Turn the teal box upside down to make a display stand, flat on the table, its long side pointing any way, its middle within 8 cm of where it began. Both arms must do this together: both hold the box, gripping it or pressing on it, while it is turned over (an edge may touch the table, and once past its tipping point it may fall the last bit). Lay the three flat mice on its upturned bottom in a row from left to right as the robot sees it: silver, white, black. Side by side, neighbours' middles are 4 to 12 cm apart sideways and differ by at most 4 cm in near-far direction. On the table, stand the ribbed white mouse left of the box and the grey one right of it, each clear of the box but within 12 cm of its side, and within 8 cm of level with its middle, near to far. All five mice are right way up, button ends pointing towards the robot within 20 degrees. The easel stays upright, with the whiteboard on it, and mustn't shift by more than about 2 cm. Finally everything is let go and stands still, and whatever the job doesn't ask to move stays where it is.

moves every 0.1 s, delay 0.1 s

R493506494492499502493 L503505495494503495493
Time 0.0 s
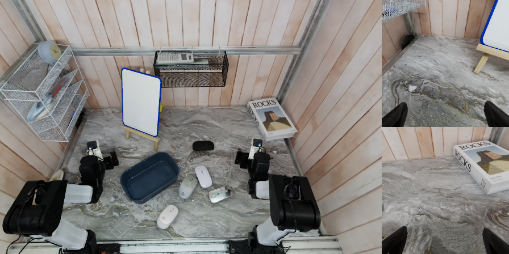C551 R566705381508538592599505490090 L396701378481532593598499520090

R486513489483499504493 L506509491488506489493
R474511486477497507489 L508505487485509484489
R468505488476496509492 L507497486484511481493
R465505486473496510489 L510491485485511477489
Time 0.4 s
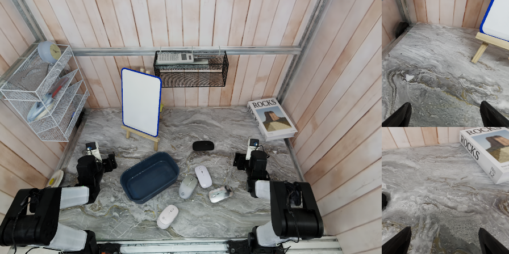C551 R560706379503550587599507492078 L397703375488543590598493517079

R465511483470496511493 L514491482484511475492
R462511480468496512489 L520496477484509472489
R461508479468496513492 L523499474485508471493
R458505479469495514489 L524499472485506470489
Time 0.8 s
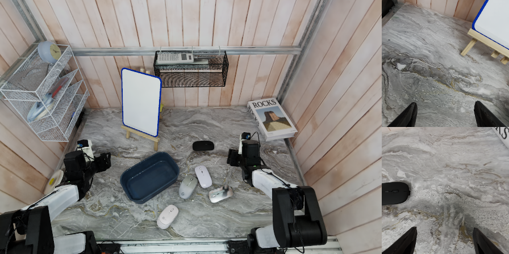C551 R549705377493568573599515495064 L398700370505554584595473512065

R457506479468495514493 L524496472486505470492
R456506477467494514489 L523490474487504471489
R455504477468494514493 L523488475488504471493
R456500477468494515489 L523488475488504471489
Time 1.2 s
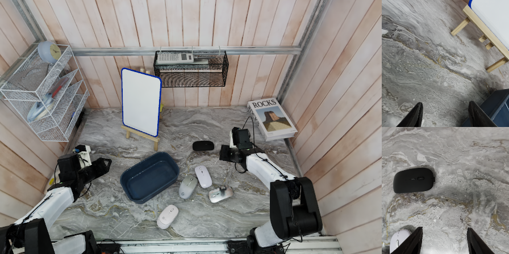C551 R535704376478584550596528496049 L404701361525563574584447516049

R455499477469494515493 L523488474487503471492
R455497477469494515489 L524486474487503471489
R455496476469493515492 L523484474487503471493
R455495476469493515489 L522486474487504472489
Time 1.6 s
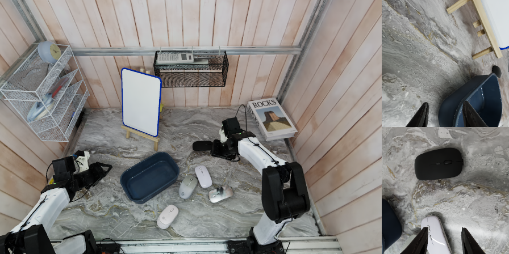C551 R523702374465589530592538494037 L409700354540564566570432523037

R456493476468493516493 L522489474486505473492
R455492475468493516489 L523488474486505472489
R455491475468493516492 L523487474485504472493
R455491476469492516489 L524489470485503473489
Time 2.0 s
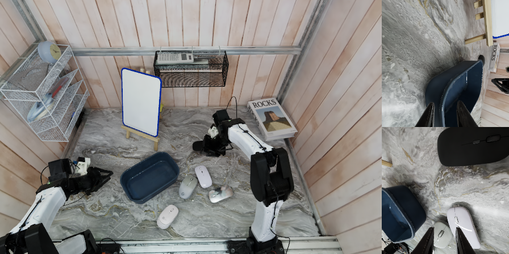C551 R510701373452587505587549490023 L414700346556561556552421532024

R456490479470492516493 L526490467485502474492
R470492480477494512500 L520491475489502481495
R473492480478494511494 L521492475489502482494
R475491480480494510494 L521493475490502484494
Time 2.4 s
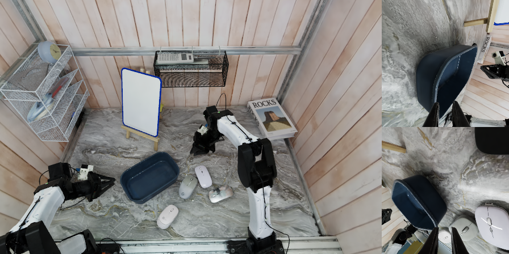C551 R498700372441579485581557484013 L419699339568556548538418542013

R472491485481493510500 L521494474490501484500
R479494484485495508500 L517494480492501487500
R484494483485495507493 L515494482493501488494
R487493484486496506493 L514494484494501489494
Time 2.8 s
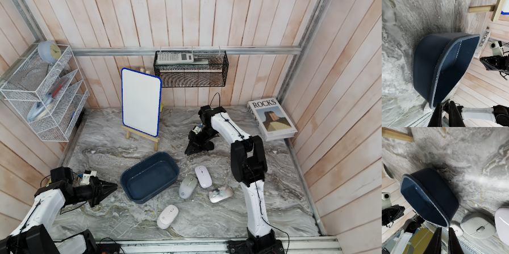C551 R492699372437573474577561481004 L423699334574552543530418548003

R485494488487496506500 L514494483494502489500
R486496486488496506500 L514494484494502490500
R487496485488496506500 L513494486495502491500
R487495486488496505500 L513494486496502491500
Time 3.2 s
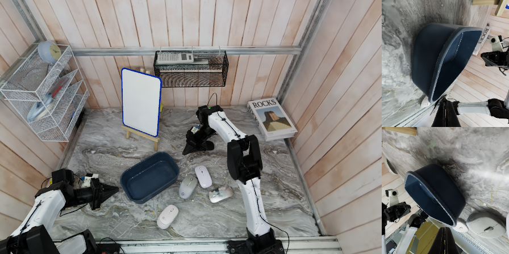C551 R488698371434568468575563480000 L425699331576550540526419552000

R487494488489496505500 L513494486496501491500
R489495488489497505500 L512493487496501492500
R493496486490498504500 L510493490497501493500
R495496487491498503500 L508493493497501493500
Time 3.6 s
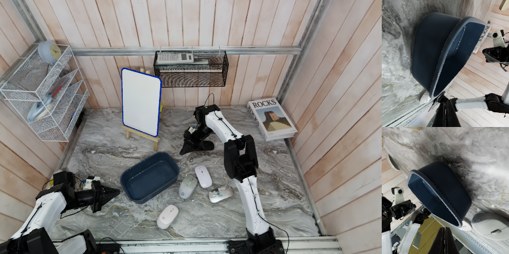C551 R485698371433564463573565479000 L427699329578549539524419553000

R496496488492499502500 L507494494497501493500
R497496489493499502500 L506494494498501494500
R497497489493499502500 L506495494498501494500
R497497489493499502500 L505495495498500495500
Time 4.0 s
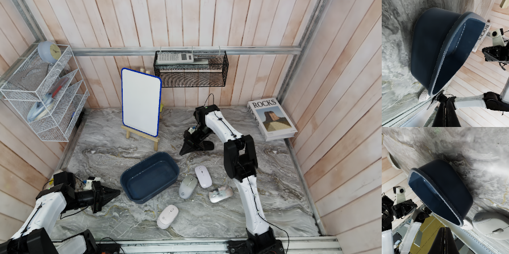C551 R485697371432563463573565478000 L428698328580547538522419555000

R497498490494499501500 L503497497499500497500
R498499492495499500500 L502498498
R499499496497499500500
hold
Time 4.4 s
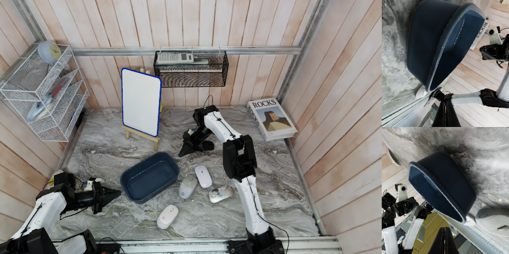C551 R484697368432561459572564475000 L428697327581545537520419555000

hold
hold
hold
hold
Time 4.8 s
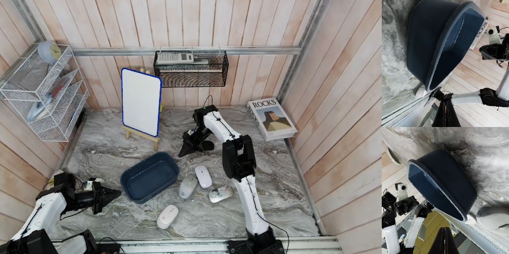C551 R484697368432560458572564475000 L428697327581545537520419555000

hold
R498515501 L497516502498502501500
R495527500 L495527503496504502500
R495531500 L494530503497504503500
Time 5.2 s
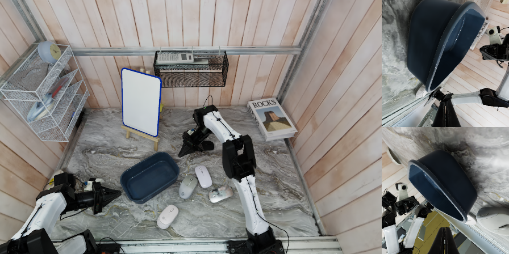C551 R484699368432560458572565475000 L428699327582545535519420557000

R493532499 L495529504499504504500
R492529500500500500500 L495525504503504506500
R493526500 L495524505502504506500
R494524500 L495523504501503505500
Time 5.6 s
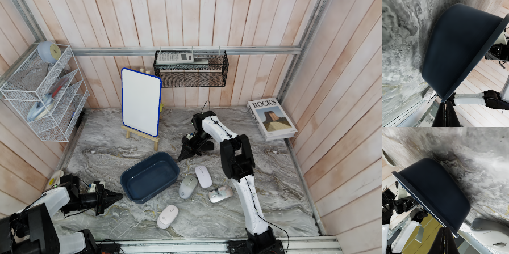C551 R483707368432560458573565476000 L428707327583546531521423560000

R495521499 L495519504502503505500
R496517498 L496516503502502505500
R494513496 L499512504502502504500
R493510495 L502510504501502504500
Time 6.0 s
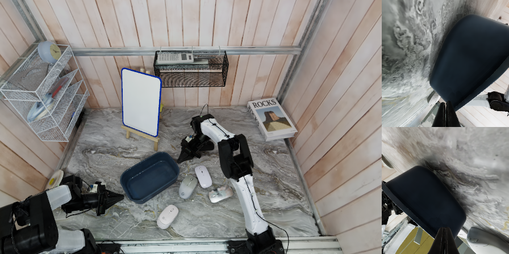C551 R482710368432560458573565476000 L428711328583547530522423559000

R491508493 L503509506500501503500
R491507493 L504508507499500503500
R493505495 L501507506499499503500
R495502497 L499506505499499503500
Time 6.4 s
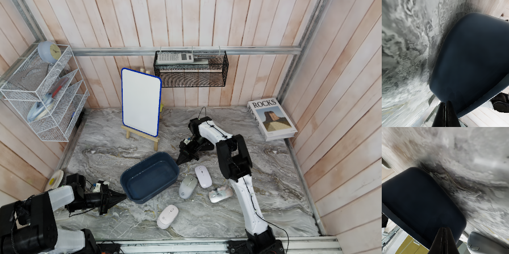C551 R480713366433560457573564476000 L430712329583547528524422558000

R497500499 L497505504500498503500
L497505503500499503500
R499499498 L497504502
R499499498 L497503502500500503500
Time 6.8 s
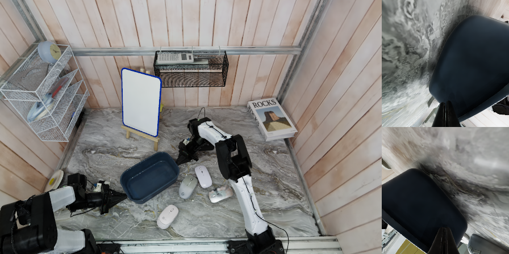C551 R479713366433560457573564476000 L430713329583548529524423559000

R499498499 L497503502
R498496500 L498502502
R499495500 L498501502
R499495500 L499500502
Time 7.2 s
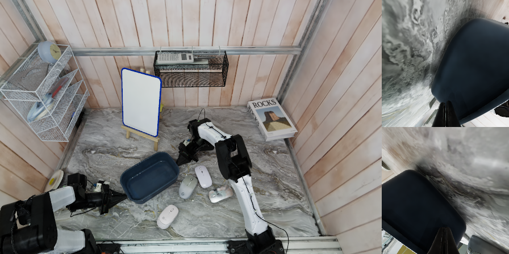C551 R479714366433560457573563474000 L429714329582549529525423559000

R499495500
R499494501
R499494501
R500495501
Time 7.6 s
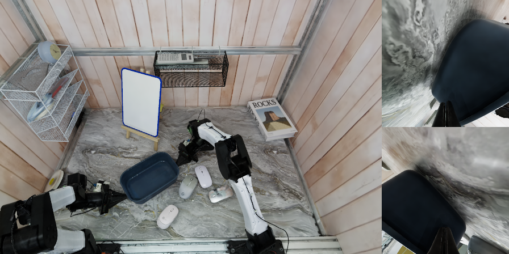C551 R479714365433560457573564474000 L429714329582550529526424559000

R500496501
hold
hold
hold
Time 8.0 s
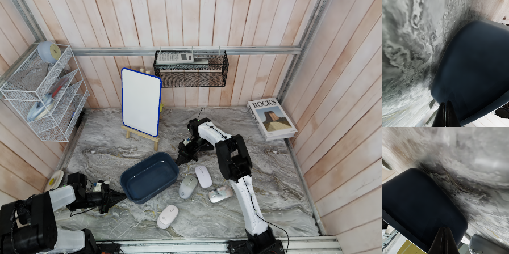C551 R479713366432560458573564475000 L429714330582550529526424559000

R495498496500499501500 L503500501
R491496493499499502500 L505501503501500501500
R484493486497498504500 L506496506504501499500
R480490481494497506500 L506492507506501497500
R479487480498495513500 L508482507514503493500
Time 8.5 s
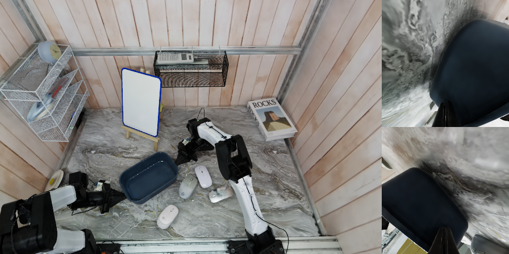C551 R478713365432560458572565476000 L430714330581551528527425560000

R478483481502493520500 L509474507522505491500
R479473480505491524500 L510461507529509492500
R478461481507490527500 L510449506533511492500
R478451482509490528500 L510439506535513493500
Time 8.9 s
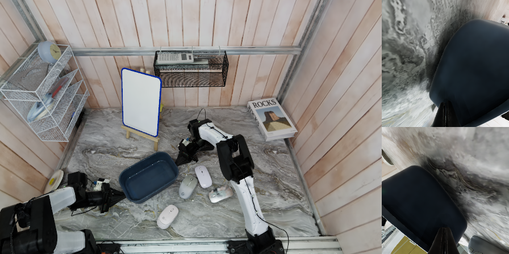C551 R478711365430558460569571482000 L429712331581550531530420552000

R478445481509490528500 L508434507535513493500
R477445483511490528500 L506434510536513494500
R476447484512489529500 L506437509536513495500
R475456486514488528500 L505447511535513496500
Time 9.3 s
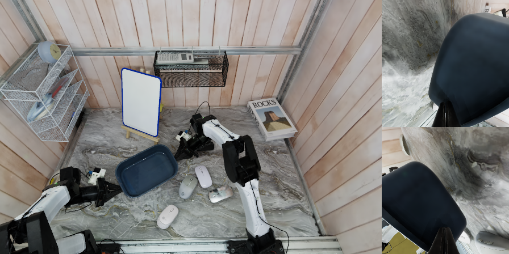C551 R478697366422552465555583502000 L428699334581546536540411523000

R475464487515488528500 L503455512536514497500
R473474486517487527500 L500468516533513501500
R472480485519487525500 L497479519531512505500
R470483484521486525500 L497484518531513507500
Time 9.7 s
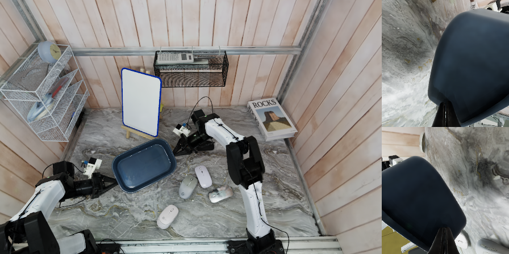C551 R477693367418548469543588519000 L425694338581545538548412501000

R469482484523486525500 L496487519531513509500
R468481484524485525500 L496487519532514510500
R468480485525485524500 L497488519532515510500
R469480486527485524500 L498487518532515510500
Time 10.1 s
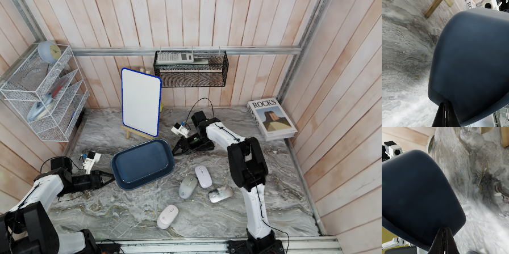C551 R475693368414545474532586540000 L421694343579546540557421477000

R469480485528484524500 L499487518532516510500
R470482483529484523500 L499486518532515510500
R471483483530483521500 L499485520532515509500
R472489485530484515500 L501488516532514508500
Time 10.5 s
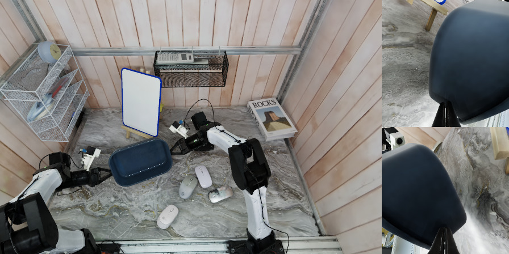C551 R473693369411541480521576562000 L418694348577548542564439453000

R473493489530486509500 L504491513532514508500
R473494490531486507500 L506489511532512508500
R474496489532486506500 L507487510532512507500
R474495489533485506500 L509488507531512507500
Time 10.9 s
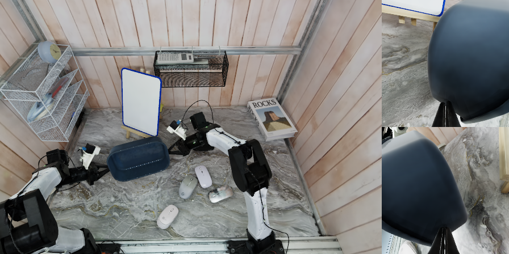C551 R471692370411542484513558580000 L414694353573548548567463435000

R474495488533484506500 L510486506531512508500
R474494488534483506500 L512486504531512508500
R474494488534483506500 L513486502531513508500
R475492486534482507500 L517487497531514508500
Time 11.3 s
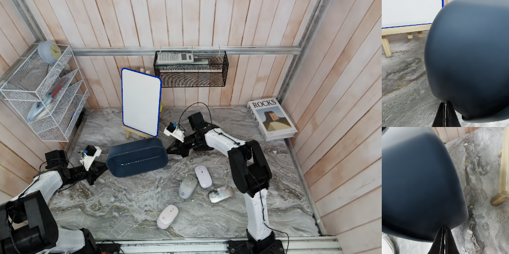C551 R470693371413547488505535594000 L412695357569546555566489426000

R475490484533481508500 L522489492529516509500
R476489485541476510500 L523488490533521513500
R475489485548471512500 L522486492537525518500
R475489485558465513500 L522487492543530524500
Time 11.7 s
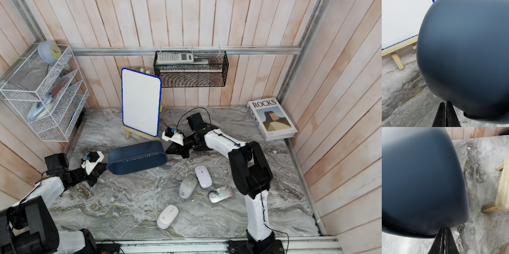C551 R470694371414550491493507600000 L411695357566544561559519422000

R476489485565460514500 L523489491548533529500
R476489485565460514500 L524489490547533529500
R476488485562461514500 L524490489545532528500
R480499478548469510500 L525502478530524518500
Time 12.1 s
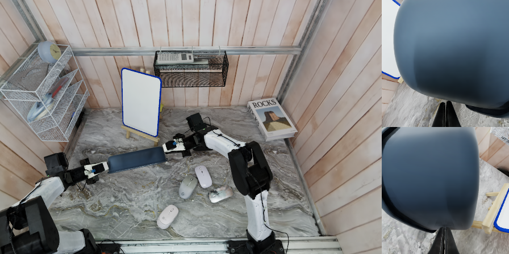C551 R470694371414550491463450578000 L411694358565543562521568430000

R483509470536477507500 L526513468516515510500
R486518463526483504500 L526522460505508503500
R483511470519487504500 L523513469502506498500
R482505473516488504500 L524510469499505495500
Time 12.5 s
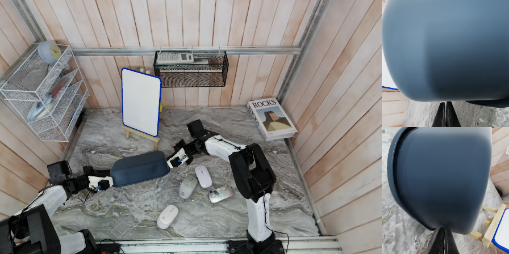C551 R472702363417555491451436559000 L414702349562548562506576435000

R483500473516488505500 L526510466496504492500
R485501467514488505500 L530514458493503491500
R488508468514488503500 L527516463494501492500
R488512474514489502500 L523516471495501494500
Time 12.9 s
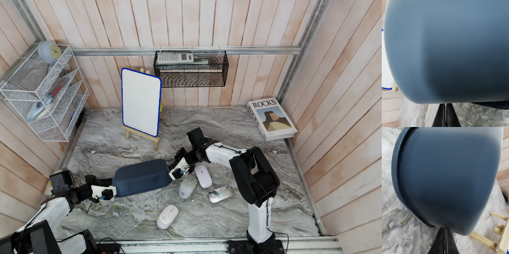C551 R474706357419559492446433551000 L416705343559550563505576435000

R489513479512490501500 L521515478496501494500
R493508487508492501500 L514508485497502493500
R496502494505495502500 L508501490498502493500
R499499498502497503500 L504496494499502492500
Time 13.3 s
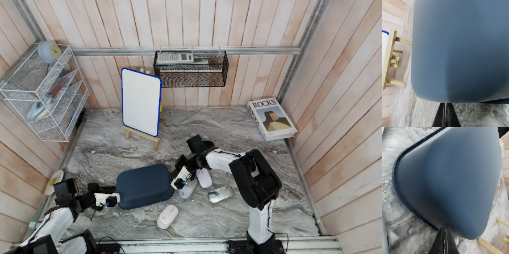C551 R475711352423563491440433544000 L417711338556554563506573432000

R504500499 L502496494499502493500
R506503499499499501500 L501495496500501494500
R509505500498501500500 L499494498501501496500
R511507501497502499500 L498494499501500497500
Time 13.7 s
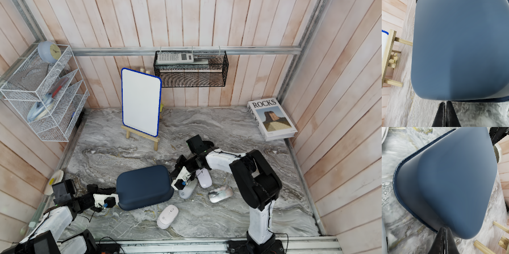C551 R475710351422562490440431541000 L417711337558553562509571430000

R513508502497502498500 L497494500
R514509502497502498500 L497495500
R510508501497502498500 L499495499500500497500
R507507501 L501496499501500497500
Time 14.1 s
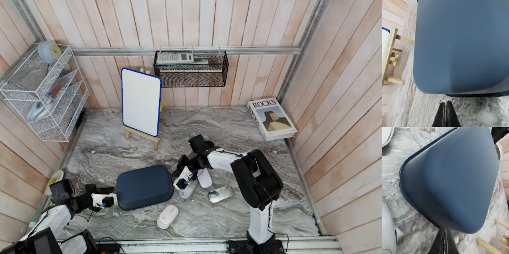C551 R477710352422562490440432543000 L415711337557554562510571430000

R505506500 L503495499501501497500
R505506501 L502495499501501497500
R505506501 L502495499501501497500
R505505501 L502495500502500497500
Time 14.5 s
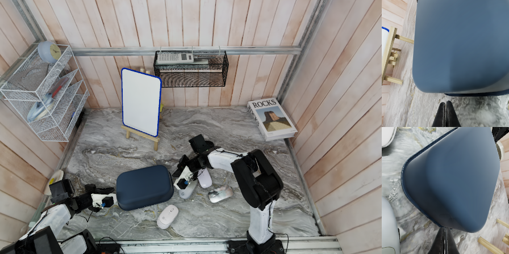C551 R478711351422562489440433543000 L415711337558554562510570429000

R504505501 L502496500
R503505500 L502497500
R501503500
R500503500
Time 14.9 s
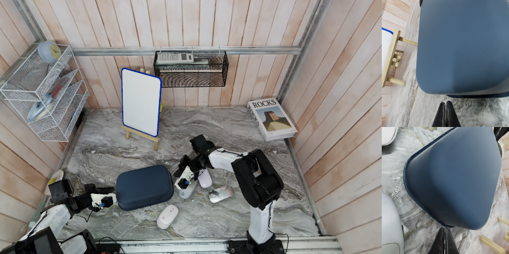C551 R479711352423563490440433544000 L416709337559552562511571430000

R500503500
R500502500 L500502499
R500502500 L500503498
R500502500 L500503498
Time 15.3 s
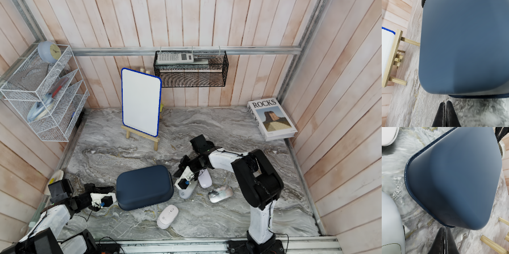C551 R479711352423563490440433545000 L415709337559551563512571431000

R500502500 L501502498
R500502500
R500502500
R500502500
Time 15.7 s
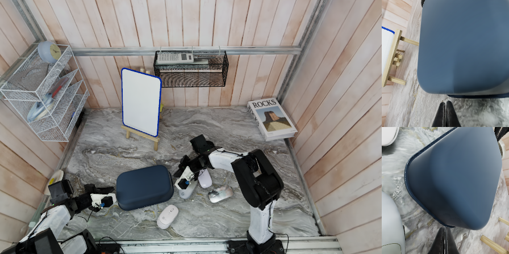C551 R479711352423563490440433545000 L416709337559551563512571431000

R500502500
R500502500
R506485500499500498514 L494484498495497496514
R511468501499500497507 L488466497492494492508
R515464498499500490512 L482461497489491488529
R515462495501499484506 L483466495487491484521
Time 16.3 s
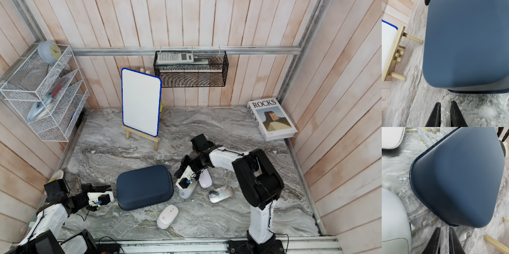C551 R481709352425565487438437548009 L411702338556551565520568429018

R517475488502498477520 L488482489482491480540
R521490483500498471514 L490490488481490478530
R522501479499497468521 L489490490482490480540
R523503481499497468515 L486489493485490483531
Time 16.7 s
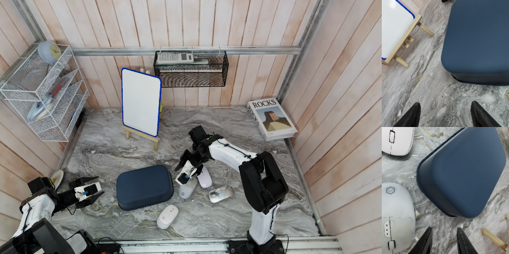C551 R484703350437576486428449547031 L405699336557552563538552423064

R519502488501498475508 L491489496490493488519
R519503488501498475515 L497492497494497492500
R519503487501498474514 L502494498497500495500
R515501490501498478508 L501494499498500497500
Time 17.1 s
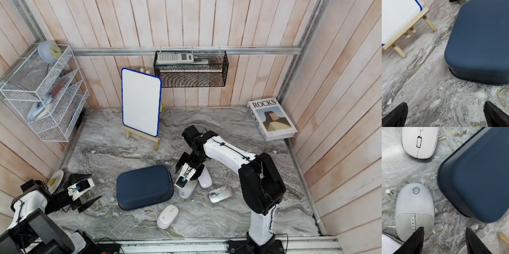C551 R488703346456588485417466544053 L402697335558552563549540422089

R514499491501499479515 L500494501
R515499492501500480515 L499494501
R514498492501500481508 L499495501
R514498492501499481514 L500497501
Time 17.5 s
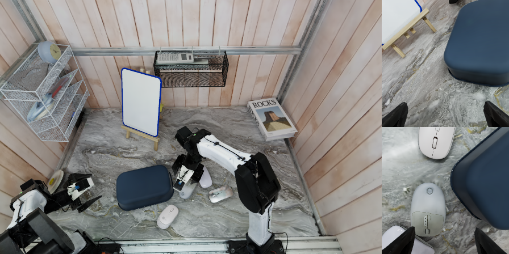C551 R490703343471594484412481542071 L403696335559552562549538422089

R514497492501499480514
R514498492500500480508
R513498493500500484500
R512498495501500488500
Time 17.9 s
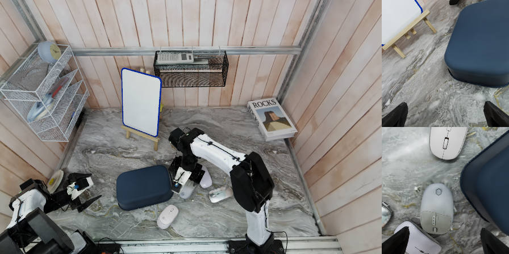C551 R491703341485597483409493542085 L403696335559552562549537422089

R511497497501500492500
R508496499502500494500
R506496499502500495500
R505496499502499495500
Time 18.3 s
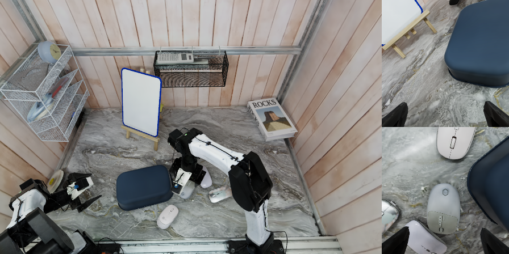C551 R493703341491598483409499542085 L403696335559552562549537422089

R503496499502499497500
R502497500
R502498500
hold
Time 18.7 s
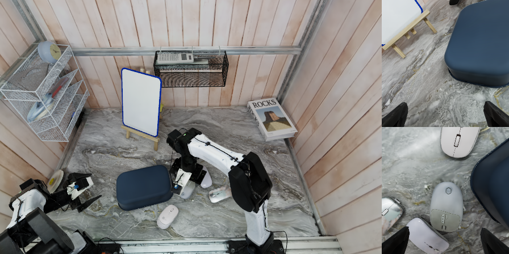C551 R494702340494598484409501542085 L403696335559552562549537422089

hold
hold
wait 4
R497506507507503500500
R495514513514505500500
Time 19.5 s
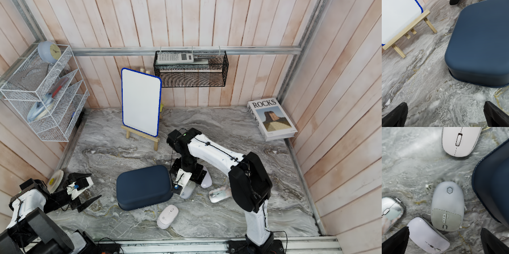C551 R494702341494599484409501542085 L403696335559552562550537422089

R495521511516508500500
R494525509515509500500
R495531508510507500500
R496538508506505499500
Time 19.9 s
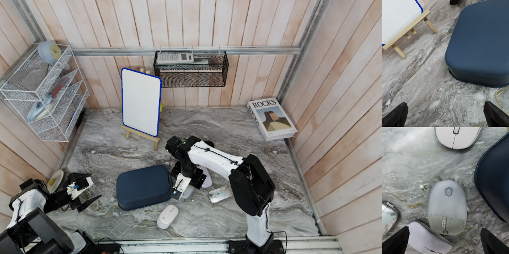C551 R494709341496600494411499546085 L402696335559552562550538422089

R497536507503503499500
R499534503501502498500
R501532500499501497500
R503523499499501497500
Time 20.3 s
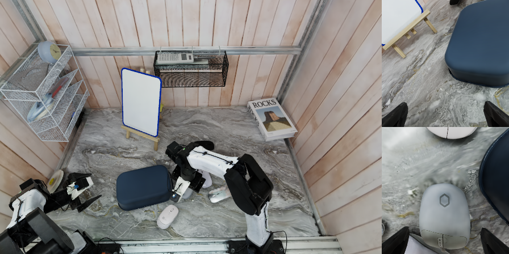C551 R494716342496600498413498549085 L402696335559552562550538422089

R503515500499500497500
R503511500
R503511500
R503511500
R502511500
R502511500
R502511500
R502509500
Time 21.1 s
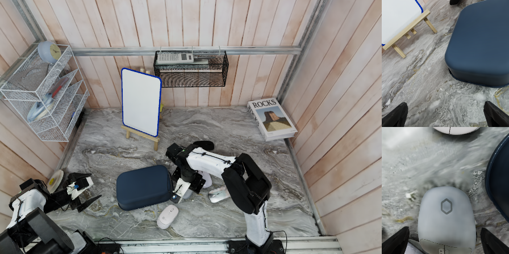C551 R494719342498600497413499550085 L402696335559552562550538422089

R502506500
R501503500500500500467
R501502499500500500467
R501501499500501500482
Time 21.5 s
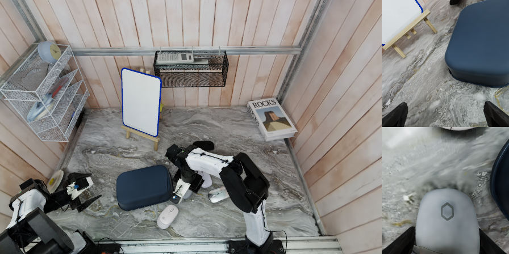C551 R495720342499600497413500550066 L402696335559552562550538422089

R501501499500501500491
R501501499499500500491
R501501499499500500491
R501499499
R501497499
R501488499
R500479498
R500462498
R499446500
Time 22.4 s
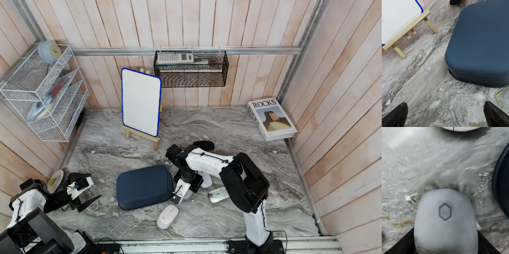C551 R495720341500600496413502550062 L402696335559552562550538422089

R497451502
R499462500
R502476497
R502482498
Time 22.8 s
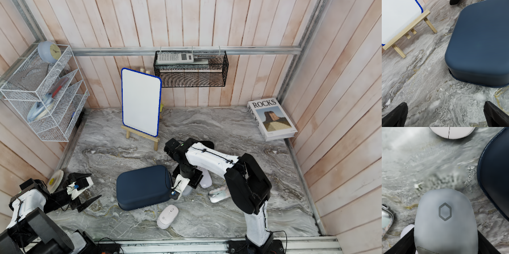C551 R495711342501600495413503550062 L402696335559552562550538422089

R499482500
R498482501502500502490
R497483502503500503490
R497486503503500503490
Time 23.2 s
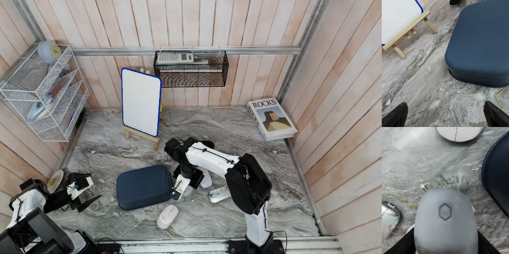C551 R495709341501600495413503550062 L402696335559552562550538422089

R498493501
R499499501
R500502500
R500502500
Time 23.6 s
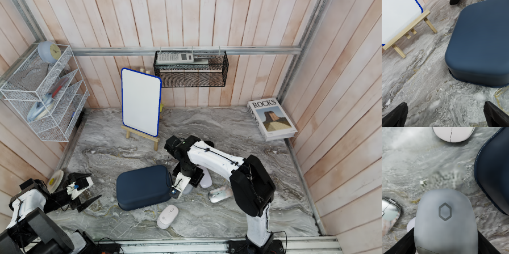C551 R495706342499600497413500550062 L402696335559552562550538422089

R499502500
R500502500
R499502500
R499502500
R500502500
R500502500
R500502500
R498501501500509500490
R497499501500517500490
R497499501499539500490
R498499501499558499490
R497499501498572499490
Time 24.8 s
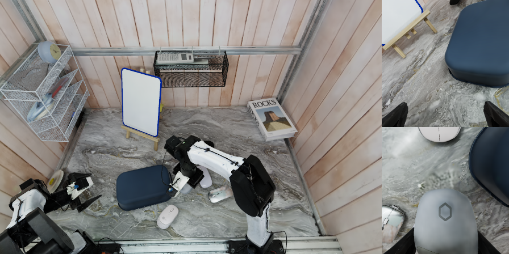C551 R495706342499600497426501567062 L402696335559552562550538422089

R497499501498580499490
R497499501498583499490
R497499501498585499490
R497499501498586499490
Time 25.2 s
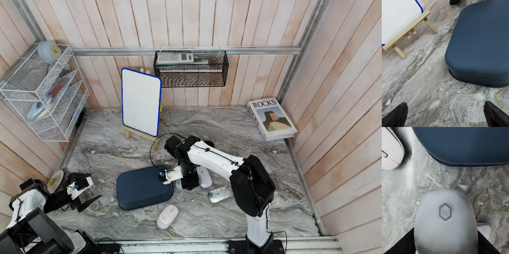C551 R495706342499600497490503599062 L402696335559552562550538422089

R497499501498587498490
R497499501498587499490
R497499501498587499490
R496512493502568501490
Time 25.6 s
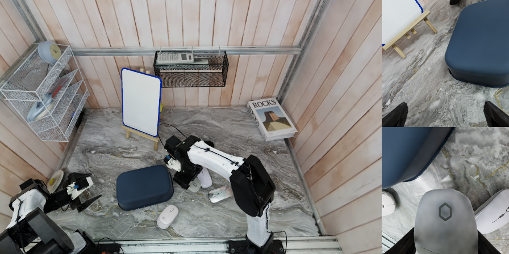C551 R495706342499600497566503575062 L402696335559552562550538422089

R495524485506550502490
R495530481508533503490
R496526485508529503490
R495519496508529504490
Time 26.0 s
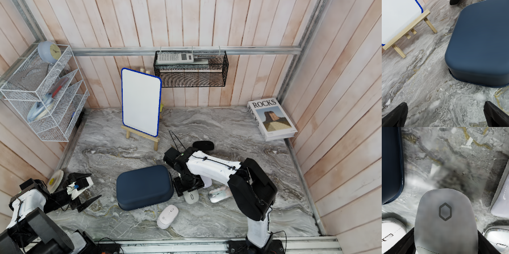C551 R495715333501600497594500535062 L402696335559552562550538422089

R495510504508523504490
R498511504506519502490
R500511504504515501490
R503513502502513499490
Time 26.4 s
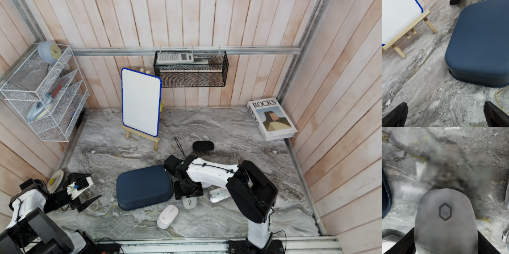C551 R495720332499600500599501512062 L402696335559552562550538422089

R504514501501511498490
R505515501501509497490
R505508502501506498490
R505501503502504498490
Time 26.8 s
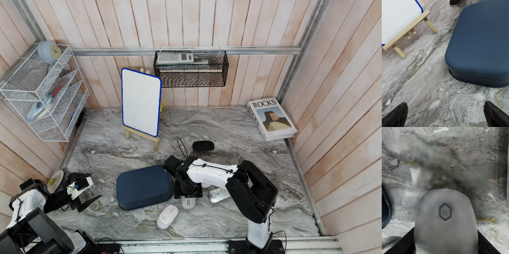C551 R494720332498600501600502504062 L402696335559552562550538422089

R506501502501502498490
R506502502501501498490
R506502502
R506502502
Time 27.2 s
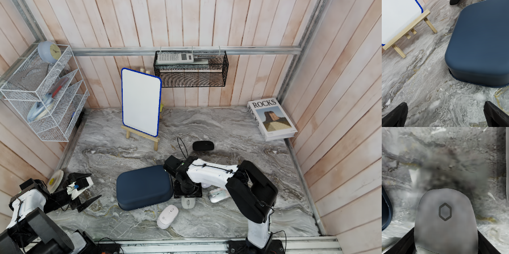C551 R494720332498600502600501503062 L402696335559552562550538422089

R506502502
R506502502
R505502501
R504501501
R503501500
R503501500
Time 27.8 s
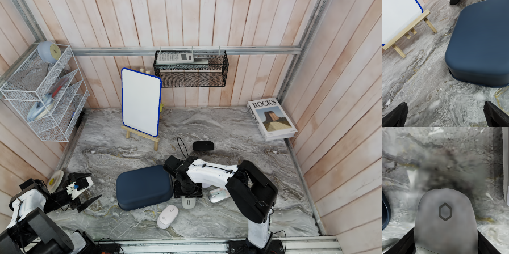C551 R495720332499600502600501503062 L402696335559552562550538422089

R502501500
R502501500
R502501500
R502501500
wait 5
R502500500500501499524 L496502509497498507500
R501500500500501499524 L491505518493497515500
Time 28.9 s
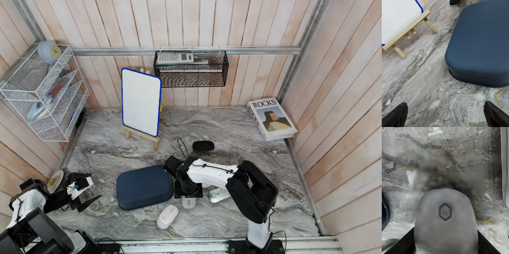C551 R495720332500600503600500503065 L402696335559552562550537422089

R500496499500500499517 L497505521489495521500
R496491501 L501504521486493525500
R496480499499500501500 L511506510484488522500
R497468498499500501500 L517508501484484518500
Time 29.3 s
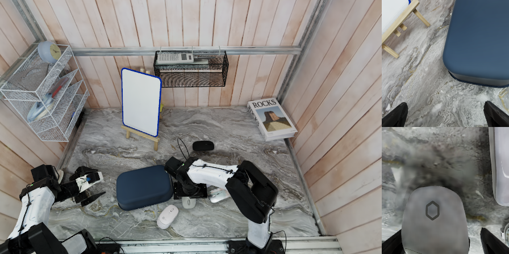C551 R498721331504600502600496502084 L408696339552567554539537416089

R497460498499500502500 L517510496484481515500
R493454503500499505500 L518509491484478511495
R491453508501498507500 L519508488482476508495
R489456512501497508500 L518504487483475507500
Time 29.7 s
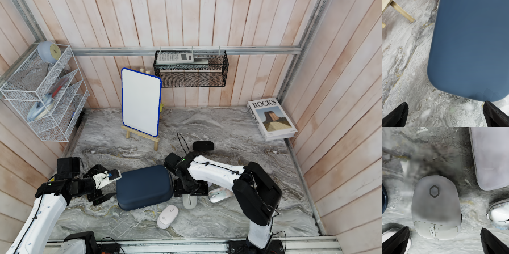C551 R498710332504600501600495502084 L421697336538582543539528412085

R491469515500492507500 L519501490485474506500
R494482516498487506500 L521498494487474506500
R495491517497483506500 L523499497488475506500
R494495520498481506500 L524499497489474506500
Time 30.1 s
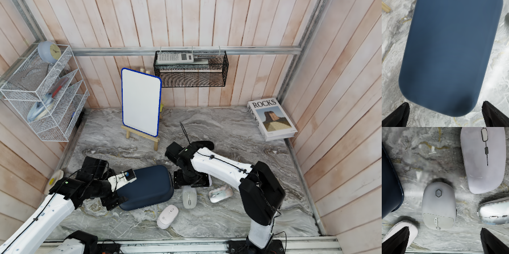C551 R499704337502600502600498507084 L432698330530589533547516413085

R491497524499479507500 L526498498491473505500
R490498526500478508500 L529496498493473504500
R490497526500477508500 L530497496494474503500
R490497526500477508500 L530499494495476502500
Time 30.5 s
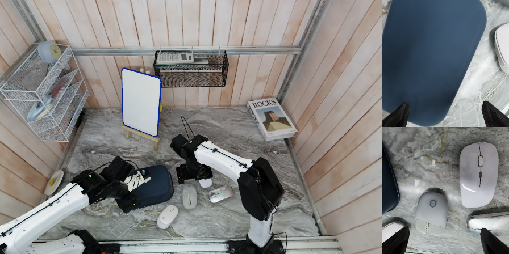C551 R501704343500600501597499523084 L444699326521595523560507420085

R490497526501478508500 L531500492496477501500
R489497519501482507500 L522499496498481501500
R490497518500482507500 L523500495499484501500
R490497519500481507500 L526501493500486502500
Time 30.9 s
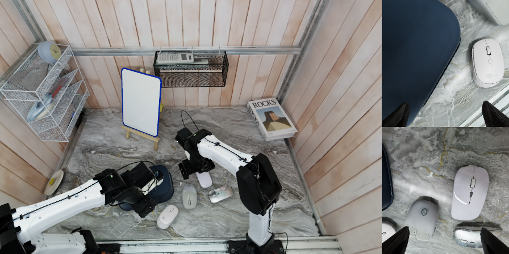C551 R503704350499600501591501541084 L455700320516597517571500430085

R492497522499480507500 L532503489499488503500
R493497518499484506500 L525502493500490502500
R492498518499483507500 L524502495501489502495
R491498519500481507500 L526502493500489503495
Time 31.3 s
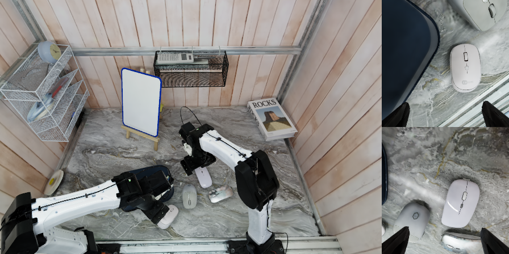C551 R505704355497600500586502552084 L464701314513598512575499433084

R492498523500479508500 L534503489500490504500
R491498518500484507500 L525503493501492503500
R492497522501480508500 L511501500502493502500
R493497526501476508500 L500499506504494501500
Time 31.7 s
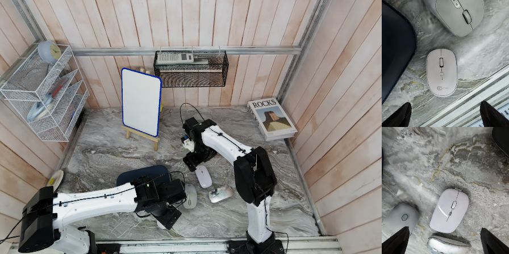C551 R507704361496600500577503564084 L474702309510599509578498437080

R494498534501472509500 L499498509504495501500
R497499537502470509500 L499499509504497500500
R497500535501468509500 L500498509505497500500
R496499532501467509500 L500499509505498500500
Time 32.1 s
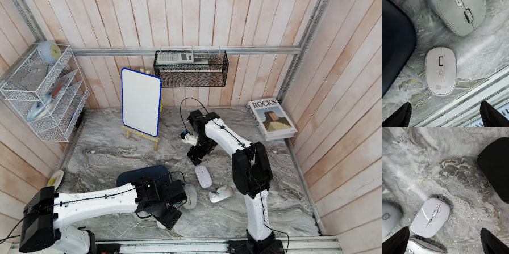C551 R510704373493600500558504581084 L474702309509599509580498440080

R495497533502466509496 L500499508504499500500
R496496532503466509500 L500499505
R496496530504468508500 L500499503
R495496527503471508500
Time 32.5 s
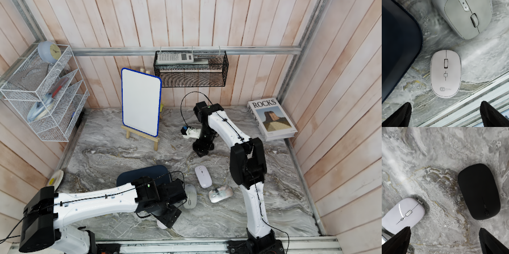C551 R512704383490600501536503593081 L473702310508599512581501441080

R494497521502474507500
R492499517502478507500
R491500512501482506500
R490500510500485506500
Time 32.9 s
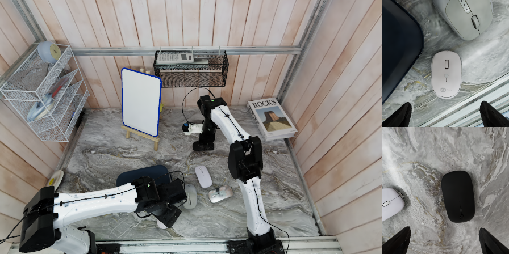C551 R515703391489599502513499599081 L474702311508599513581501441080

R490499510500488507500
R490500509500489507500
R491500508500490507500
R490500509500490506500
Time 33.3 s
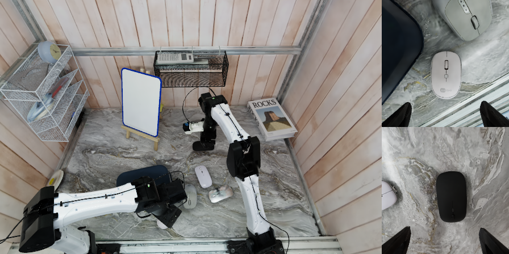C551 R515702394488599503505498600081 L474702311508599513581501441080

R489501507500492506500
R489502504499494506500
R489503499498496506500
R489502500499497506500
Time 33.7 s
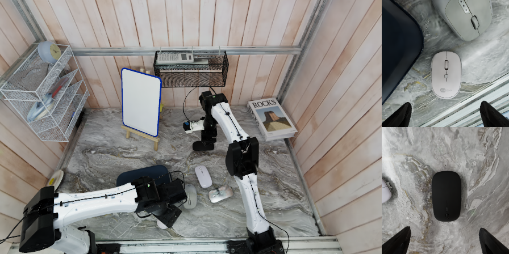C551 R515702396488599503500497600081 L474702311508599513581501441080

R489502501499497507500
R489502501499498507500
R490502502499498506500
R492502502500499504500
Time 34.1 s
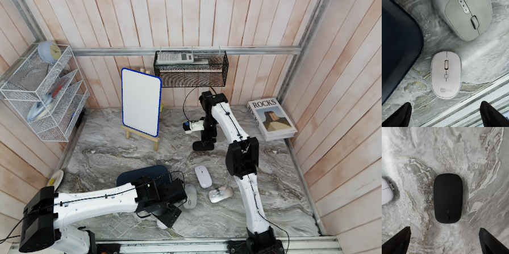C551 R514702395485599502498498600081 L474702311508599513581501441080

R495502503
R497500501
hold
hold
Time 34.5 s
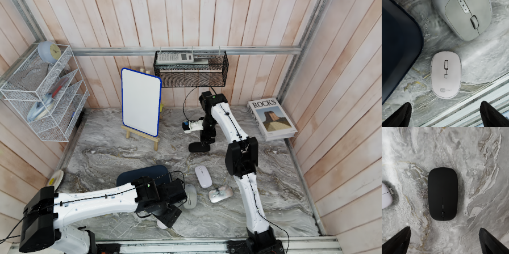C551 R513702396482598502497498600081 L474702311508599513581501441080

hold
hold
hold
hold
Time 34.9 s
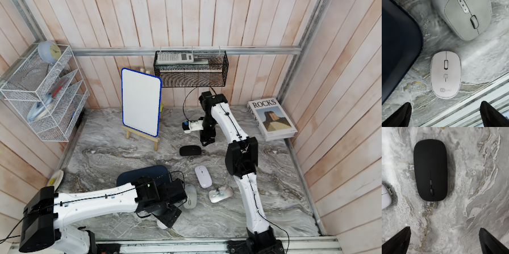C551 R512703396482598502497498600081 L474702311508599513581501441080

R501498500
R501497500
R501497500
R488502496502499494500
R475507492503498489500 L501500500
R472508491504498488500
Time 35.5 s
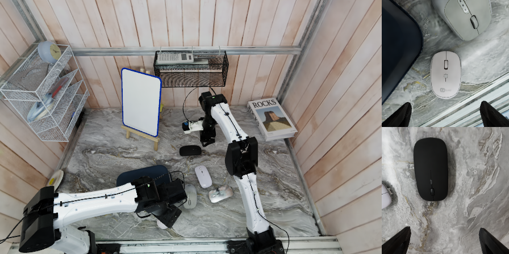C551 R512703396484599502497498600081 L474702311508599513581501441080

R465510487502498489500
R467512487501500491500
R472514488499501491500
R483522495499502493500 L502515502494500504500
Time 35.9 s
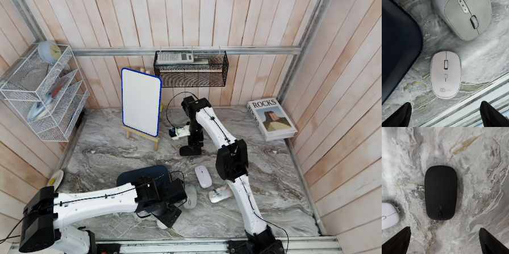C551 R499704391492600504491495600081 L474702311508599513581501441080

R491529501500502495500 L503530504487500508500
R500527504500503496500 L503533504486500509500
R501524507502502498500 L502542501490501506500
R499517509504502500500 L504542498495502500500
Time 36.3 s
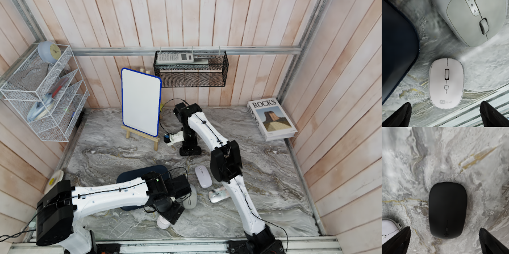C551 R495712389496600502491498600081 L475709313503600504582500442080

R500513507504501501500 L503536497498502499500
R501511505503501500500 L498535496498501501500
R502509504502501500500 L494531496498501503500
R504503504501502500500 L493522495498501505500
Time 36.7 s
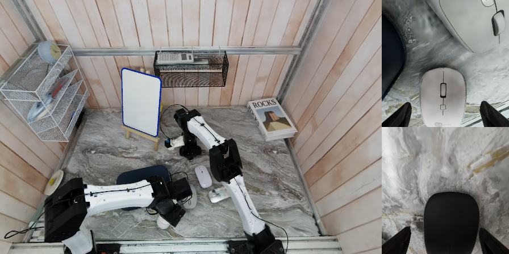C551 R495721388498600500491500600081 L476717313505600502581497441080

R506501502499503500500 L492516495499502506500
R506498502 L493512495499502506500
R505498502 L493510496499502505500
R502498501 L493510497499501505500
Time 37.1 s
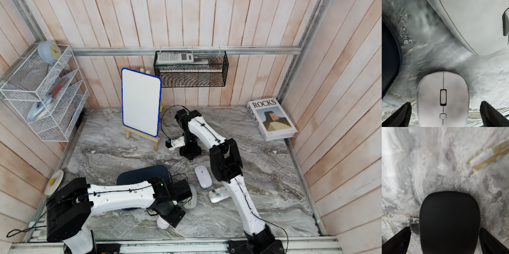C551 R496722389498600500492500600081 L476719312505600502581497441080

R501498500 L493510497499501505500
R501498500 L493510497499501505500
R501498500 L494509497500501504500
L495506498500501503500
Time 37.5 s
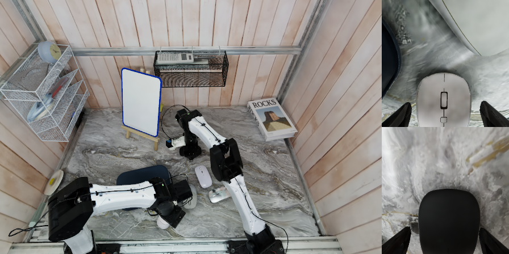C551 R497722389498600499493501600081 L475720312503600502581499441080

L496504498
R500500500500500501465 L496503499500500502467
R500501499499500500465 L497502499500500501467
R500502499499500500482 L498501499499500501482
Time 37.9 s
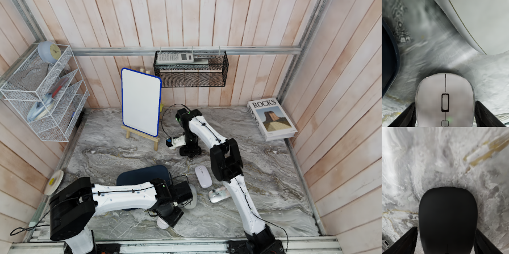C551 R497721389498600499494500600060 L475721312501600502580500440062

R500502499500500500491 L498501499499500501490
R500502500500500500491 L498501499499500501490
R500502500500500500491 L498501499499500501490
R500500500 L498499499
R500498500 L498497499
R500489500501500501490 L498488499
R500480500 L498479499
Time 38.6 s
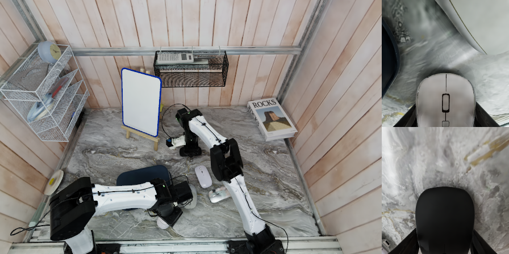C551 R497721389497600499494501600056 L475721312501600502580500440058

R500464500502500501490 L499462499
R499448501504500502490 L503447501
R500459500503500501490 L507452503502500496490
R503478495 L504464502502500495490
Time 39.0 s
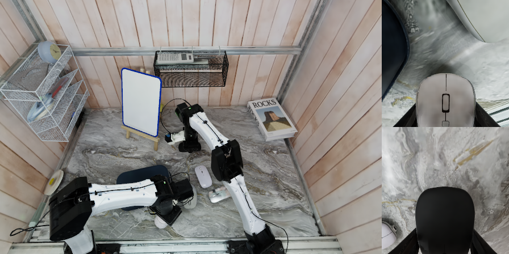C551 R496711391495600504494496600056 L474714312497600500580502440058

R504495492497500498490 L501479500501500497490
R504500493497500498490 L501485500
R502500496 L504486501501499496490
R501500498 L506486502502499495490
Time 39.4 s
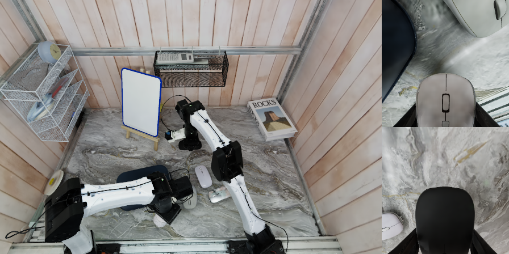C551 R497707389495600502494497600056 L473711311496600500580503440058

L507486503502500495490
L507488503502500495490
L505493502501500497490
L502499500
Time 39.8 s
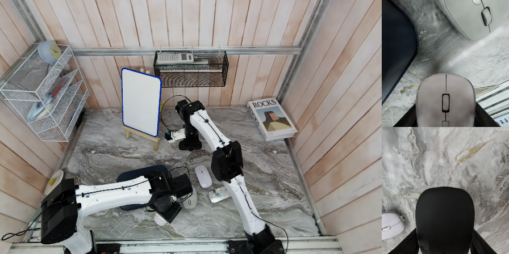C551 R497707389496600502494498600056 L474707312500600502580501440058

hold
hold
R495496497502504500490 L489493504499502500490
R490493493503509501490 L478484509497505501490
R486488492505513501490 L467476512496508501490
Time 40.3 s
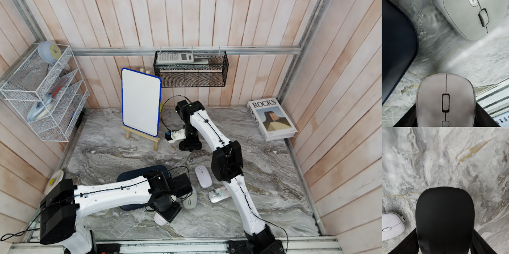C551 R497709388497600500496500600056 L474706312501600501579500439058

R484478496509511502490 L471479510497508501490
R482470497510512504490 L469482508498511501490
R484470495509515504490 L466485508498514501490
R487475492507518503490 L461484510497516501490
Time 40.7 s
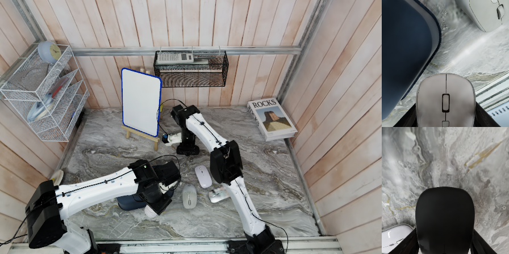C551 R493710384498600500507500600056 L465699317502600500576499434058

R487479489506519502490 L454491507498518502490
R486480487505519502490 L452498501497520502490
R485479488505519503490 L450505495497522502490
R485477489506519503490 L450507494496522502490
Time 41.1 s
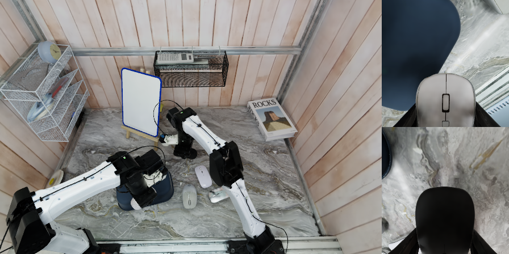C551 R490708379499600501524500597056 L452694321503600501566499425058

R486477489506520503490 L452507494496523501490
R486477488506520503490 L453507494497524501490
R490479493506515503490 L468507493497519501490
R490480493506515503490 L469507493497520500490
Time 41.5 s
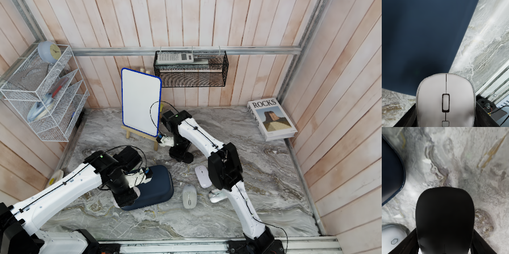C551 R486707373500600501543499590056 L435694322502600500552499414058

R489480493506516503490 L466507496497520499490
R487479490506518503490 L457508497498520499490
R485478487505519503490 L456511497499522499490
R485478485505520503490 L458514497500525499490
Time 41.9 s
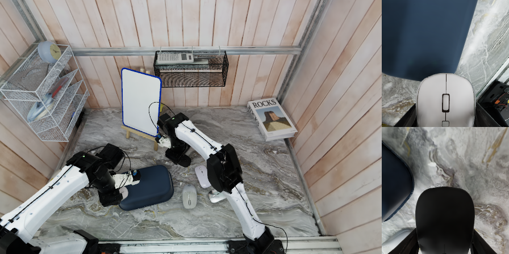C551 R484706370500600501555499584056 L425694323503600501541500409058

R488478486505519503490 L464516498501524499490
R491479484504519502490 L470525497502523499490
R491479483504520502490 L474532496503522499490
R492479483503520501490 L475537494503520499490
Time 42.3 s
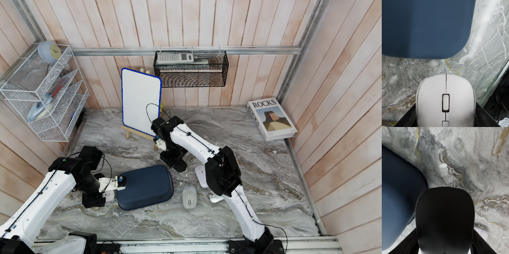C551 R480705364500600501569499573056 L411699322502600502526501403058

R491479482504520501490 L476538493503518499490
R490479483504520501490 L478537493503517499490
R490479485505520502490 L480536491502516499490
R487474485506522503490 L486536492500513498490
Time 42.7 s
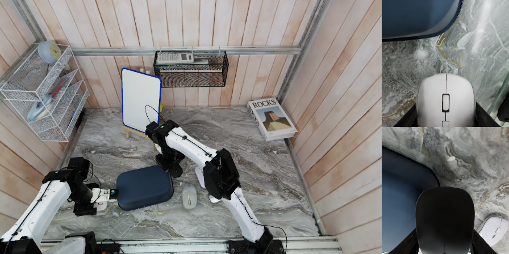C551 R476704358502600500581499559056 L402709318502600502513502401057

R483470485507525505490 L492536492499511497490
R481472482507528504490 L499533492497508497490
R480474481506529504490 L503531490496506496490
R480480483506528503490 L504518494498504498490
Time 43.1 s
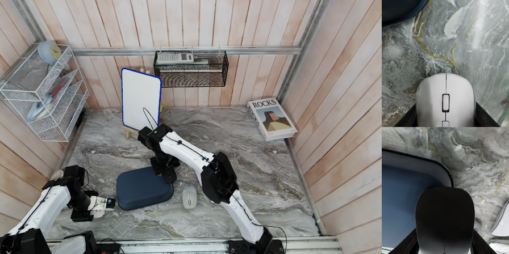C551 R471702351502600500592498539056 L399718315502600500505500400057

R483485485505526502490 L502507497499503499490
R489489492505520501490 L502501499
R491494499506515503490 L502501497
R491498504507511505490 L502501498
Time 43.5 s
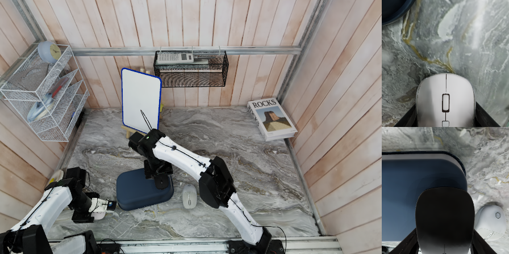C551 R466700345501600501598499518056 L399721314502600499503499400057

R494502505507507504490 L502502497
R495500504506504504490 L502502497
R495493505507501504490 L502502497
R496495505506500503490 L502502497
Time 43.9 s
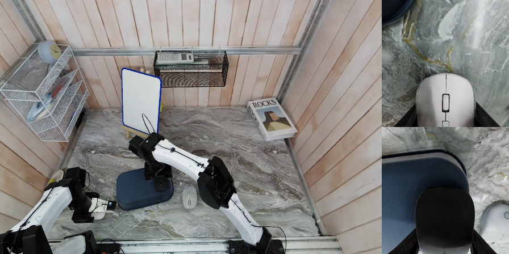C551 R466704345501600501599499510056 L399720314502600500502500400057

R497497504505500503490 L502502497
R499499504503500502490 L502502497
R500501504501501500490 L502502497
R500501504 L502502497
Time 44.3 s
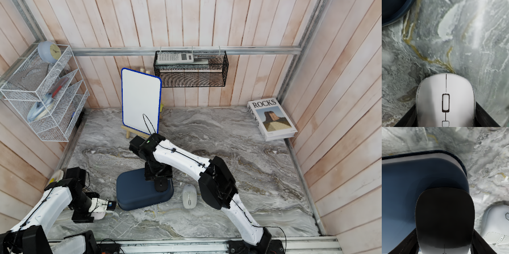C551 R466704345500600502599499510056 L399720314502600500502500400057

R500501504 L501502497
R499500503 L501502498
R499501503 L501501498
R498500503 L501501498
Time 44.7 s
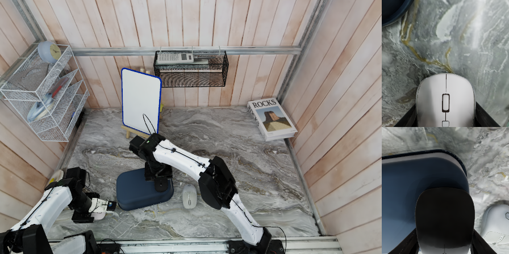C551 R466704345501600502600499510056 L399721314502600499502499400057

R499500503 L501501498
R499500503
R499500503
R499500502
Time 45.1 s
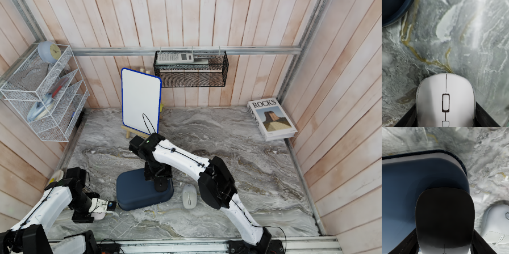C551 R466704345501600502600499510056 L399721314502600499502499400057

R499500502
R499500502
R500500503
R500500502
R499500502
hold
R500500502
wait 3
R500500500500500500525 L501500499499500500523
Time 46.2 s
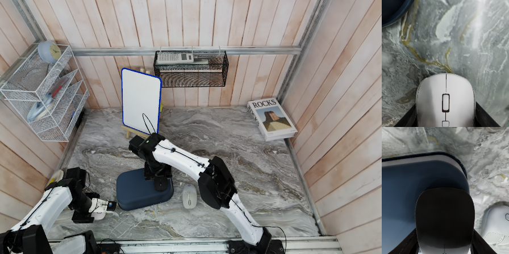C551 R466704345501600503600499510056 L399721314502600499502499400057

R500500500500500500525 L501500499499500500523
R500497499500500501517 L500495500499500500517
R501494497 L498490504
R502482496500500502500 L498474504501500501500
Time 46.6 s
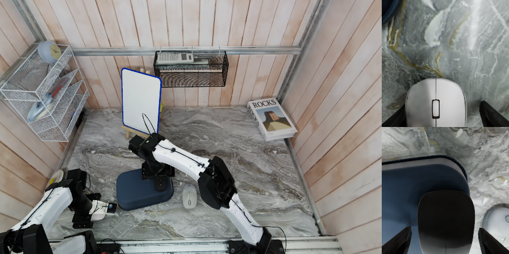C551 R465704346500600504600499510079 L400722311504600496502496400079

R504470495501500503500 L498459504501500501500
R505458495502500504500 L495450510504498504500
R506450495502500505500 L493451511505496507500
R504445496503500506500 L493469505503491511500
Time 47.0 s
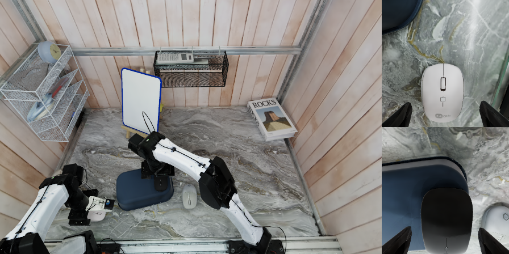C551 R465700347499600505600501510079 L400710313504600498502498400079

R503445496504500507500 L491484502501487515500
R517464498500498505500 L491492501501471513500
R533485500496495502500 L489493504504457510500
R538497500493494500500 L490494506506453508500
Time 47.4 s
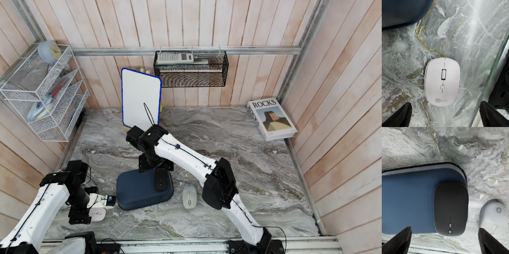C551 R465691347495600508599504510079 L400708312496600496515496401079

R539501503492493500500 L491494507507449507500
R536500502492491502500 L492494508507447506500
R535498498492489502500 L492494508507448505500
R537496497492489502500 L493494508508447505500
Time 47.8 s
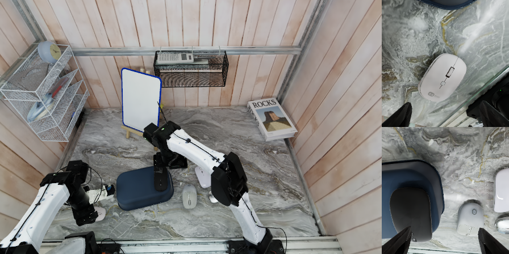C551 R479696350501600500599499512079 L399708312494600495558499419079

R537495499493489502500 L493494508508445505500
R536496498493489501500 L493494508508447505500
R537498497491489501500 L493494509508446505500
R537498496491489501500 L493494509508447505500
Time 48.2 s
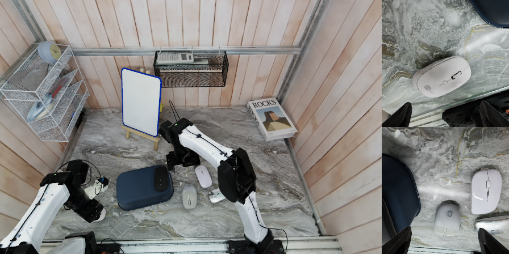C551 R492699353505600493598497519079 L399708312495600494590502456079

R536497494490489501500 L493494509508450505500
R526493491492491501500 L493494509507461505500
R520491490493491502500 L493494509507466505500
R518492489493492502500 L493494509507470505500
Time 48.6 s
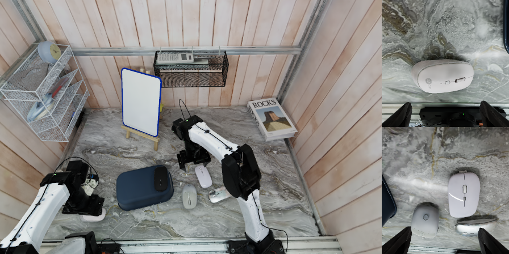C551 R503703356508599487597496526079 L399708312495600494600505501079

R518493489493493502500 L493494509506473505500
R518493490494495502500 L493494509506476505500
R516492490494496502500 L493494509506480505500
R513492489494496502500 L493494510506483504500
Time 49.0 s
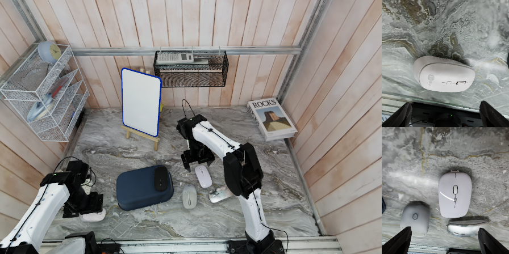C551 R507704357509598484595496530079 L399707311495600494597506522079

R510491489495496502500 L493494510506484504500
R511492489495496502500 L494494510506485504500
R512493488494496501500 L493494510506486504500
R510492488495497501500 L493494510506489505500
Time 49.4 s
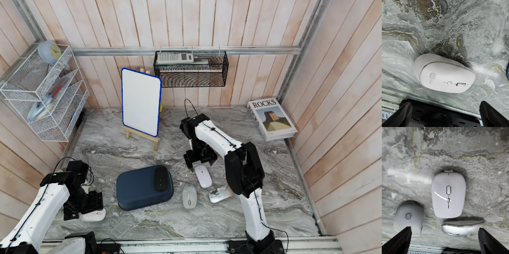C551 R510705357509598482595497533079 L399708311495600494593506537079

R507491488495498502500 L493494510507471505500
R505491487495498502500 L493494510508452505500
R504491486495498502500 L493494510509436506500
R504491486496499501500 L493494510509428506500
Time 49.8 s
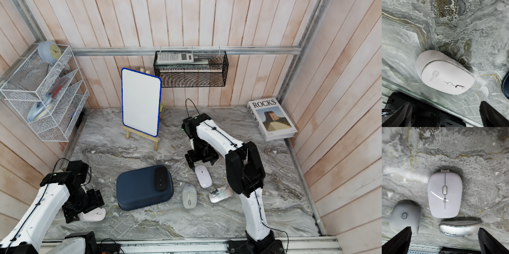C551 R511705358509598482594497534079 L399708311496600494580507560079

R503491486496499501500 L493494510510423506500
R503491488497499501500 L492494510510421506500
R501490492 L493494510509442506500
R499493495 L493494510507464505500
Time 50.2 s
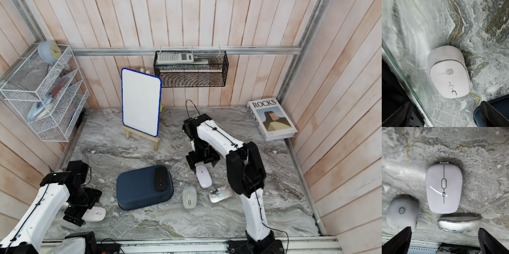C551 R512703355510597479594498535079 L399707311496600495516506599079

R499497498 L493494510506481505500
L492494510505490505500
R499502500 L492494510505494505500
R499502501 L492494510505496505500
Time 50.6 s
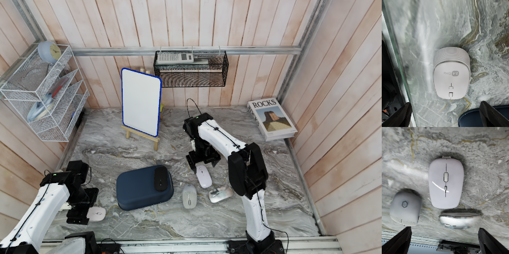C551 R512702354509597479594499535079 L399707311496600495501505600079

R500502501 L492494509505498504500
R500502501 L493494509504500504500
R500502501 L495495507504501503500
R500502501 L497496505502501502500
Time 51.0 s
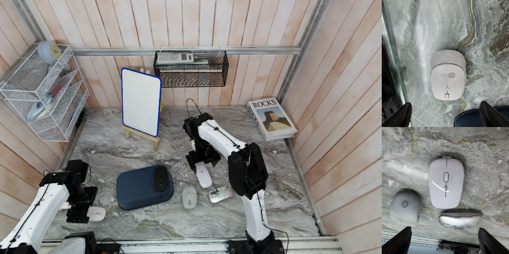C551 R512702354509597479594499535079 L398707313493600498499502600079

R500502501 L499499501
R500502501
R499502501
R500502501
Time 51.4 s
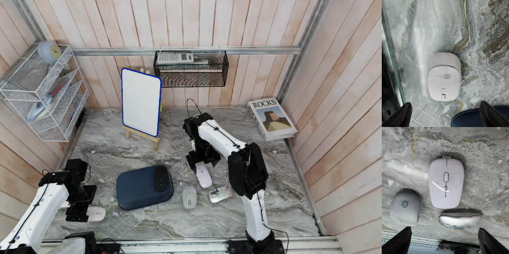C551 R512702354509597479594499535079 L397706314491600499499501600079

R497517502494502499500 L500508502502501497500
R495531502488503498500 L499515504504502494500
R494538503485504497500 L500519504504502492500
R495542504490503499500 L503529500501503493500
R495538504496502501500 L506534500499503494500
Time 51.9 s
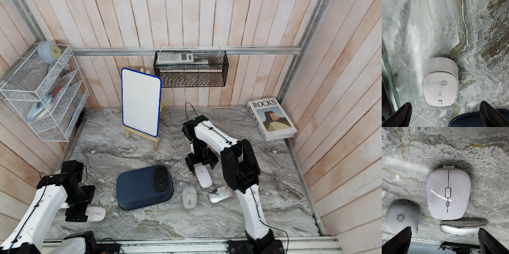C551 R511711355511594469594500533079 L396709315494600503498497600079

R494531506501502502500 L506534498498503496500
R496528504501501501500 L505530496498501496500
R498527501499501500500 L505525495498501497500
R502515497498500498500 L504518495498501498500
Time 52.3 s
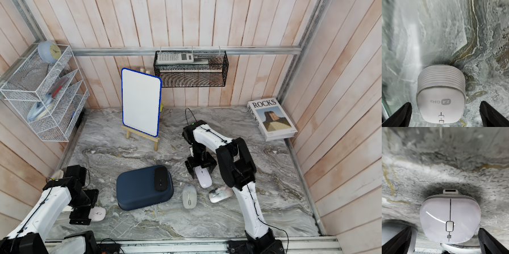C551 R510719355510594468595501532079 L397717314496600501500499600079

R504504495498500497500 L503512494498502499500
R504500496 L503508495
R504500497 L503507494
R504500497 L503507493
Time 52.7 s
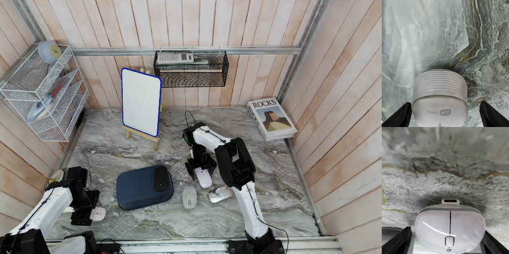C551 R510721355510594467595501532079 L397719314496600501500499600079

R503500497 L503506493
R503500497 L503506492
R503500497 L503505493
R503500497 L502503496
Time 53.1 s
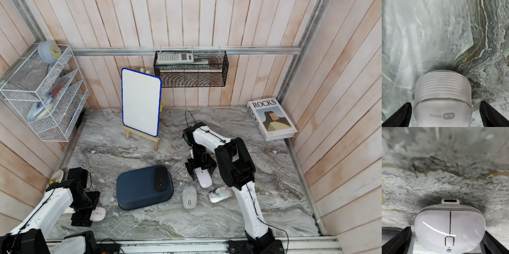C551 R510721355511594467595501532079 L397720313497600500501500600079

R503500497 L501501498
R502500498499500499467 L501500500500500500467
R501500499499500499467 L501500500500500500467
R501501499499500499483 L501500500500500500482
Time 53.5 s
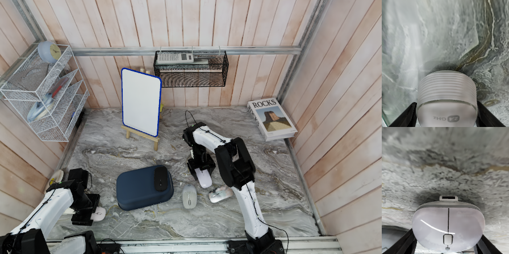C551 R511721354512593466595500533060 L397721313497600499502501600061

R500501499499500500491 L500500499500499500491
R500501500500500500491 L500500499500499500491
R500501500500500500491 L500500499500499500491
R500499500 L500498500
R500497500 L500496500
R500488500501500501490 L500487500
R500479501502501501490 L500478500
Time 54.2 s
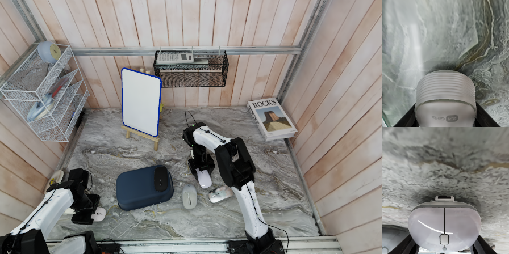C551 R511721354512593465595500533056 L397721312497600499502501600057

R499463502504501503490 L500462501
R497447504506500504490 L499450504
R496451505507500505490 L500461501
R497461504507500504490 L501478496
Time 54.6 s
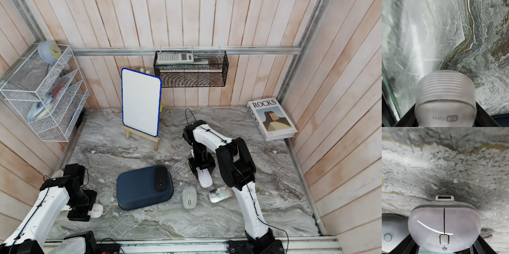C551 R512716354512593465595500532056 L397711314496600502502498600057

R499475501505500503490 L502493492496500499490
R499485501503500502490 L501495495497500499490
R499487503504500503490 L500495499
R498487503504500503490 L500495501
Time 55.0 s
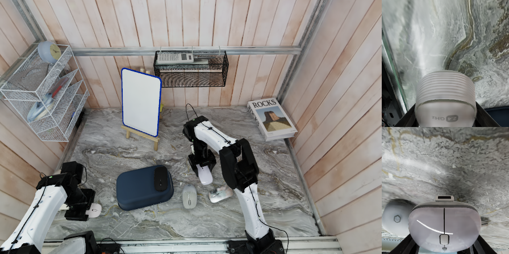C551 R512711354512593466595500532056 L397708312497600499502501600057

R498487503504500503490 L500495503
R498489503503500502490 L500496503
R498494502 L500498502
R499499502
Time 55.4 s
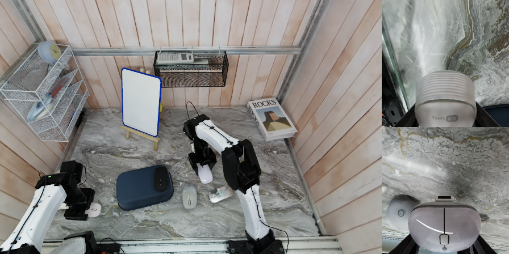C551 R511708354510595469595501532056 L397707313497600499502501600057

hold
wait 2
R499499501500492503490 L500499501500508500490
R499498500499484506490 L500498501500517500490
R499498500497463512490 L500498501499539500490
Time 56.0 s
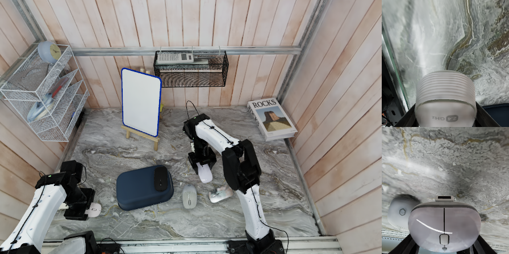C551 R511707354509595470594502535056 L397707313497600499505501600057

R500498500495444518490 L500499500498558500490
R500498500494430522490 L500500500498573500490
R500499500494423524490 L499500500497580500490
R500499500494428523490 L500503515500564500490
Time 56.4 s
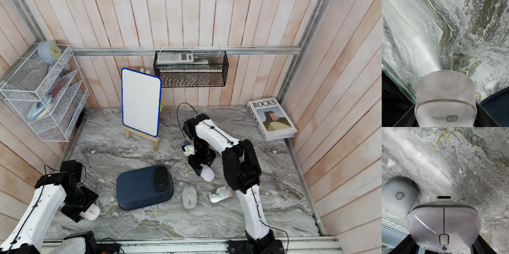C551 R511707354510595470566517574056 L397707313497600499553503585057

R500499500495435521490 L501507530503546500490
R500499500495441519490 L502509545507531499490
R500499500496455515490 L501507542509520499490
R500499500497456514490 L501506545509517499490
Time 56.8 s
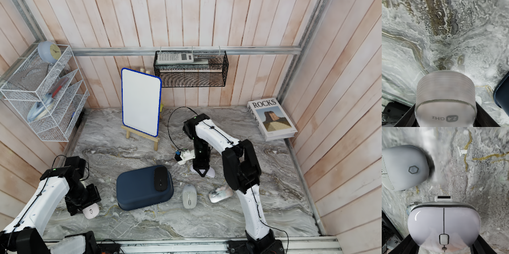C551 R511707354510595470508530595056 L398709319499600497585503553057

R500499500496455514490 L501508548508517499490
R500499500496451516490 L502511553507518499490
R500499499497460513490 L502509544507515499490
R489488500504473510490 L501508539507516499490
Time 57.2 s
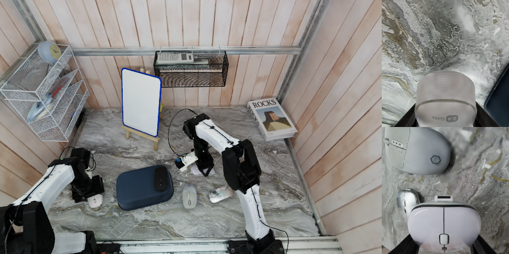C551 R512707355510595470465532588056 L398712331500600500592500539057

R478478501511485509490 L501508535506518500490
R472472502515492509490 L501510534505519500490
R465468500517494509490 L502513524503520500490
R464468500517495508490 L502515513503520500490
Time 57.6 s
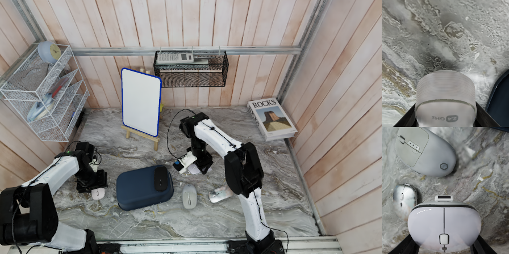C551 R507701355506598480448521583056 L398715339501600501597499524057

R464469501517496507490 L502517505502520500490
R474479502513498505490 L502514502502515499490
R470490501511495503490 L503517497499511499490
R465500500511491500490 L503519494498508499490
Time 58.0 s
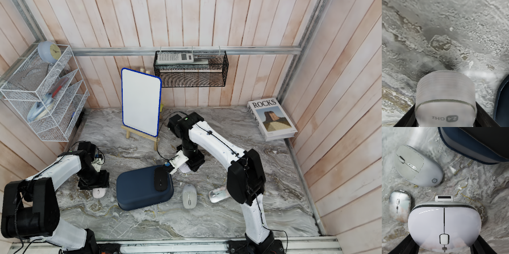C551 R497692353501600494442505582056 L398718341501600502600499508057

R459504499511488500490 L503519493498506499490
R453508497511486499490 L501512496500504500490
R454512498511486497490 L499503500501503501490
R456514499510487496490 L498501500
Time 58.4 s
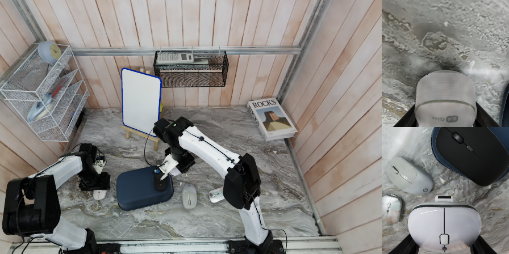C551 R486689350501600506432496573056 L398721341501600500600499503057

R456514496511486495490
R456512494511485494490
R462512495510486493490
R461516496510487493490
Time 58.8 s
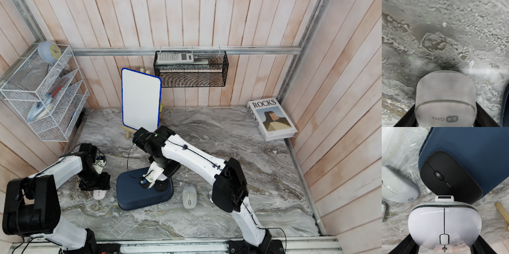C551 R472689347502599517422491562056 L398721341501600500600499502057

R462520496510487492490
R462521496511487492490
R460527495510484492490
R463530495509484492490
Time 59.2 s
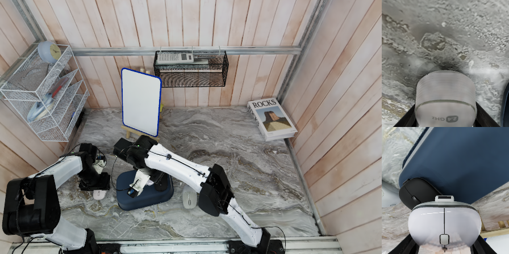C551 R459691345503596527414488550056 L398721341501600500600499501057

R468531497507485492490
R476527499506488493490
R482527501504488493490
R486526501503487493490 L500501498
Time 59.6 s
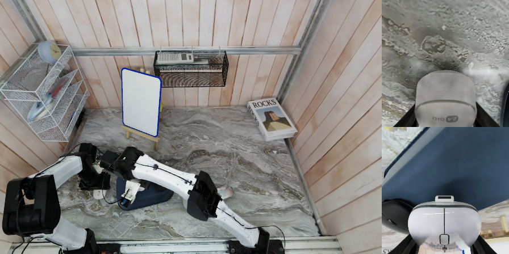C551 R450697342503594534407491535056 L398721341501600501600499501057

R487527502502487494490 L500501498
R487527502502488495490 L500501498
R486527501502489496490 L500500498
R488527500501491495490 L500500498
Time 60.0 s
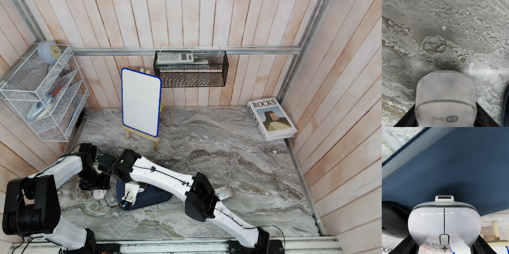C551 R448698343503593536404493527056 L398721341501600501600499501057

R492525499501487494490
R496523499500483492490
R499517501500486493490
R500507503500491496490
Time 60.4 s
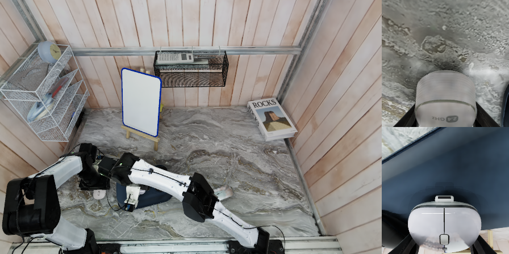C551 R448703342505594535401499517056 L398721341501600501600499501057

R498502504500495499490
R498502504
R497502502
R496502501
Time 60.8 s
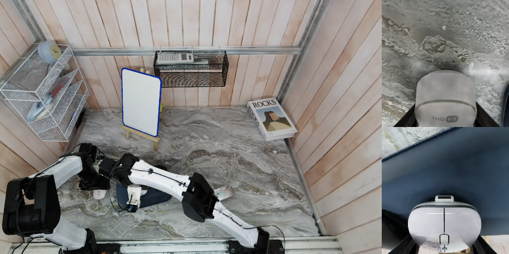C551 R448704342506594535401502511056 L398721341501600501600499501057

R496502502
R497503502
R498504501
R499506500
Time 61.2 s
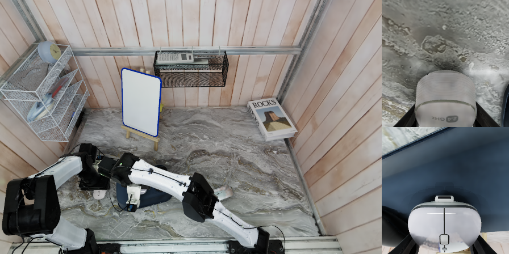C551 R447703342504593535401501510056 L398721341501600502600499501057

R499506501
R499506500
R499506500
R500506500
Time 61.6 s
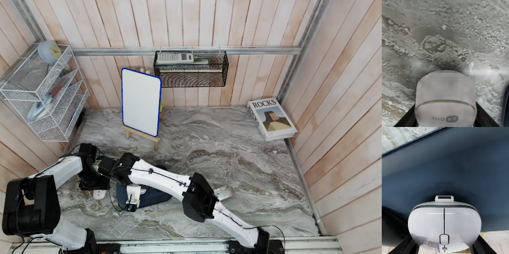C551 R447703343504593536400500510056 L398721341501600502600499501057

R501506500
R501505499
R501505499
R501504499
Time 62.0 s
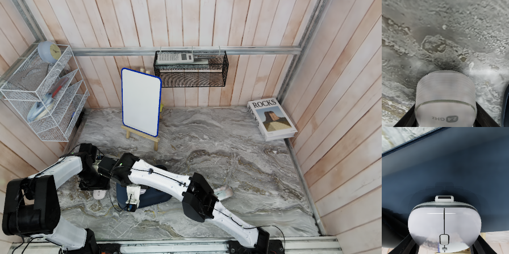C551 R447703343504593536400500510056 L398721341501600502600499501057

R501503499
R501501500
hold
hold
R501497500500501500519
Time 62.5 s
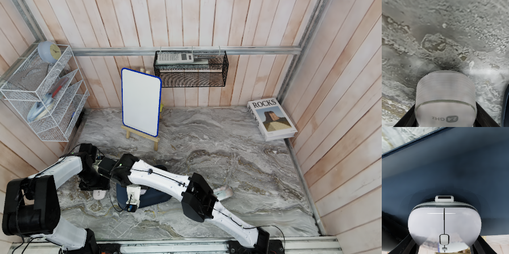C551 R447704343504593535400501510056 L398721341501600501600499501057

R501495500500501500519
R500489500501500501513
R499484501501500503500
R497472501504500506500
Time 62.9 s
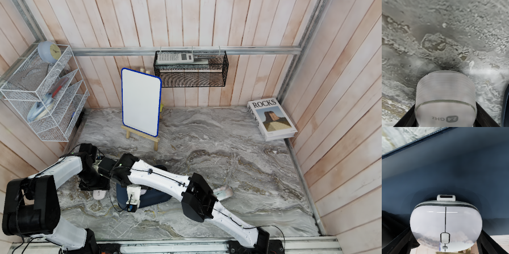C551 R447704342505594535400501510073 L398721341501600501600499501057

R496460502506500509500
R495446501507499512500
R495432500509498515500
R497429500509498515500 L500499500501500500524
R499433499508498513500 L500497501501500500524
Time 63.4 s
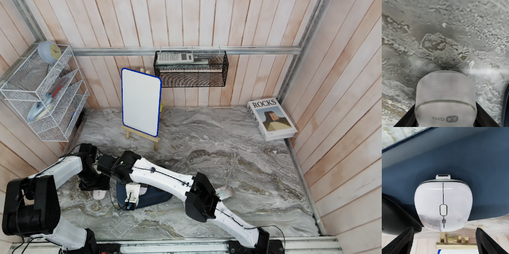C551 R446696343499593538401495510073 L398721341501600501600499501060

R510456502503503514500 L501494499500500500517
R521475505498509517500 L500490501
R534483504496514517500 L500479500500500500500
R533478507497518519500 L500469500500500500500
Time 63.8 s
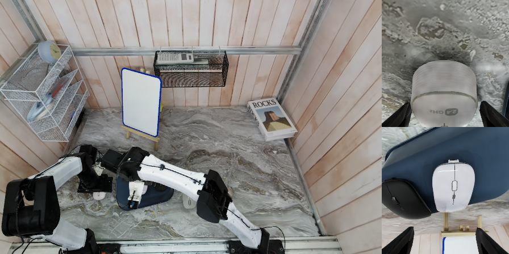C551 R453690341495593537401490513073 L398720338501600497600499501080

R523475508499517519500 L500465501500500500500
R524478504498516516500 L507459505502501499500
R528482502498516514500 L514457506503503498500
R530484500497516513500 L517457507503504497500
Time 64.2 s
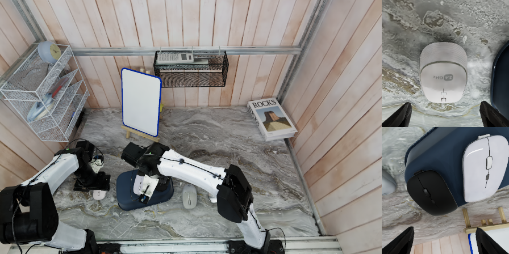C551 R465689344493594534406482530073 L399711336501600495600499500080

R533483502498517513500 L526461507504505497500
R534482503498517513500 L532466506504507496500
R535483502498517512500 L538470505504508496500
R537484502497518512506 L540472507505508496500
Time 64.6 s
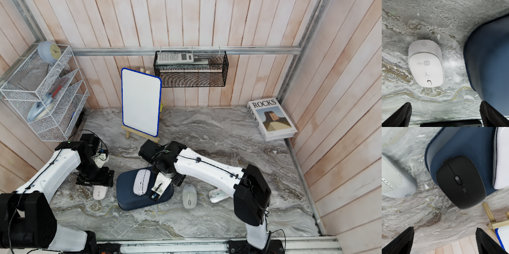C551 R479690344494595530414480546073 L407701337502600496600497491080

R537486501497518512506 L541472510506507496500
R537487501497518511500 L542473511507507495500
R537488499497517510500 L543477510506507495500
R537489499497517509500 L543482509505507495500
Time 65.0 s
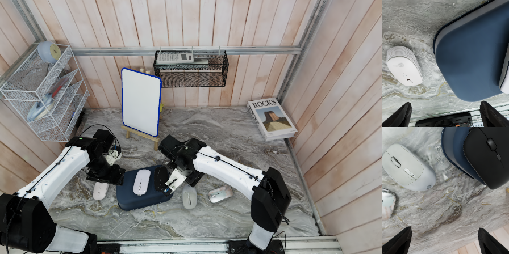C551 R493690344495596527425478562079 L420695337504600498597495478080

R539490497497517508500 L545486508504508495500
R526489497498512507500 L533491509503504496500
R527490496498512506500 L535494512504504496500
R529492495497513506500 L539495514506505495500
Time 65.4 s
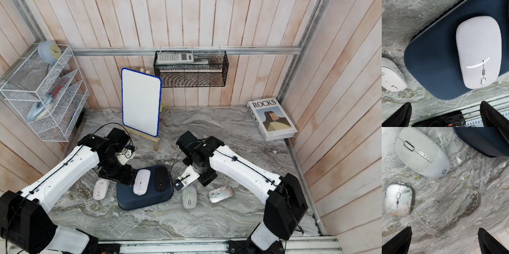C551 R506690345495597523437479575079 L432692337507600499594493468080

R537494494496515506500 L548494518508507493500
R530491495498512505500 L541494519508506493500
R528491495498512506500 L542494519508506493500
R529492496498513506500 L546494516508507493500
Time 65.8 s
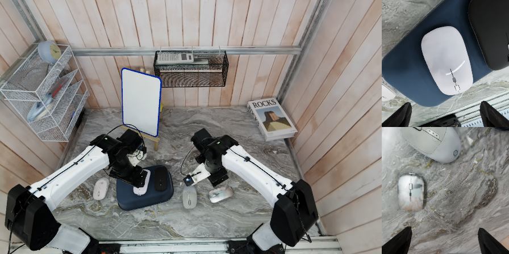C551 R517690345497598520449481584079 L442692337509600500591492459080

R535493496497515506500 L553494514508509493500
R527492497499512505500 L545494513507507494500
R526492497499511505505 L544494514506506494500
R529493497499512505505 L547494513506507494500
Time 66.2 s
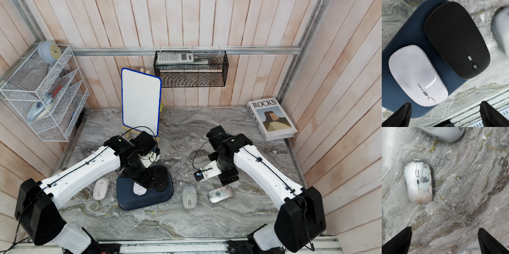C551 R528690345497599517462483591080 L454692336511599502586491449080

R536493497498515505500 L553494513507509493500
R541493497498516505500 L558495511508510493500
R539493497498515505500 L557495512508510494500
R537494496498514504500 L556495513508510494500
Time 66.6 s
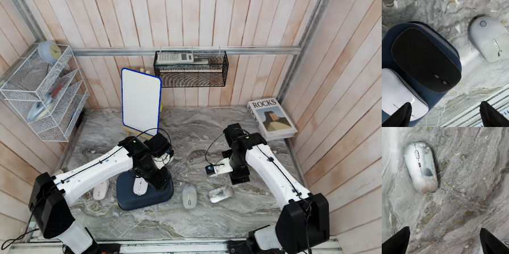C551 R541690345498599514481486597083 L467692336513599502579491439080

R536493499499514504500 L556495513508510494500
R537492502499513503500 L555496512508510494500
R538491505499514503500 L556496511508511494500
R538492505499513502500 L556497510508511495500
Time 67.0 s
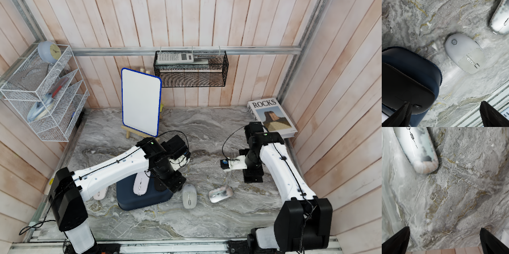C551 R555691346499599510500490599083 L481692335516599504571491430080

R538493505499513502500 L556497508508512495500
R538494503498513502500 L555498507507512495500
R539495502498514501505 L554500507507512494500
R539495502498514500505 L554503508508512494500
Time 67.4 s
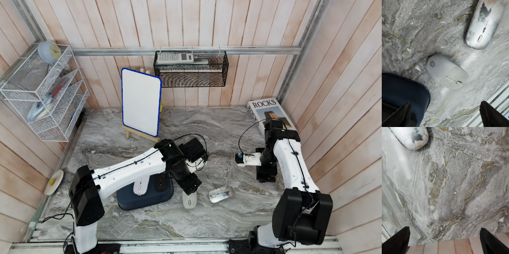C551 R570692346499600506519495598084 L496693335519598506561493421080

R540495501498514500500 L554505508508512494500
R527493501499508500500 L542503509507508494500
R528493501499509499500 L543506508507509494500
R531493500498510499500 L543509507507509494500
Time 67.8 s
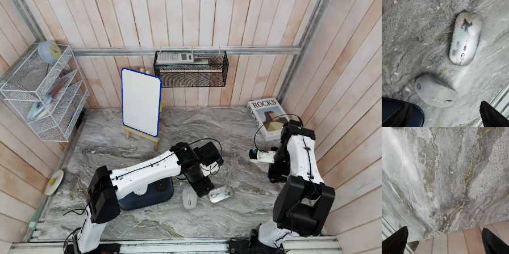C551 R582693346499600501535499594088 L509696334521598506551495414080

R535494501498512499500 L548511507507510494500
R529494501498510499500 L540510506506508494500
R513493500499505499500 L536508506505507494500
R503492500 L533504508505506494500
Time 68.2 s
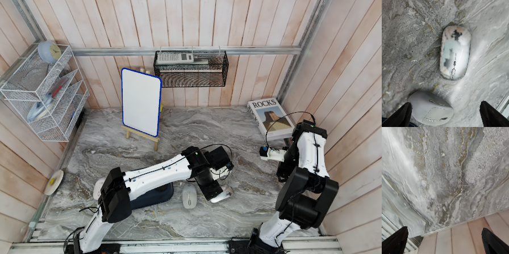C551 R592694347499600499545502589088 L517700333522597507545496411080

R500491499 L535502509506506493500
R500491500 L531504507505506494500
R500491501 L527505504504505495500
R500491501 L526504505504504495500
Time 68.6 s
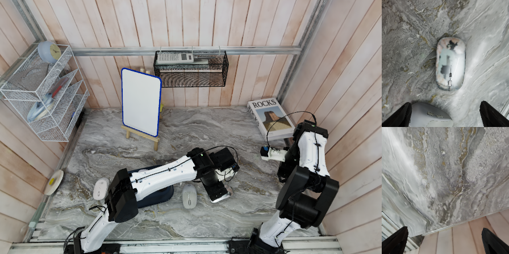C551 R592693346499600498545503589088 L522701334525597508540497408080

R500492501 L525503506504504495500
R500494500 L524503506504503495500
R499496500 L522503506504503496500
R499497500 L520504505504503496500
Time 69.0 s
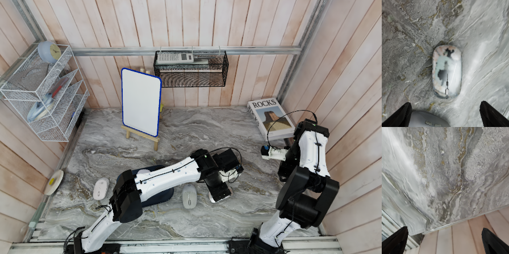C551 R592692346499600498546502589088 L526702334526596508537498407080

R499497501 L518502505503502496500
R500497501 L515502505503502496500
R500497500 L515501506503501496500
R500498500 L514501506503501496500
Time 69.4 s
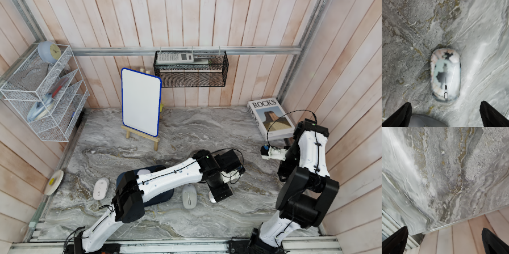C551 R592692347500600498546502589088 L527703334526596509536499407080

L514501506503501496500
L514501505503501496500
L512501505502501496500
L510500503502500497500
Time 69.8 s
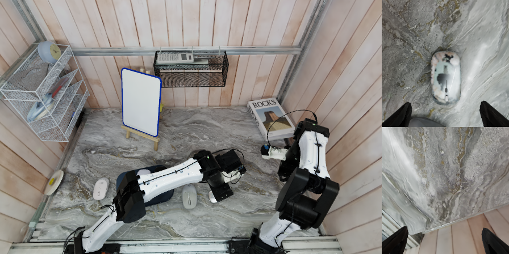C551 R592691347500600499546501589088 L529703334527596510535499406080

L506498503
L504497502
L501498501
hold
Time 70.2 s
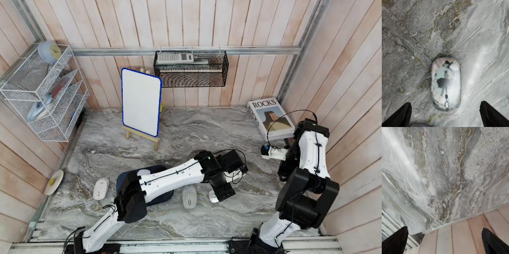C551 R592691347500600499546501589088 L531703335529595511535500406080

hold
hold
L504511500501496497500
L509521501502492494500
L505535499501492496500
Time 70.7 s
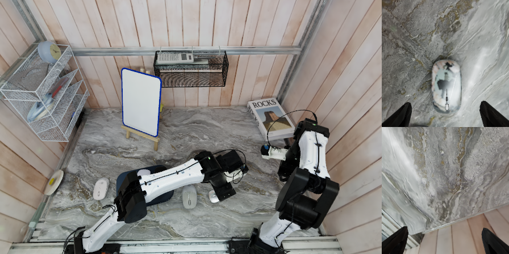C551 R592691347500600499546501589088 L531705335530595512536500407080

L502532499501494498500
L503526501501496498500
L503516503501497497500
L498519501500498500500
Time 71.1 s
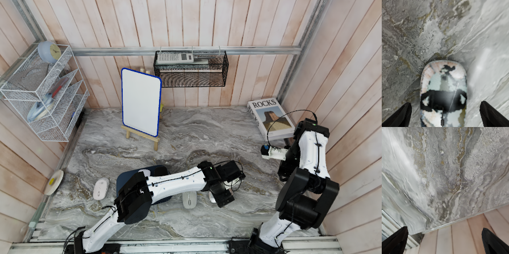C551 R592691347500600499546501589088 L532717334529595513540500408080

L493523498499499502500
L494516499
L495509500499499501500
L496504501
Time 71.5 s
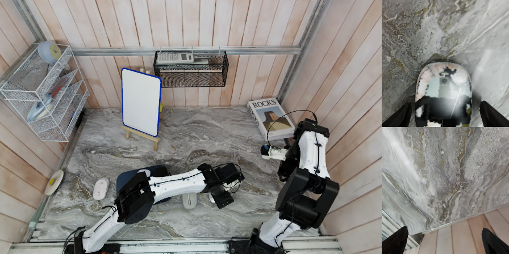C551 R592691347500600499546501589088 L531721334529595513540500409080

L497503501
L496503500
L495503499
L495504499
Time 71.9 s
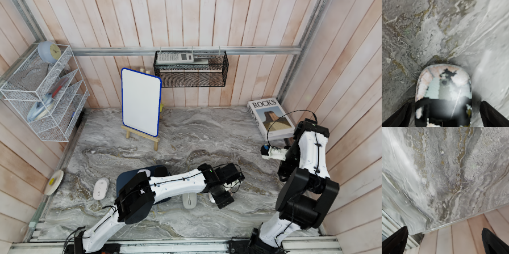C551 R592691347500600499546501589088 L532721335530594514540500409080

L495504499
L495503499
L497501499
L498499499499499501467
L498499499499499501467
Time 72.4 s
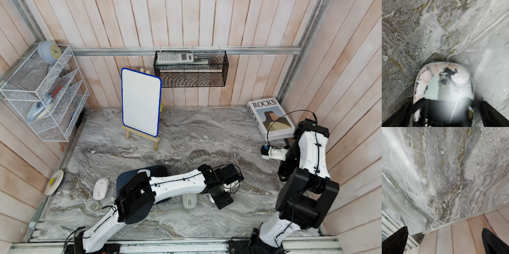C551 R592691347500600499546501589088 L531722334529595513541500409073

L498499499499500501481
L498499499499500501492
L498499499499500501492
L498499499500500501492
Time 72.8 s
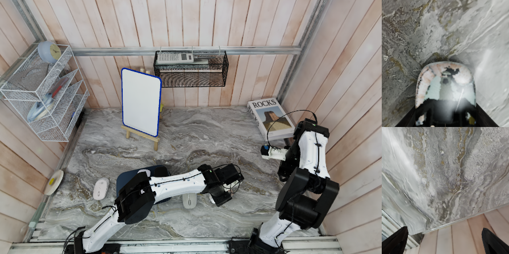C551 R592691347500600499546501589088 L531722334529595513541500409055

L498497499
L498495500
L499486500
L500477500
L501461500
L505448502
L505455502501500496490
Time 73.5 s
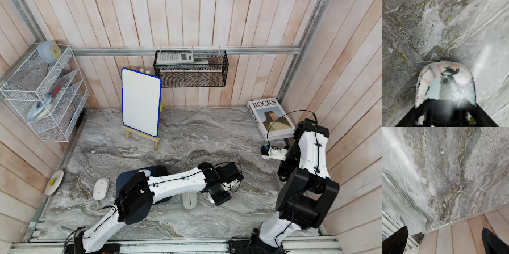C551 R592691347500600499546501589088 L530717334525596512541500409055

L504470501501500497490
L500487499
L501488500
L505487502502500496490
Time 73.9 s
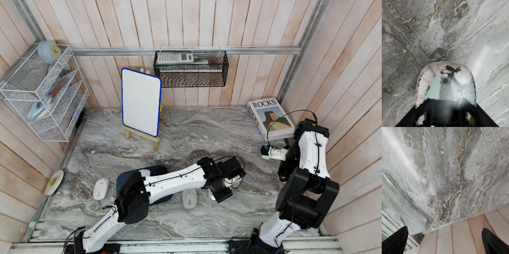C551 R592691347500600499546501589088 L529711334525596512541500409055

L507486503502500495490
L507486503502500495490
L507487503502500495490
L507487503502500496490
L506488503502500496490
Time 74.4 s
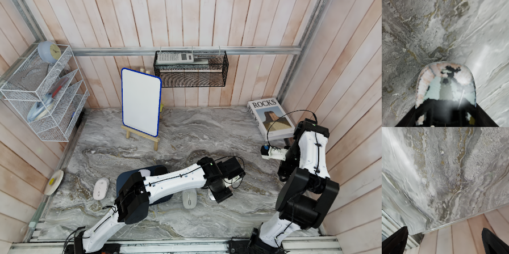C551 R592691347500600499546501589088 L530711334525596512542500409055

L504490502501500497490
L501496501
L499500500
L499503499
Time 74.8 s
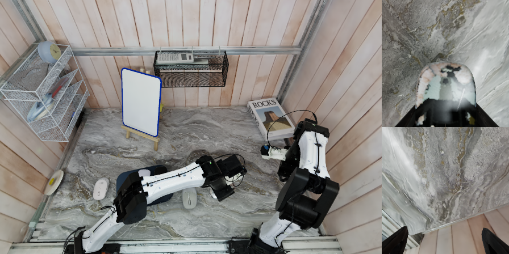C551 R592691347500600499546501589088 L531707334529595513542500409055

L499503499
L499503499
L499503499
L499503499
L499503499
L499503499
L499503500
L499503499
L485498501499496502490
L471493502499492504490
L458487504498488505490
L464484506499489504490
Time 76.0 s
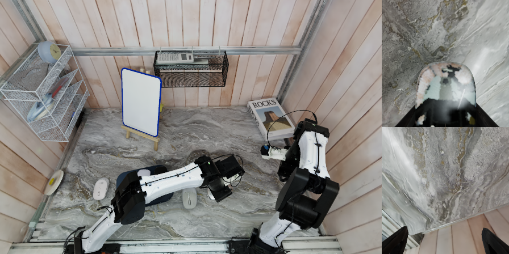C551 R592691347500600499546501589088 L527708333526596512544499410055

L463480508500487503490
L460482506500486503490
L453485503500485504490
L461488504500487504490
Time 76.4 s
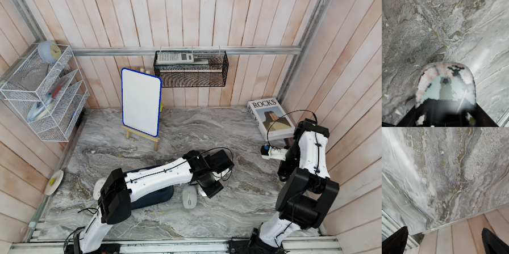C551 R592691347500600499546501589088 L515700335523596514556499417055

L461489507501485502490
L459493509502483500490
L454497508502482500490
L454497510502481500490
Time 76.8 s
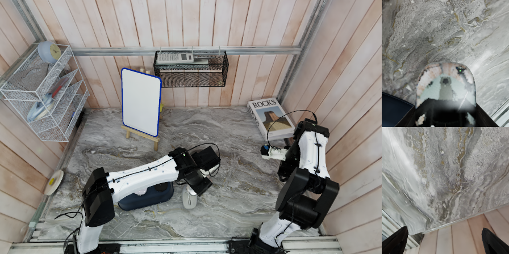C551 R592691347500600499546501589088 L505696335520596517565499424055

L457497510503481500490
L455501508502481501490
L464504506502485502490
L462505505502485502490
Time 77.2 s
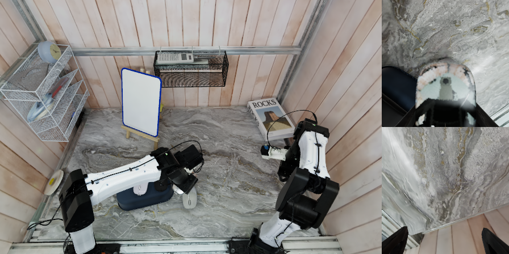C551 R592691347500600499546501589088 L491694337518596521578499437055

L460505505502485502490
L452506504501483502490
L461503505502486502490
L461503505502485502490
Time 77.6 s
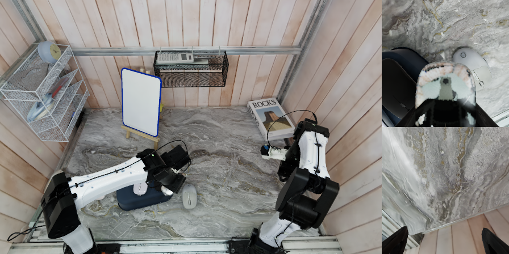C551 R592691347500600499546501589088 L479695337514596523586499449055

L459505504502485503490
L451507503501483503490
L459506503501486503490
L459505503502486503490
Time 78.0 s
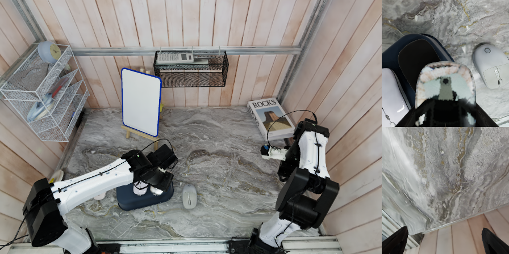C551 R592691347500600499546501589088 L467694338511596525592499462055

L457507501502485504490
L449509500501483505490
L458507501501486504490
L458507502502486503490
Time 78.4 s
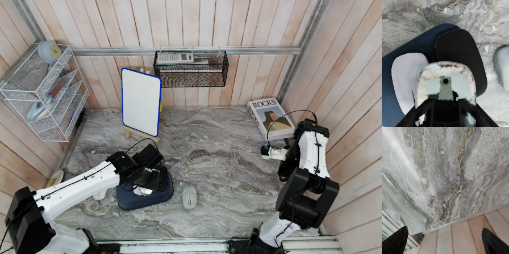C551 R592691347500600499546501589088 L456694338508596528597499476055

L456510502502485503490
L450513502502483503490
L449513504503483502490
L451514504504483502490
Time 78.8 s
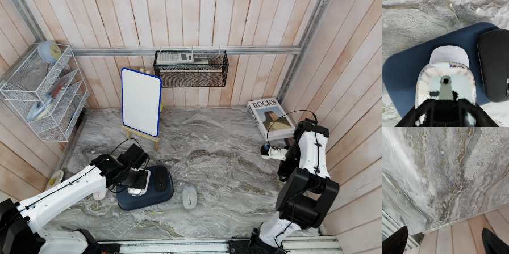C551 R592691347500600499546501589088 L443695338504595531600499491055

L455514504503485502490
L466518503503489502490
L475521504502492502490
L484525500500496503490
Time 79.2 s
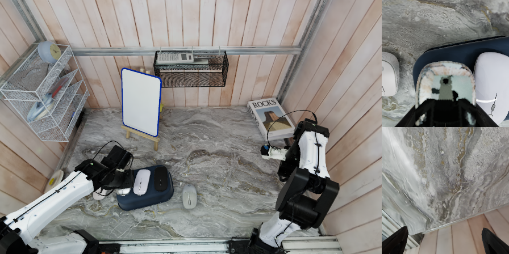C551 R592691347500600499546501589088 L430698339500594534600497507055

L489524499499498504490
L493521499498500504490
L494519498498500504490
L493518498497500505490
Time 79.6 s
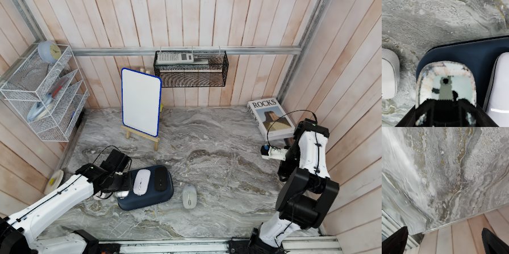C551 R592691347500600499546501589088 L428703339499594534599497510055

L495511497497501504490
L497503496498501504490
L497502496498501504490
L496502497498501504490
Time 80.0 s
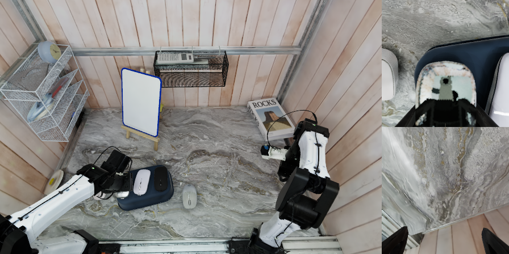C551 R592691347500600499546501589088 L428704338499594533600498510055

L496502498499501503490
L496501499499501503490
L496501499500500503490
L496501499500501503490
L496501500
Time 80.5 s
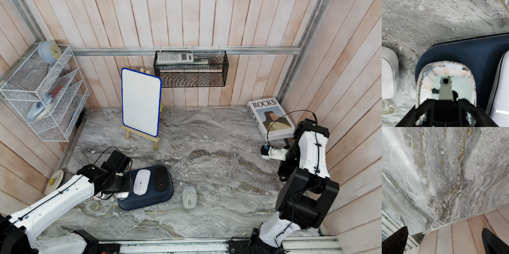C551 R592691347500600499546501589088 L428704338498595532600499509055

L497501500
L498501500
L498501500
hold
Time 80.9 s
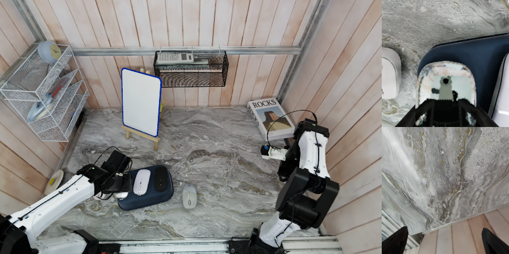C551 R592691347500600499546501589088 L427704338497595532600500509055

hold
hold
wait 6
L500501499499500500514
L500500499499500500512
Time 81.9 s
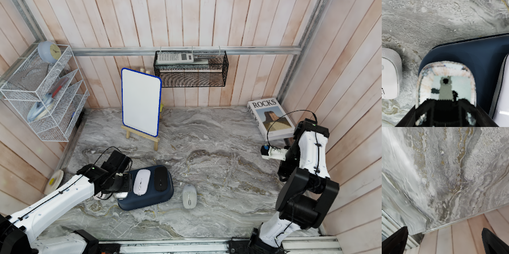C551 R592691347500600499546501589088 L427704338496594533600501509057

L500498498499500500509
L500496498
L499490495497500501500
L497483493496499501500
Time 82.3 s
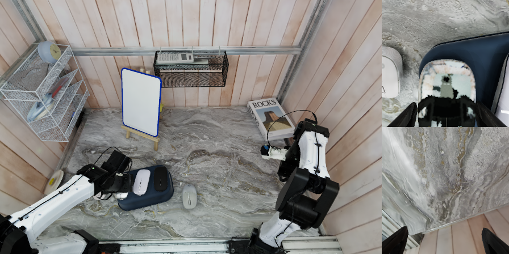C551 R592691347500600499546501589088 L426704337496595531600502509067

L498470495
L499462496
L488463495499500497500
L477468493499500494500
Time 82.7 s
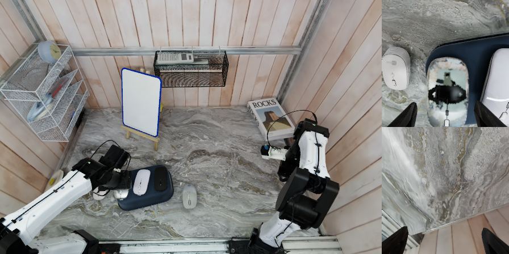C551 R592691347500600499546501589088 L426695338495595531600502509067

L464484488498500495510
L462494486498502497510
L464502486498505498506
L463505486497506499507
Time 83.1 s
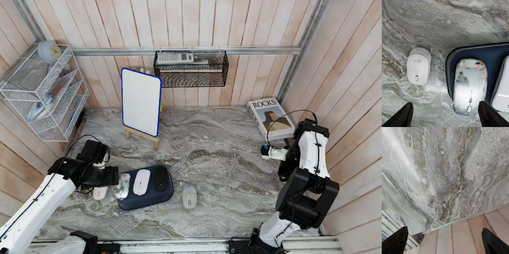C551 R592691347500600499546501589088 L414689336497595532599498514076

L462505488498507500507
L466502491499508500500
L479502493500508499500
L485502495500509499507
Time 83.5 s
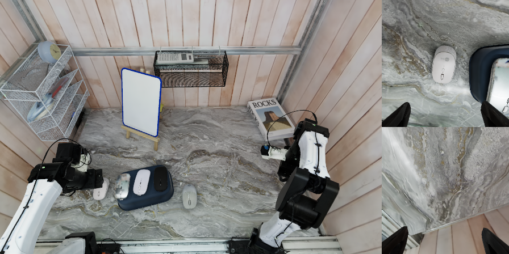C551 R592691347500600499546501589088 L399689333495595531599500516083

L488502495500508498507
L486501496500505498500
L488501496500505498500
L492501498501505498500
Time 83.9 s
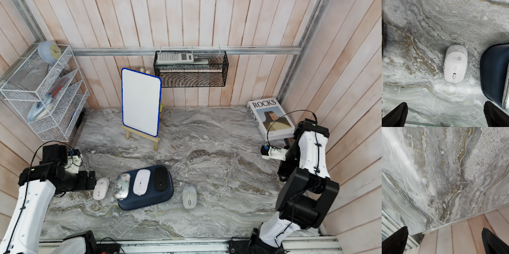C551 R592691347500600499546501589088 L393689332495595531599501513089

L495501499501504498500
L496500500501504498500
L496500501501503498500
L495500501501502497500
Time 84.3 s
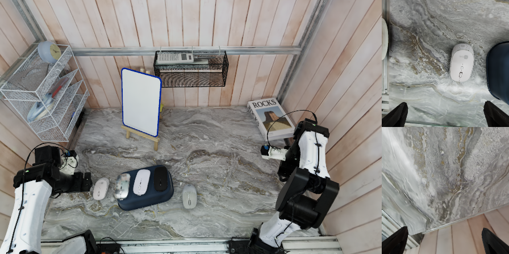C551 R592691347500600499546501589088 L389689331495595531599502511089

L496500502501502497500
L498499502501502497500
L501498503502502497500
L503498504502502497500
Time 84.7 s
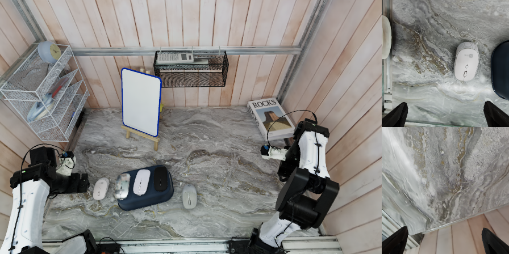C551 R592691347500600499546501589088 L387689330495595530599502510089

L503498504502502497500
L503498504502501497500
L503498504502501497500
L503498504
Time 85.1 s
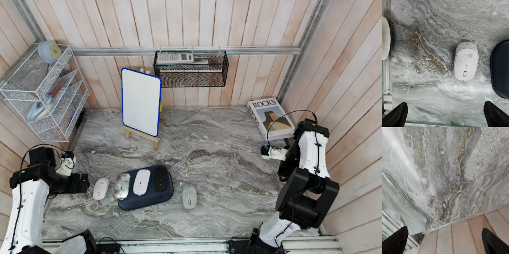C551 R592691347500600499546501589088 L387689330496595530600501509089

L502497503
L501497503
L500497502
hold
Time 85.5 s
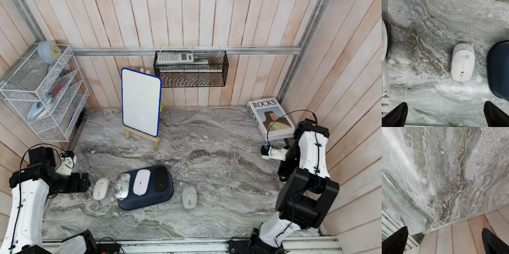C551 R592691347500600499546501589088 L388689331498595531600499509089

hold
hold
hold
hold
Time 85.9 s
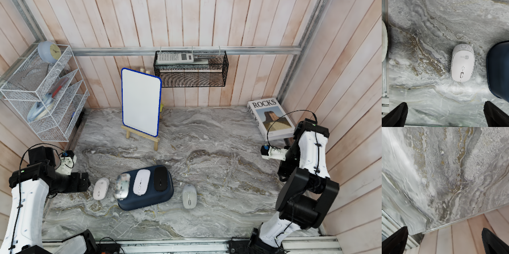C551 R592691347500600499546501589088 L388689331498595532600499509089

hold
hold
hold
hold
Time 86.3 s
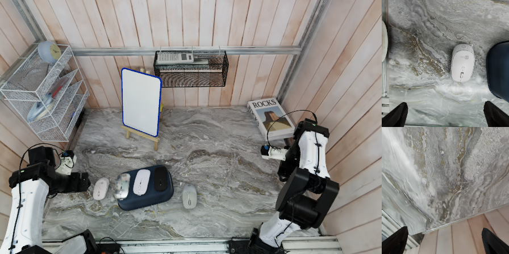C551 R592691347500600499546501589088 L388689331498595532600499509089

hold
hold
hold
hold
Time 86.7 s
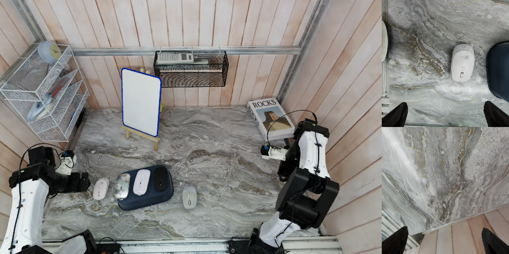C551 R592691347500600499546501589088 L388689331498595532600499509089

done
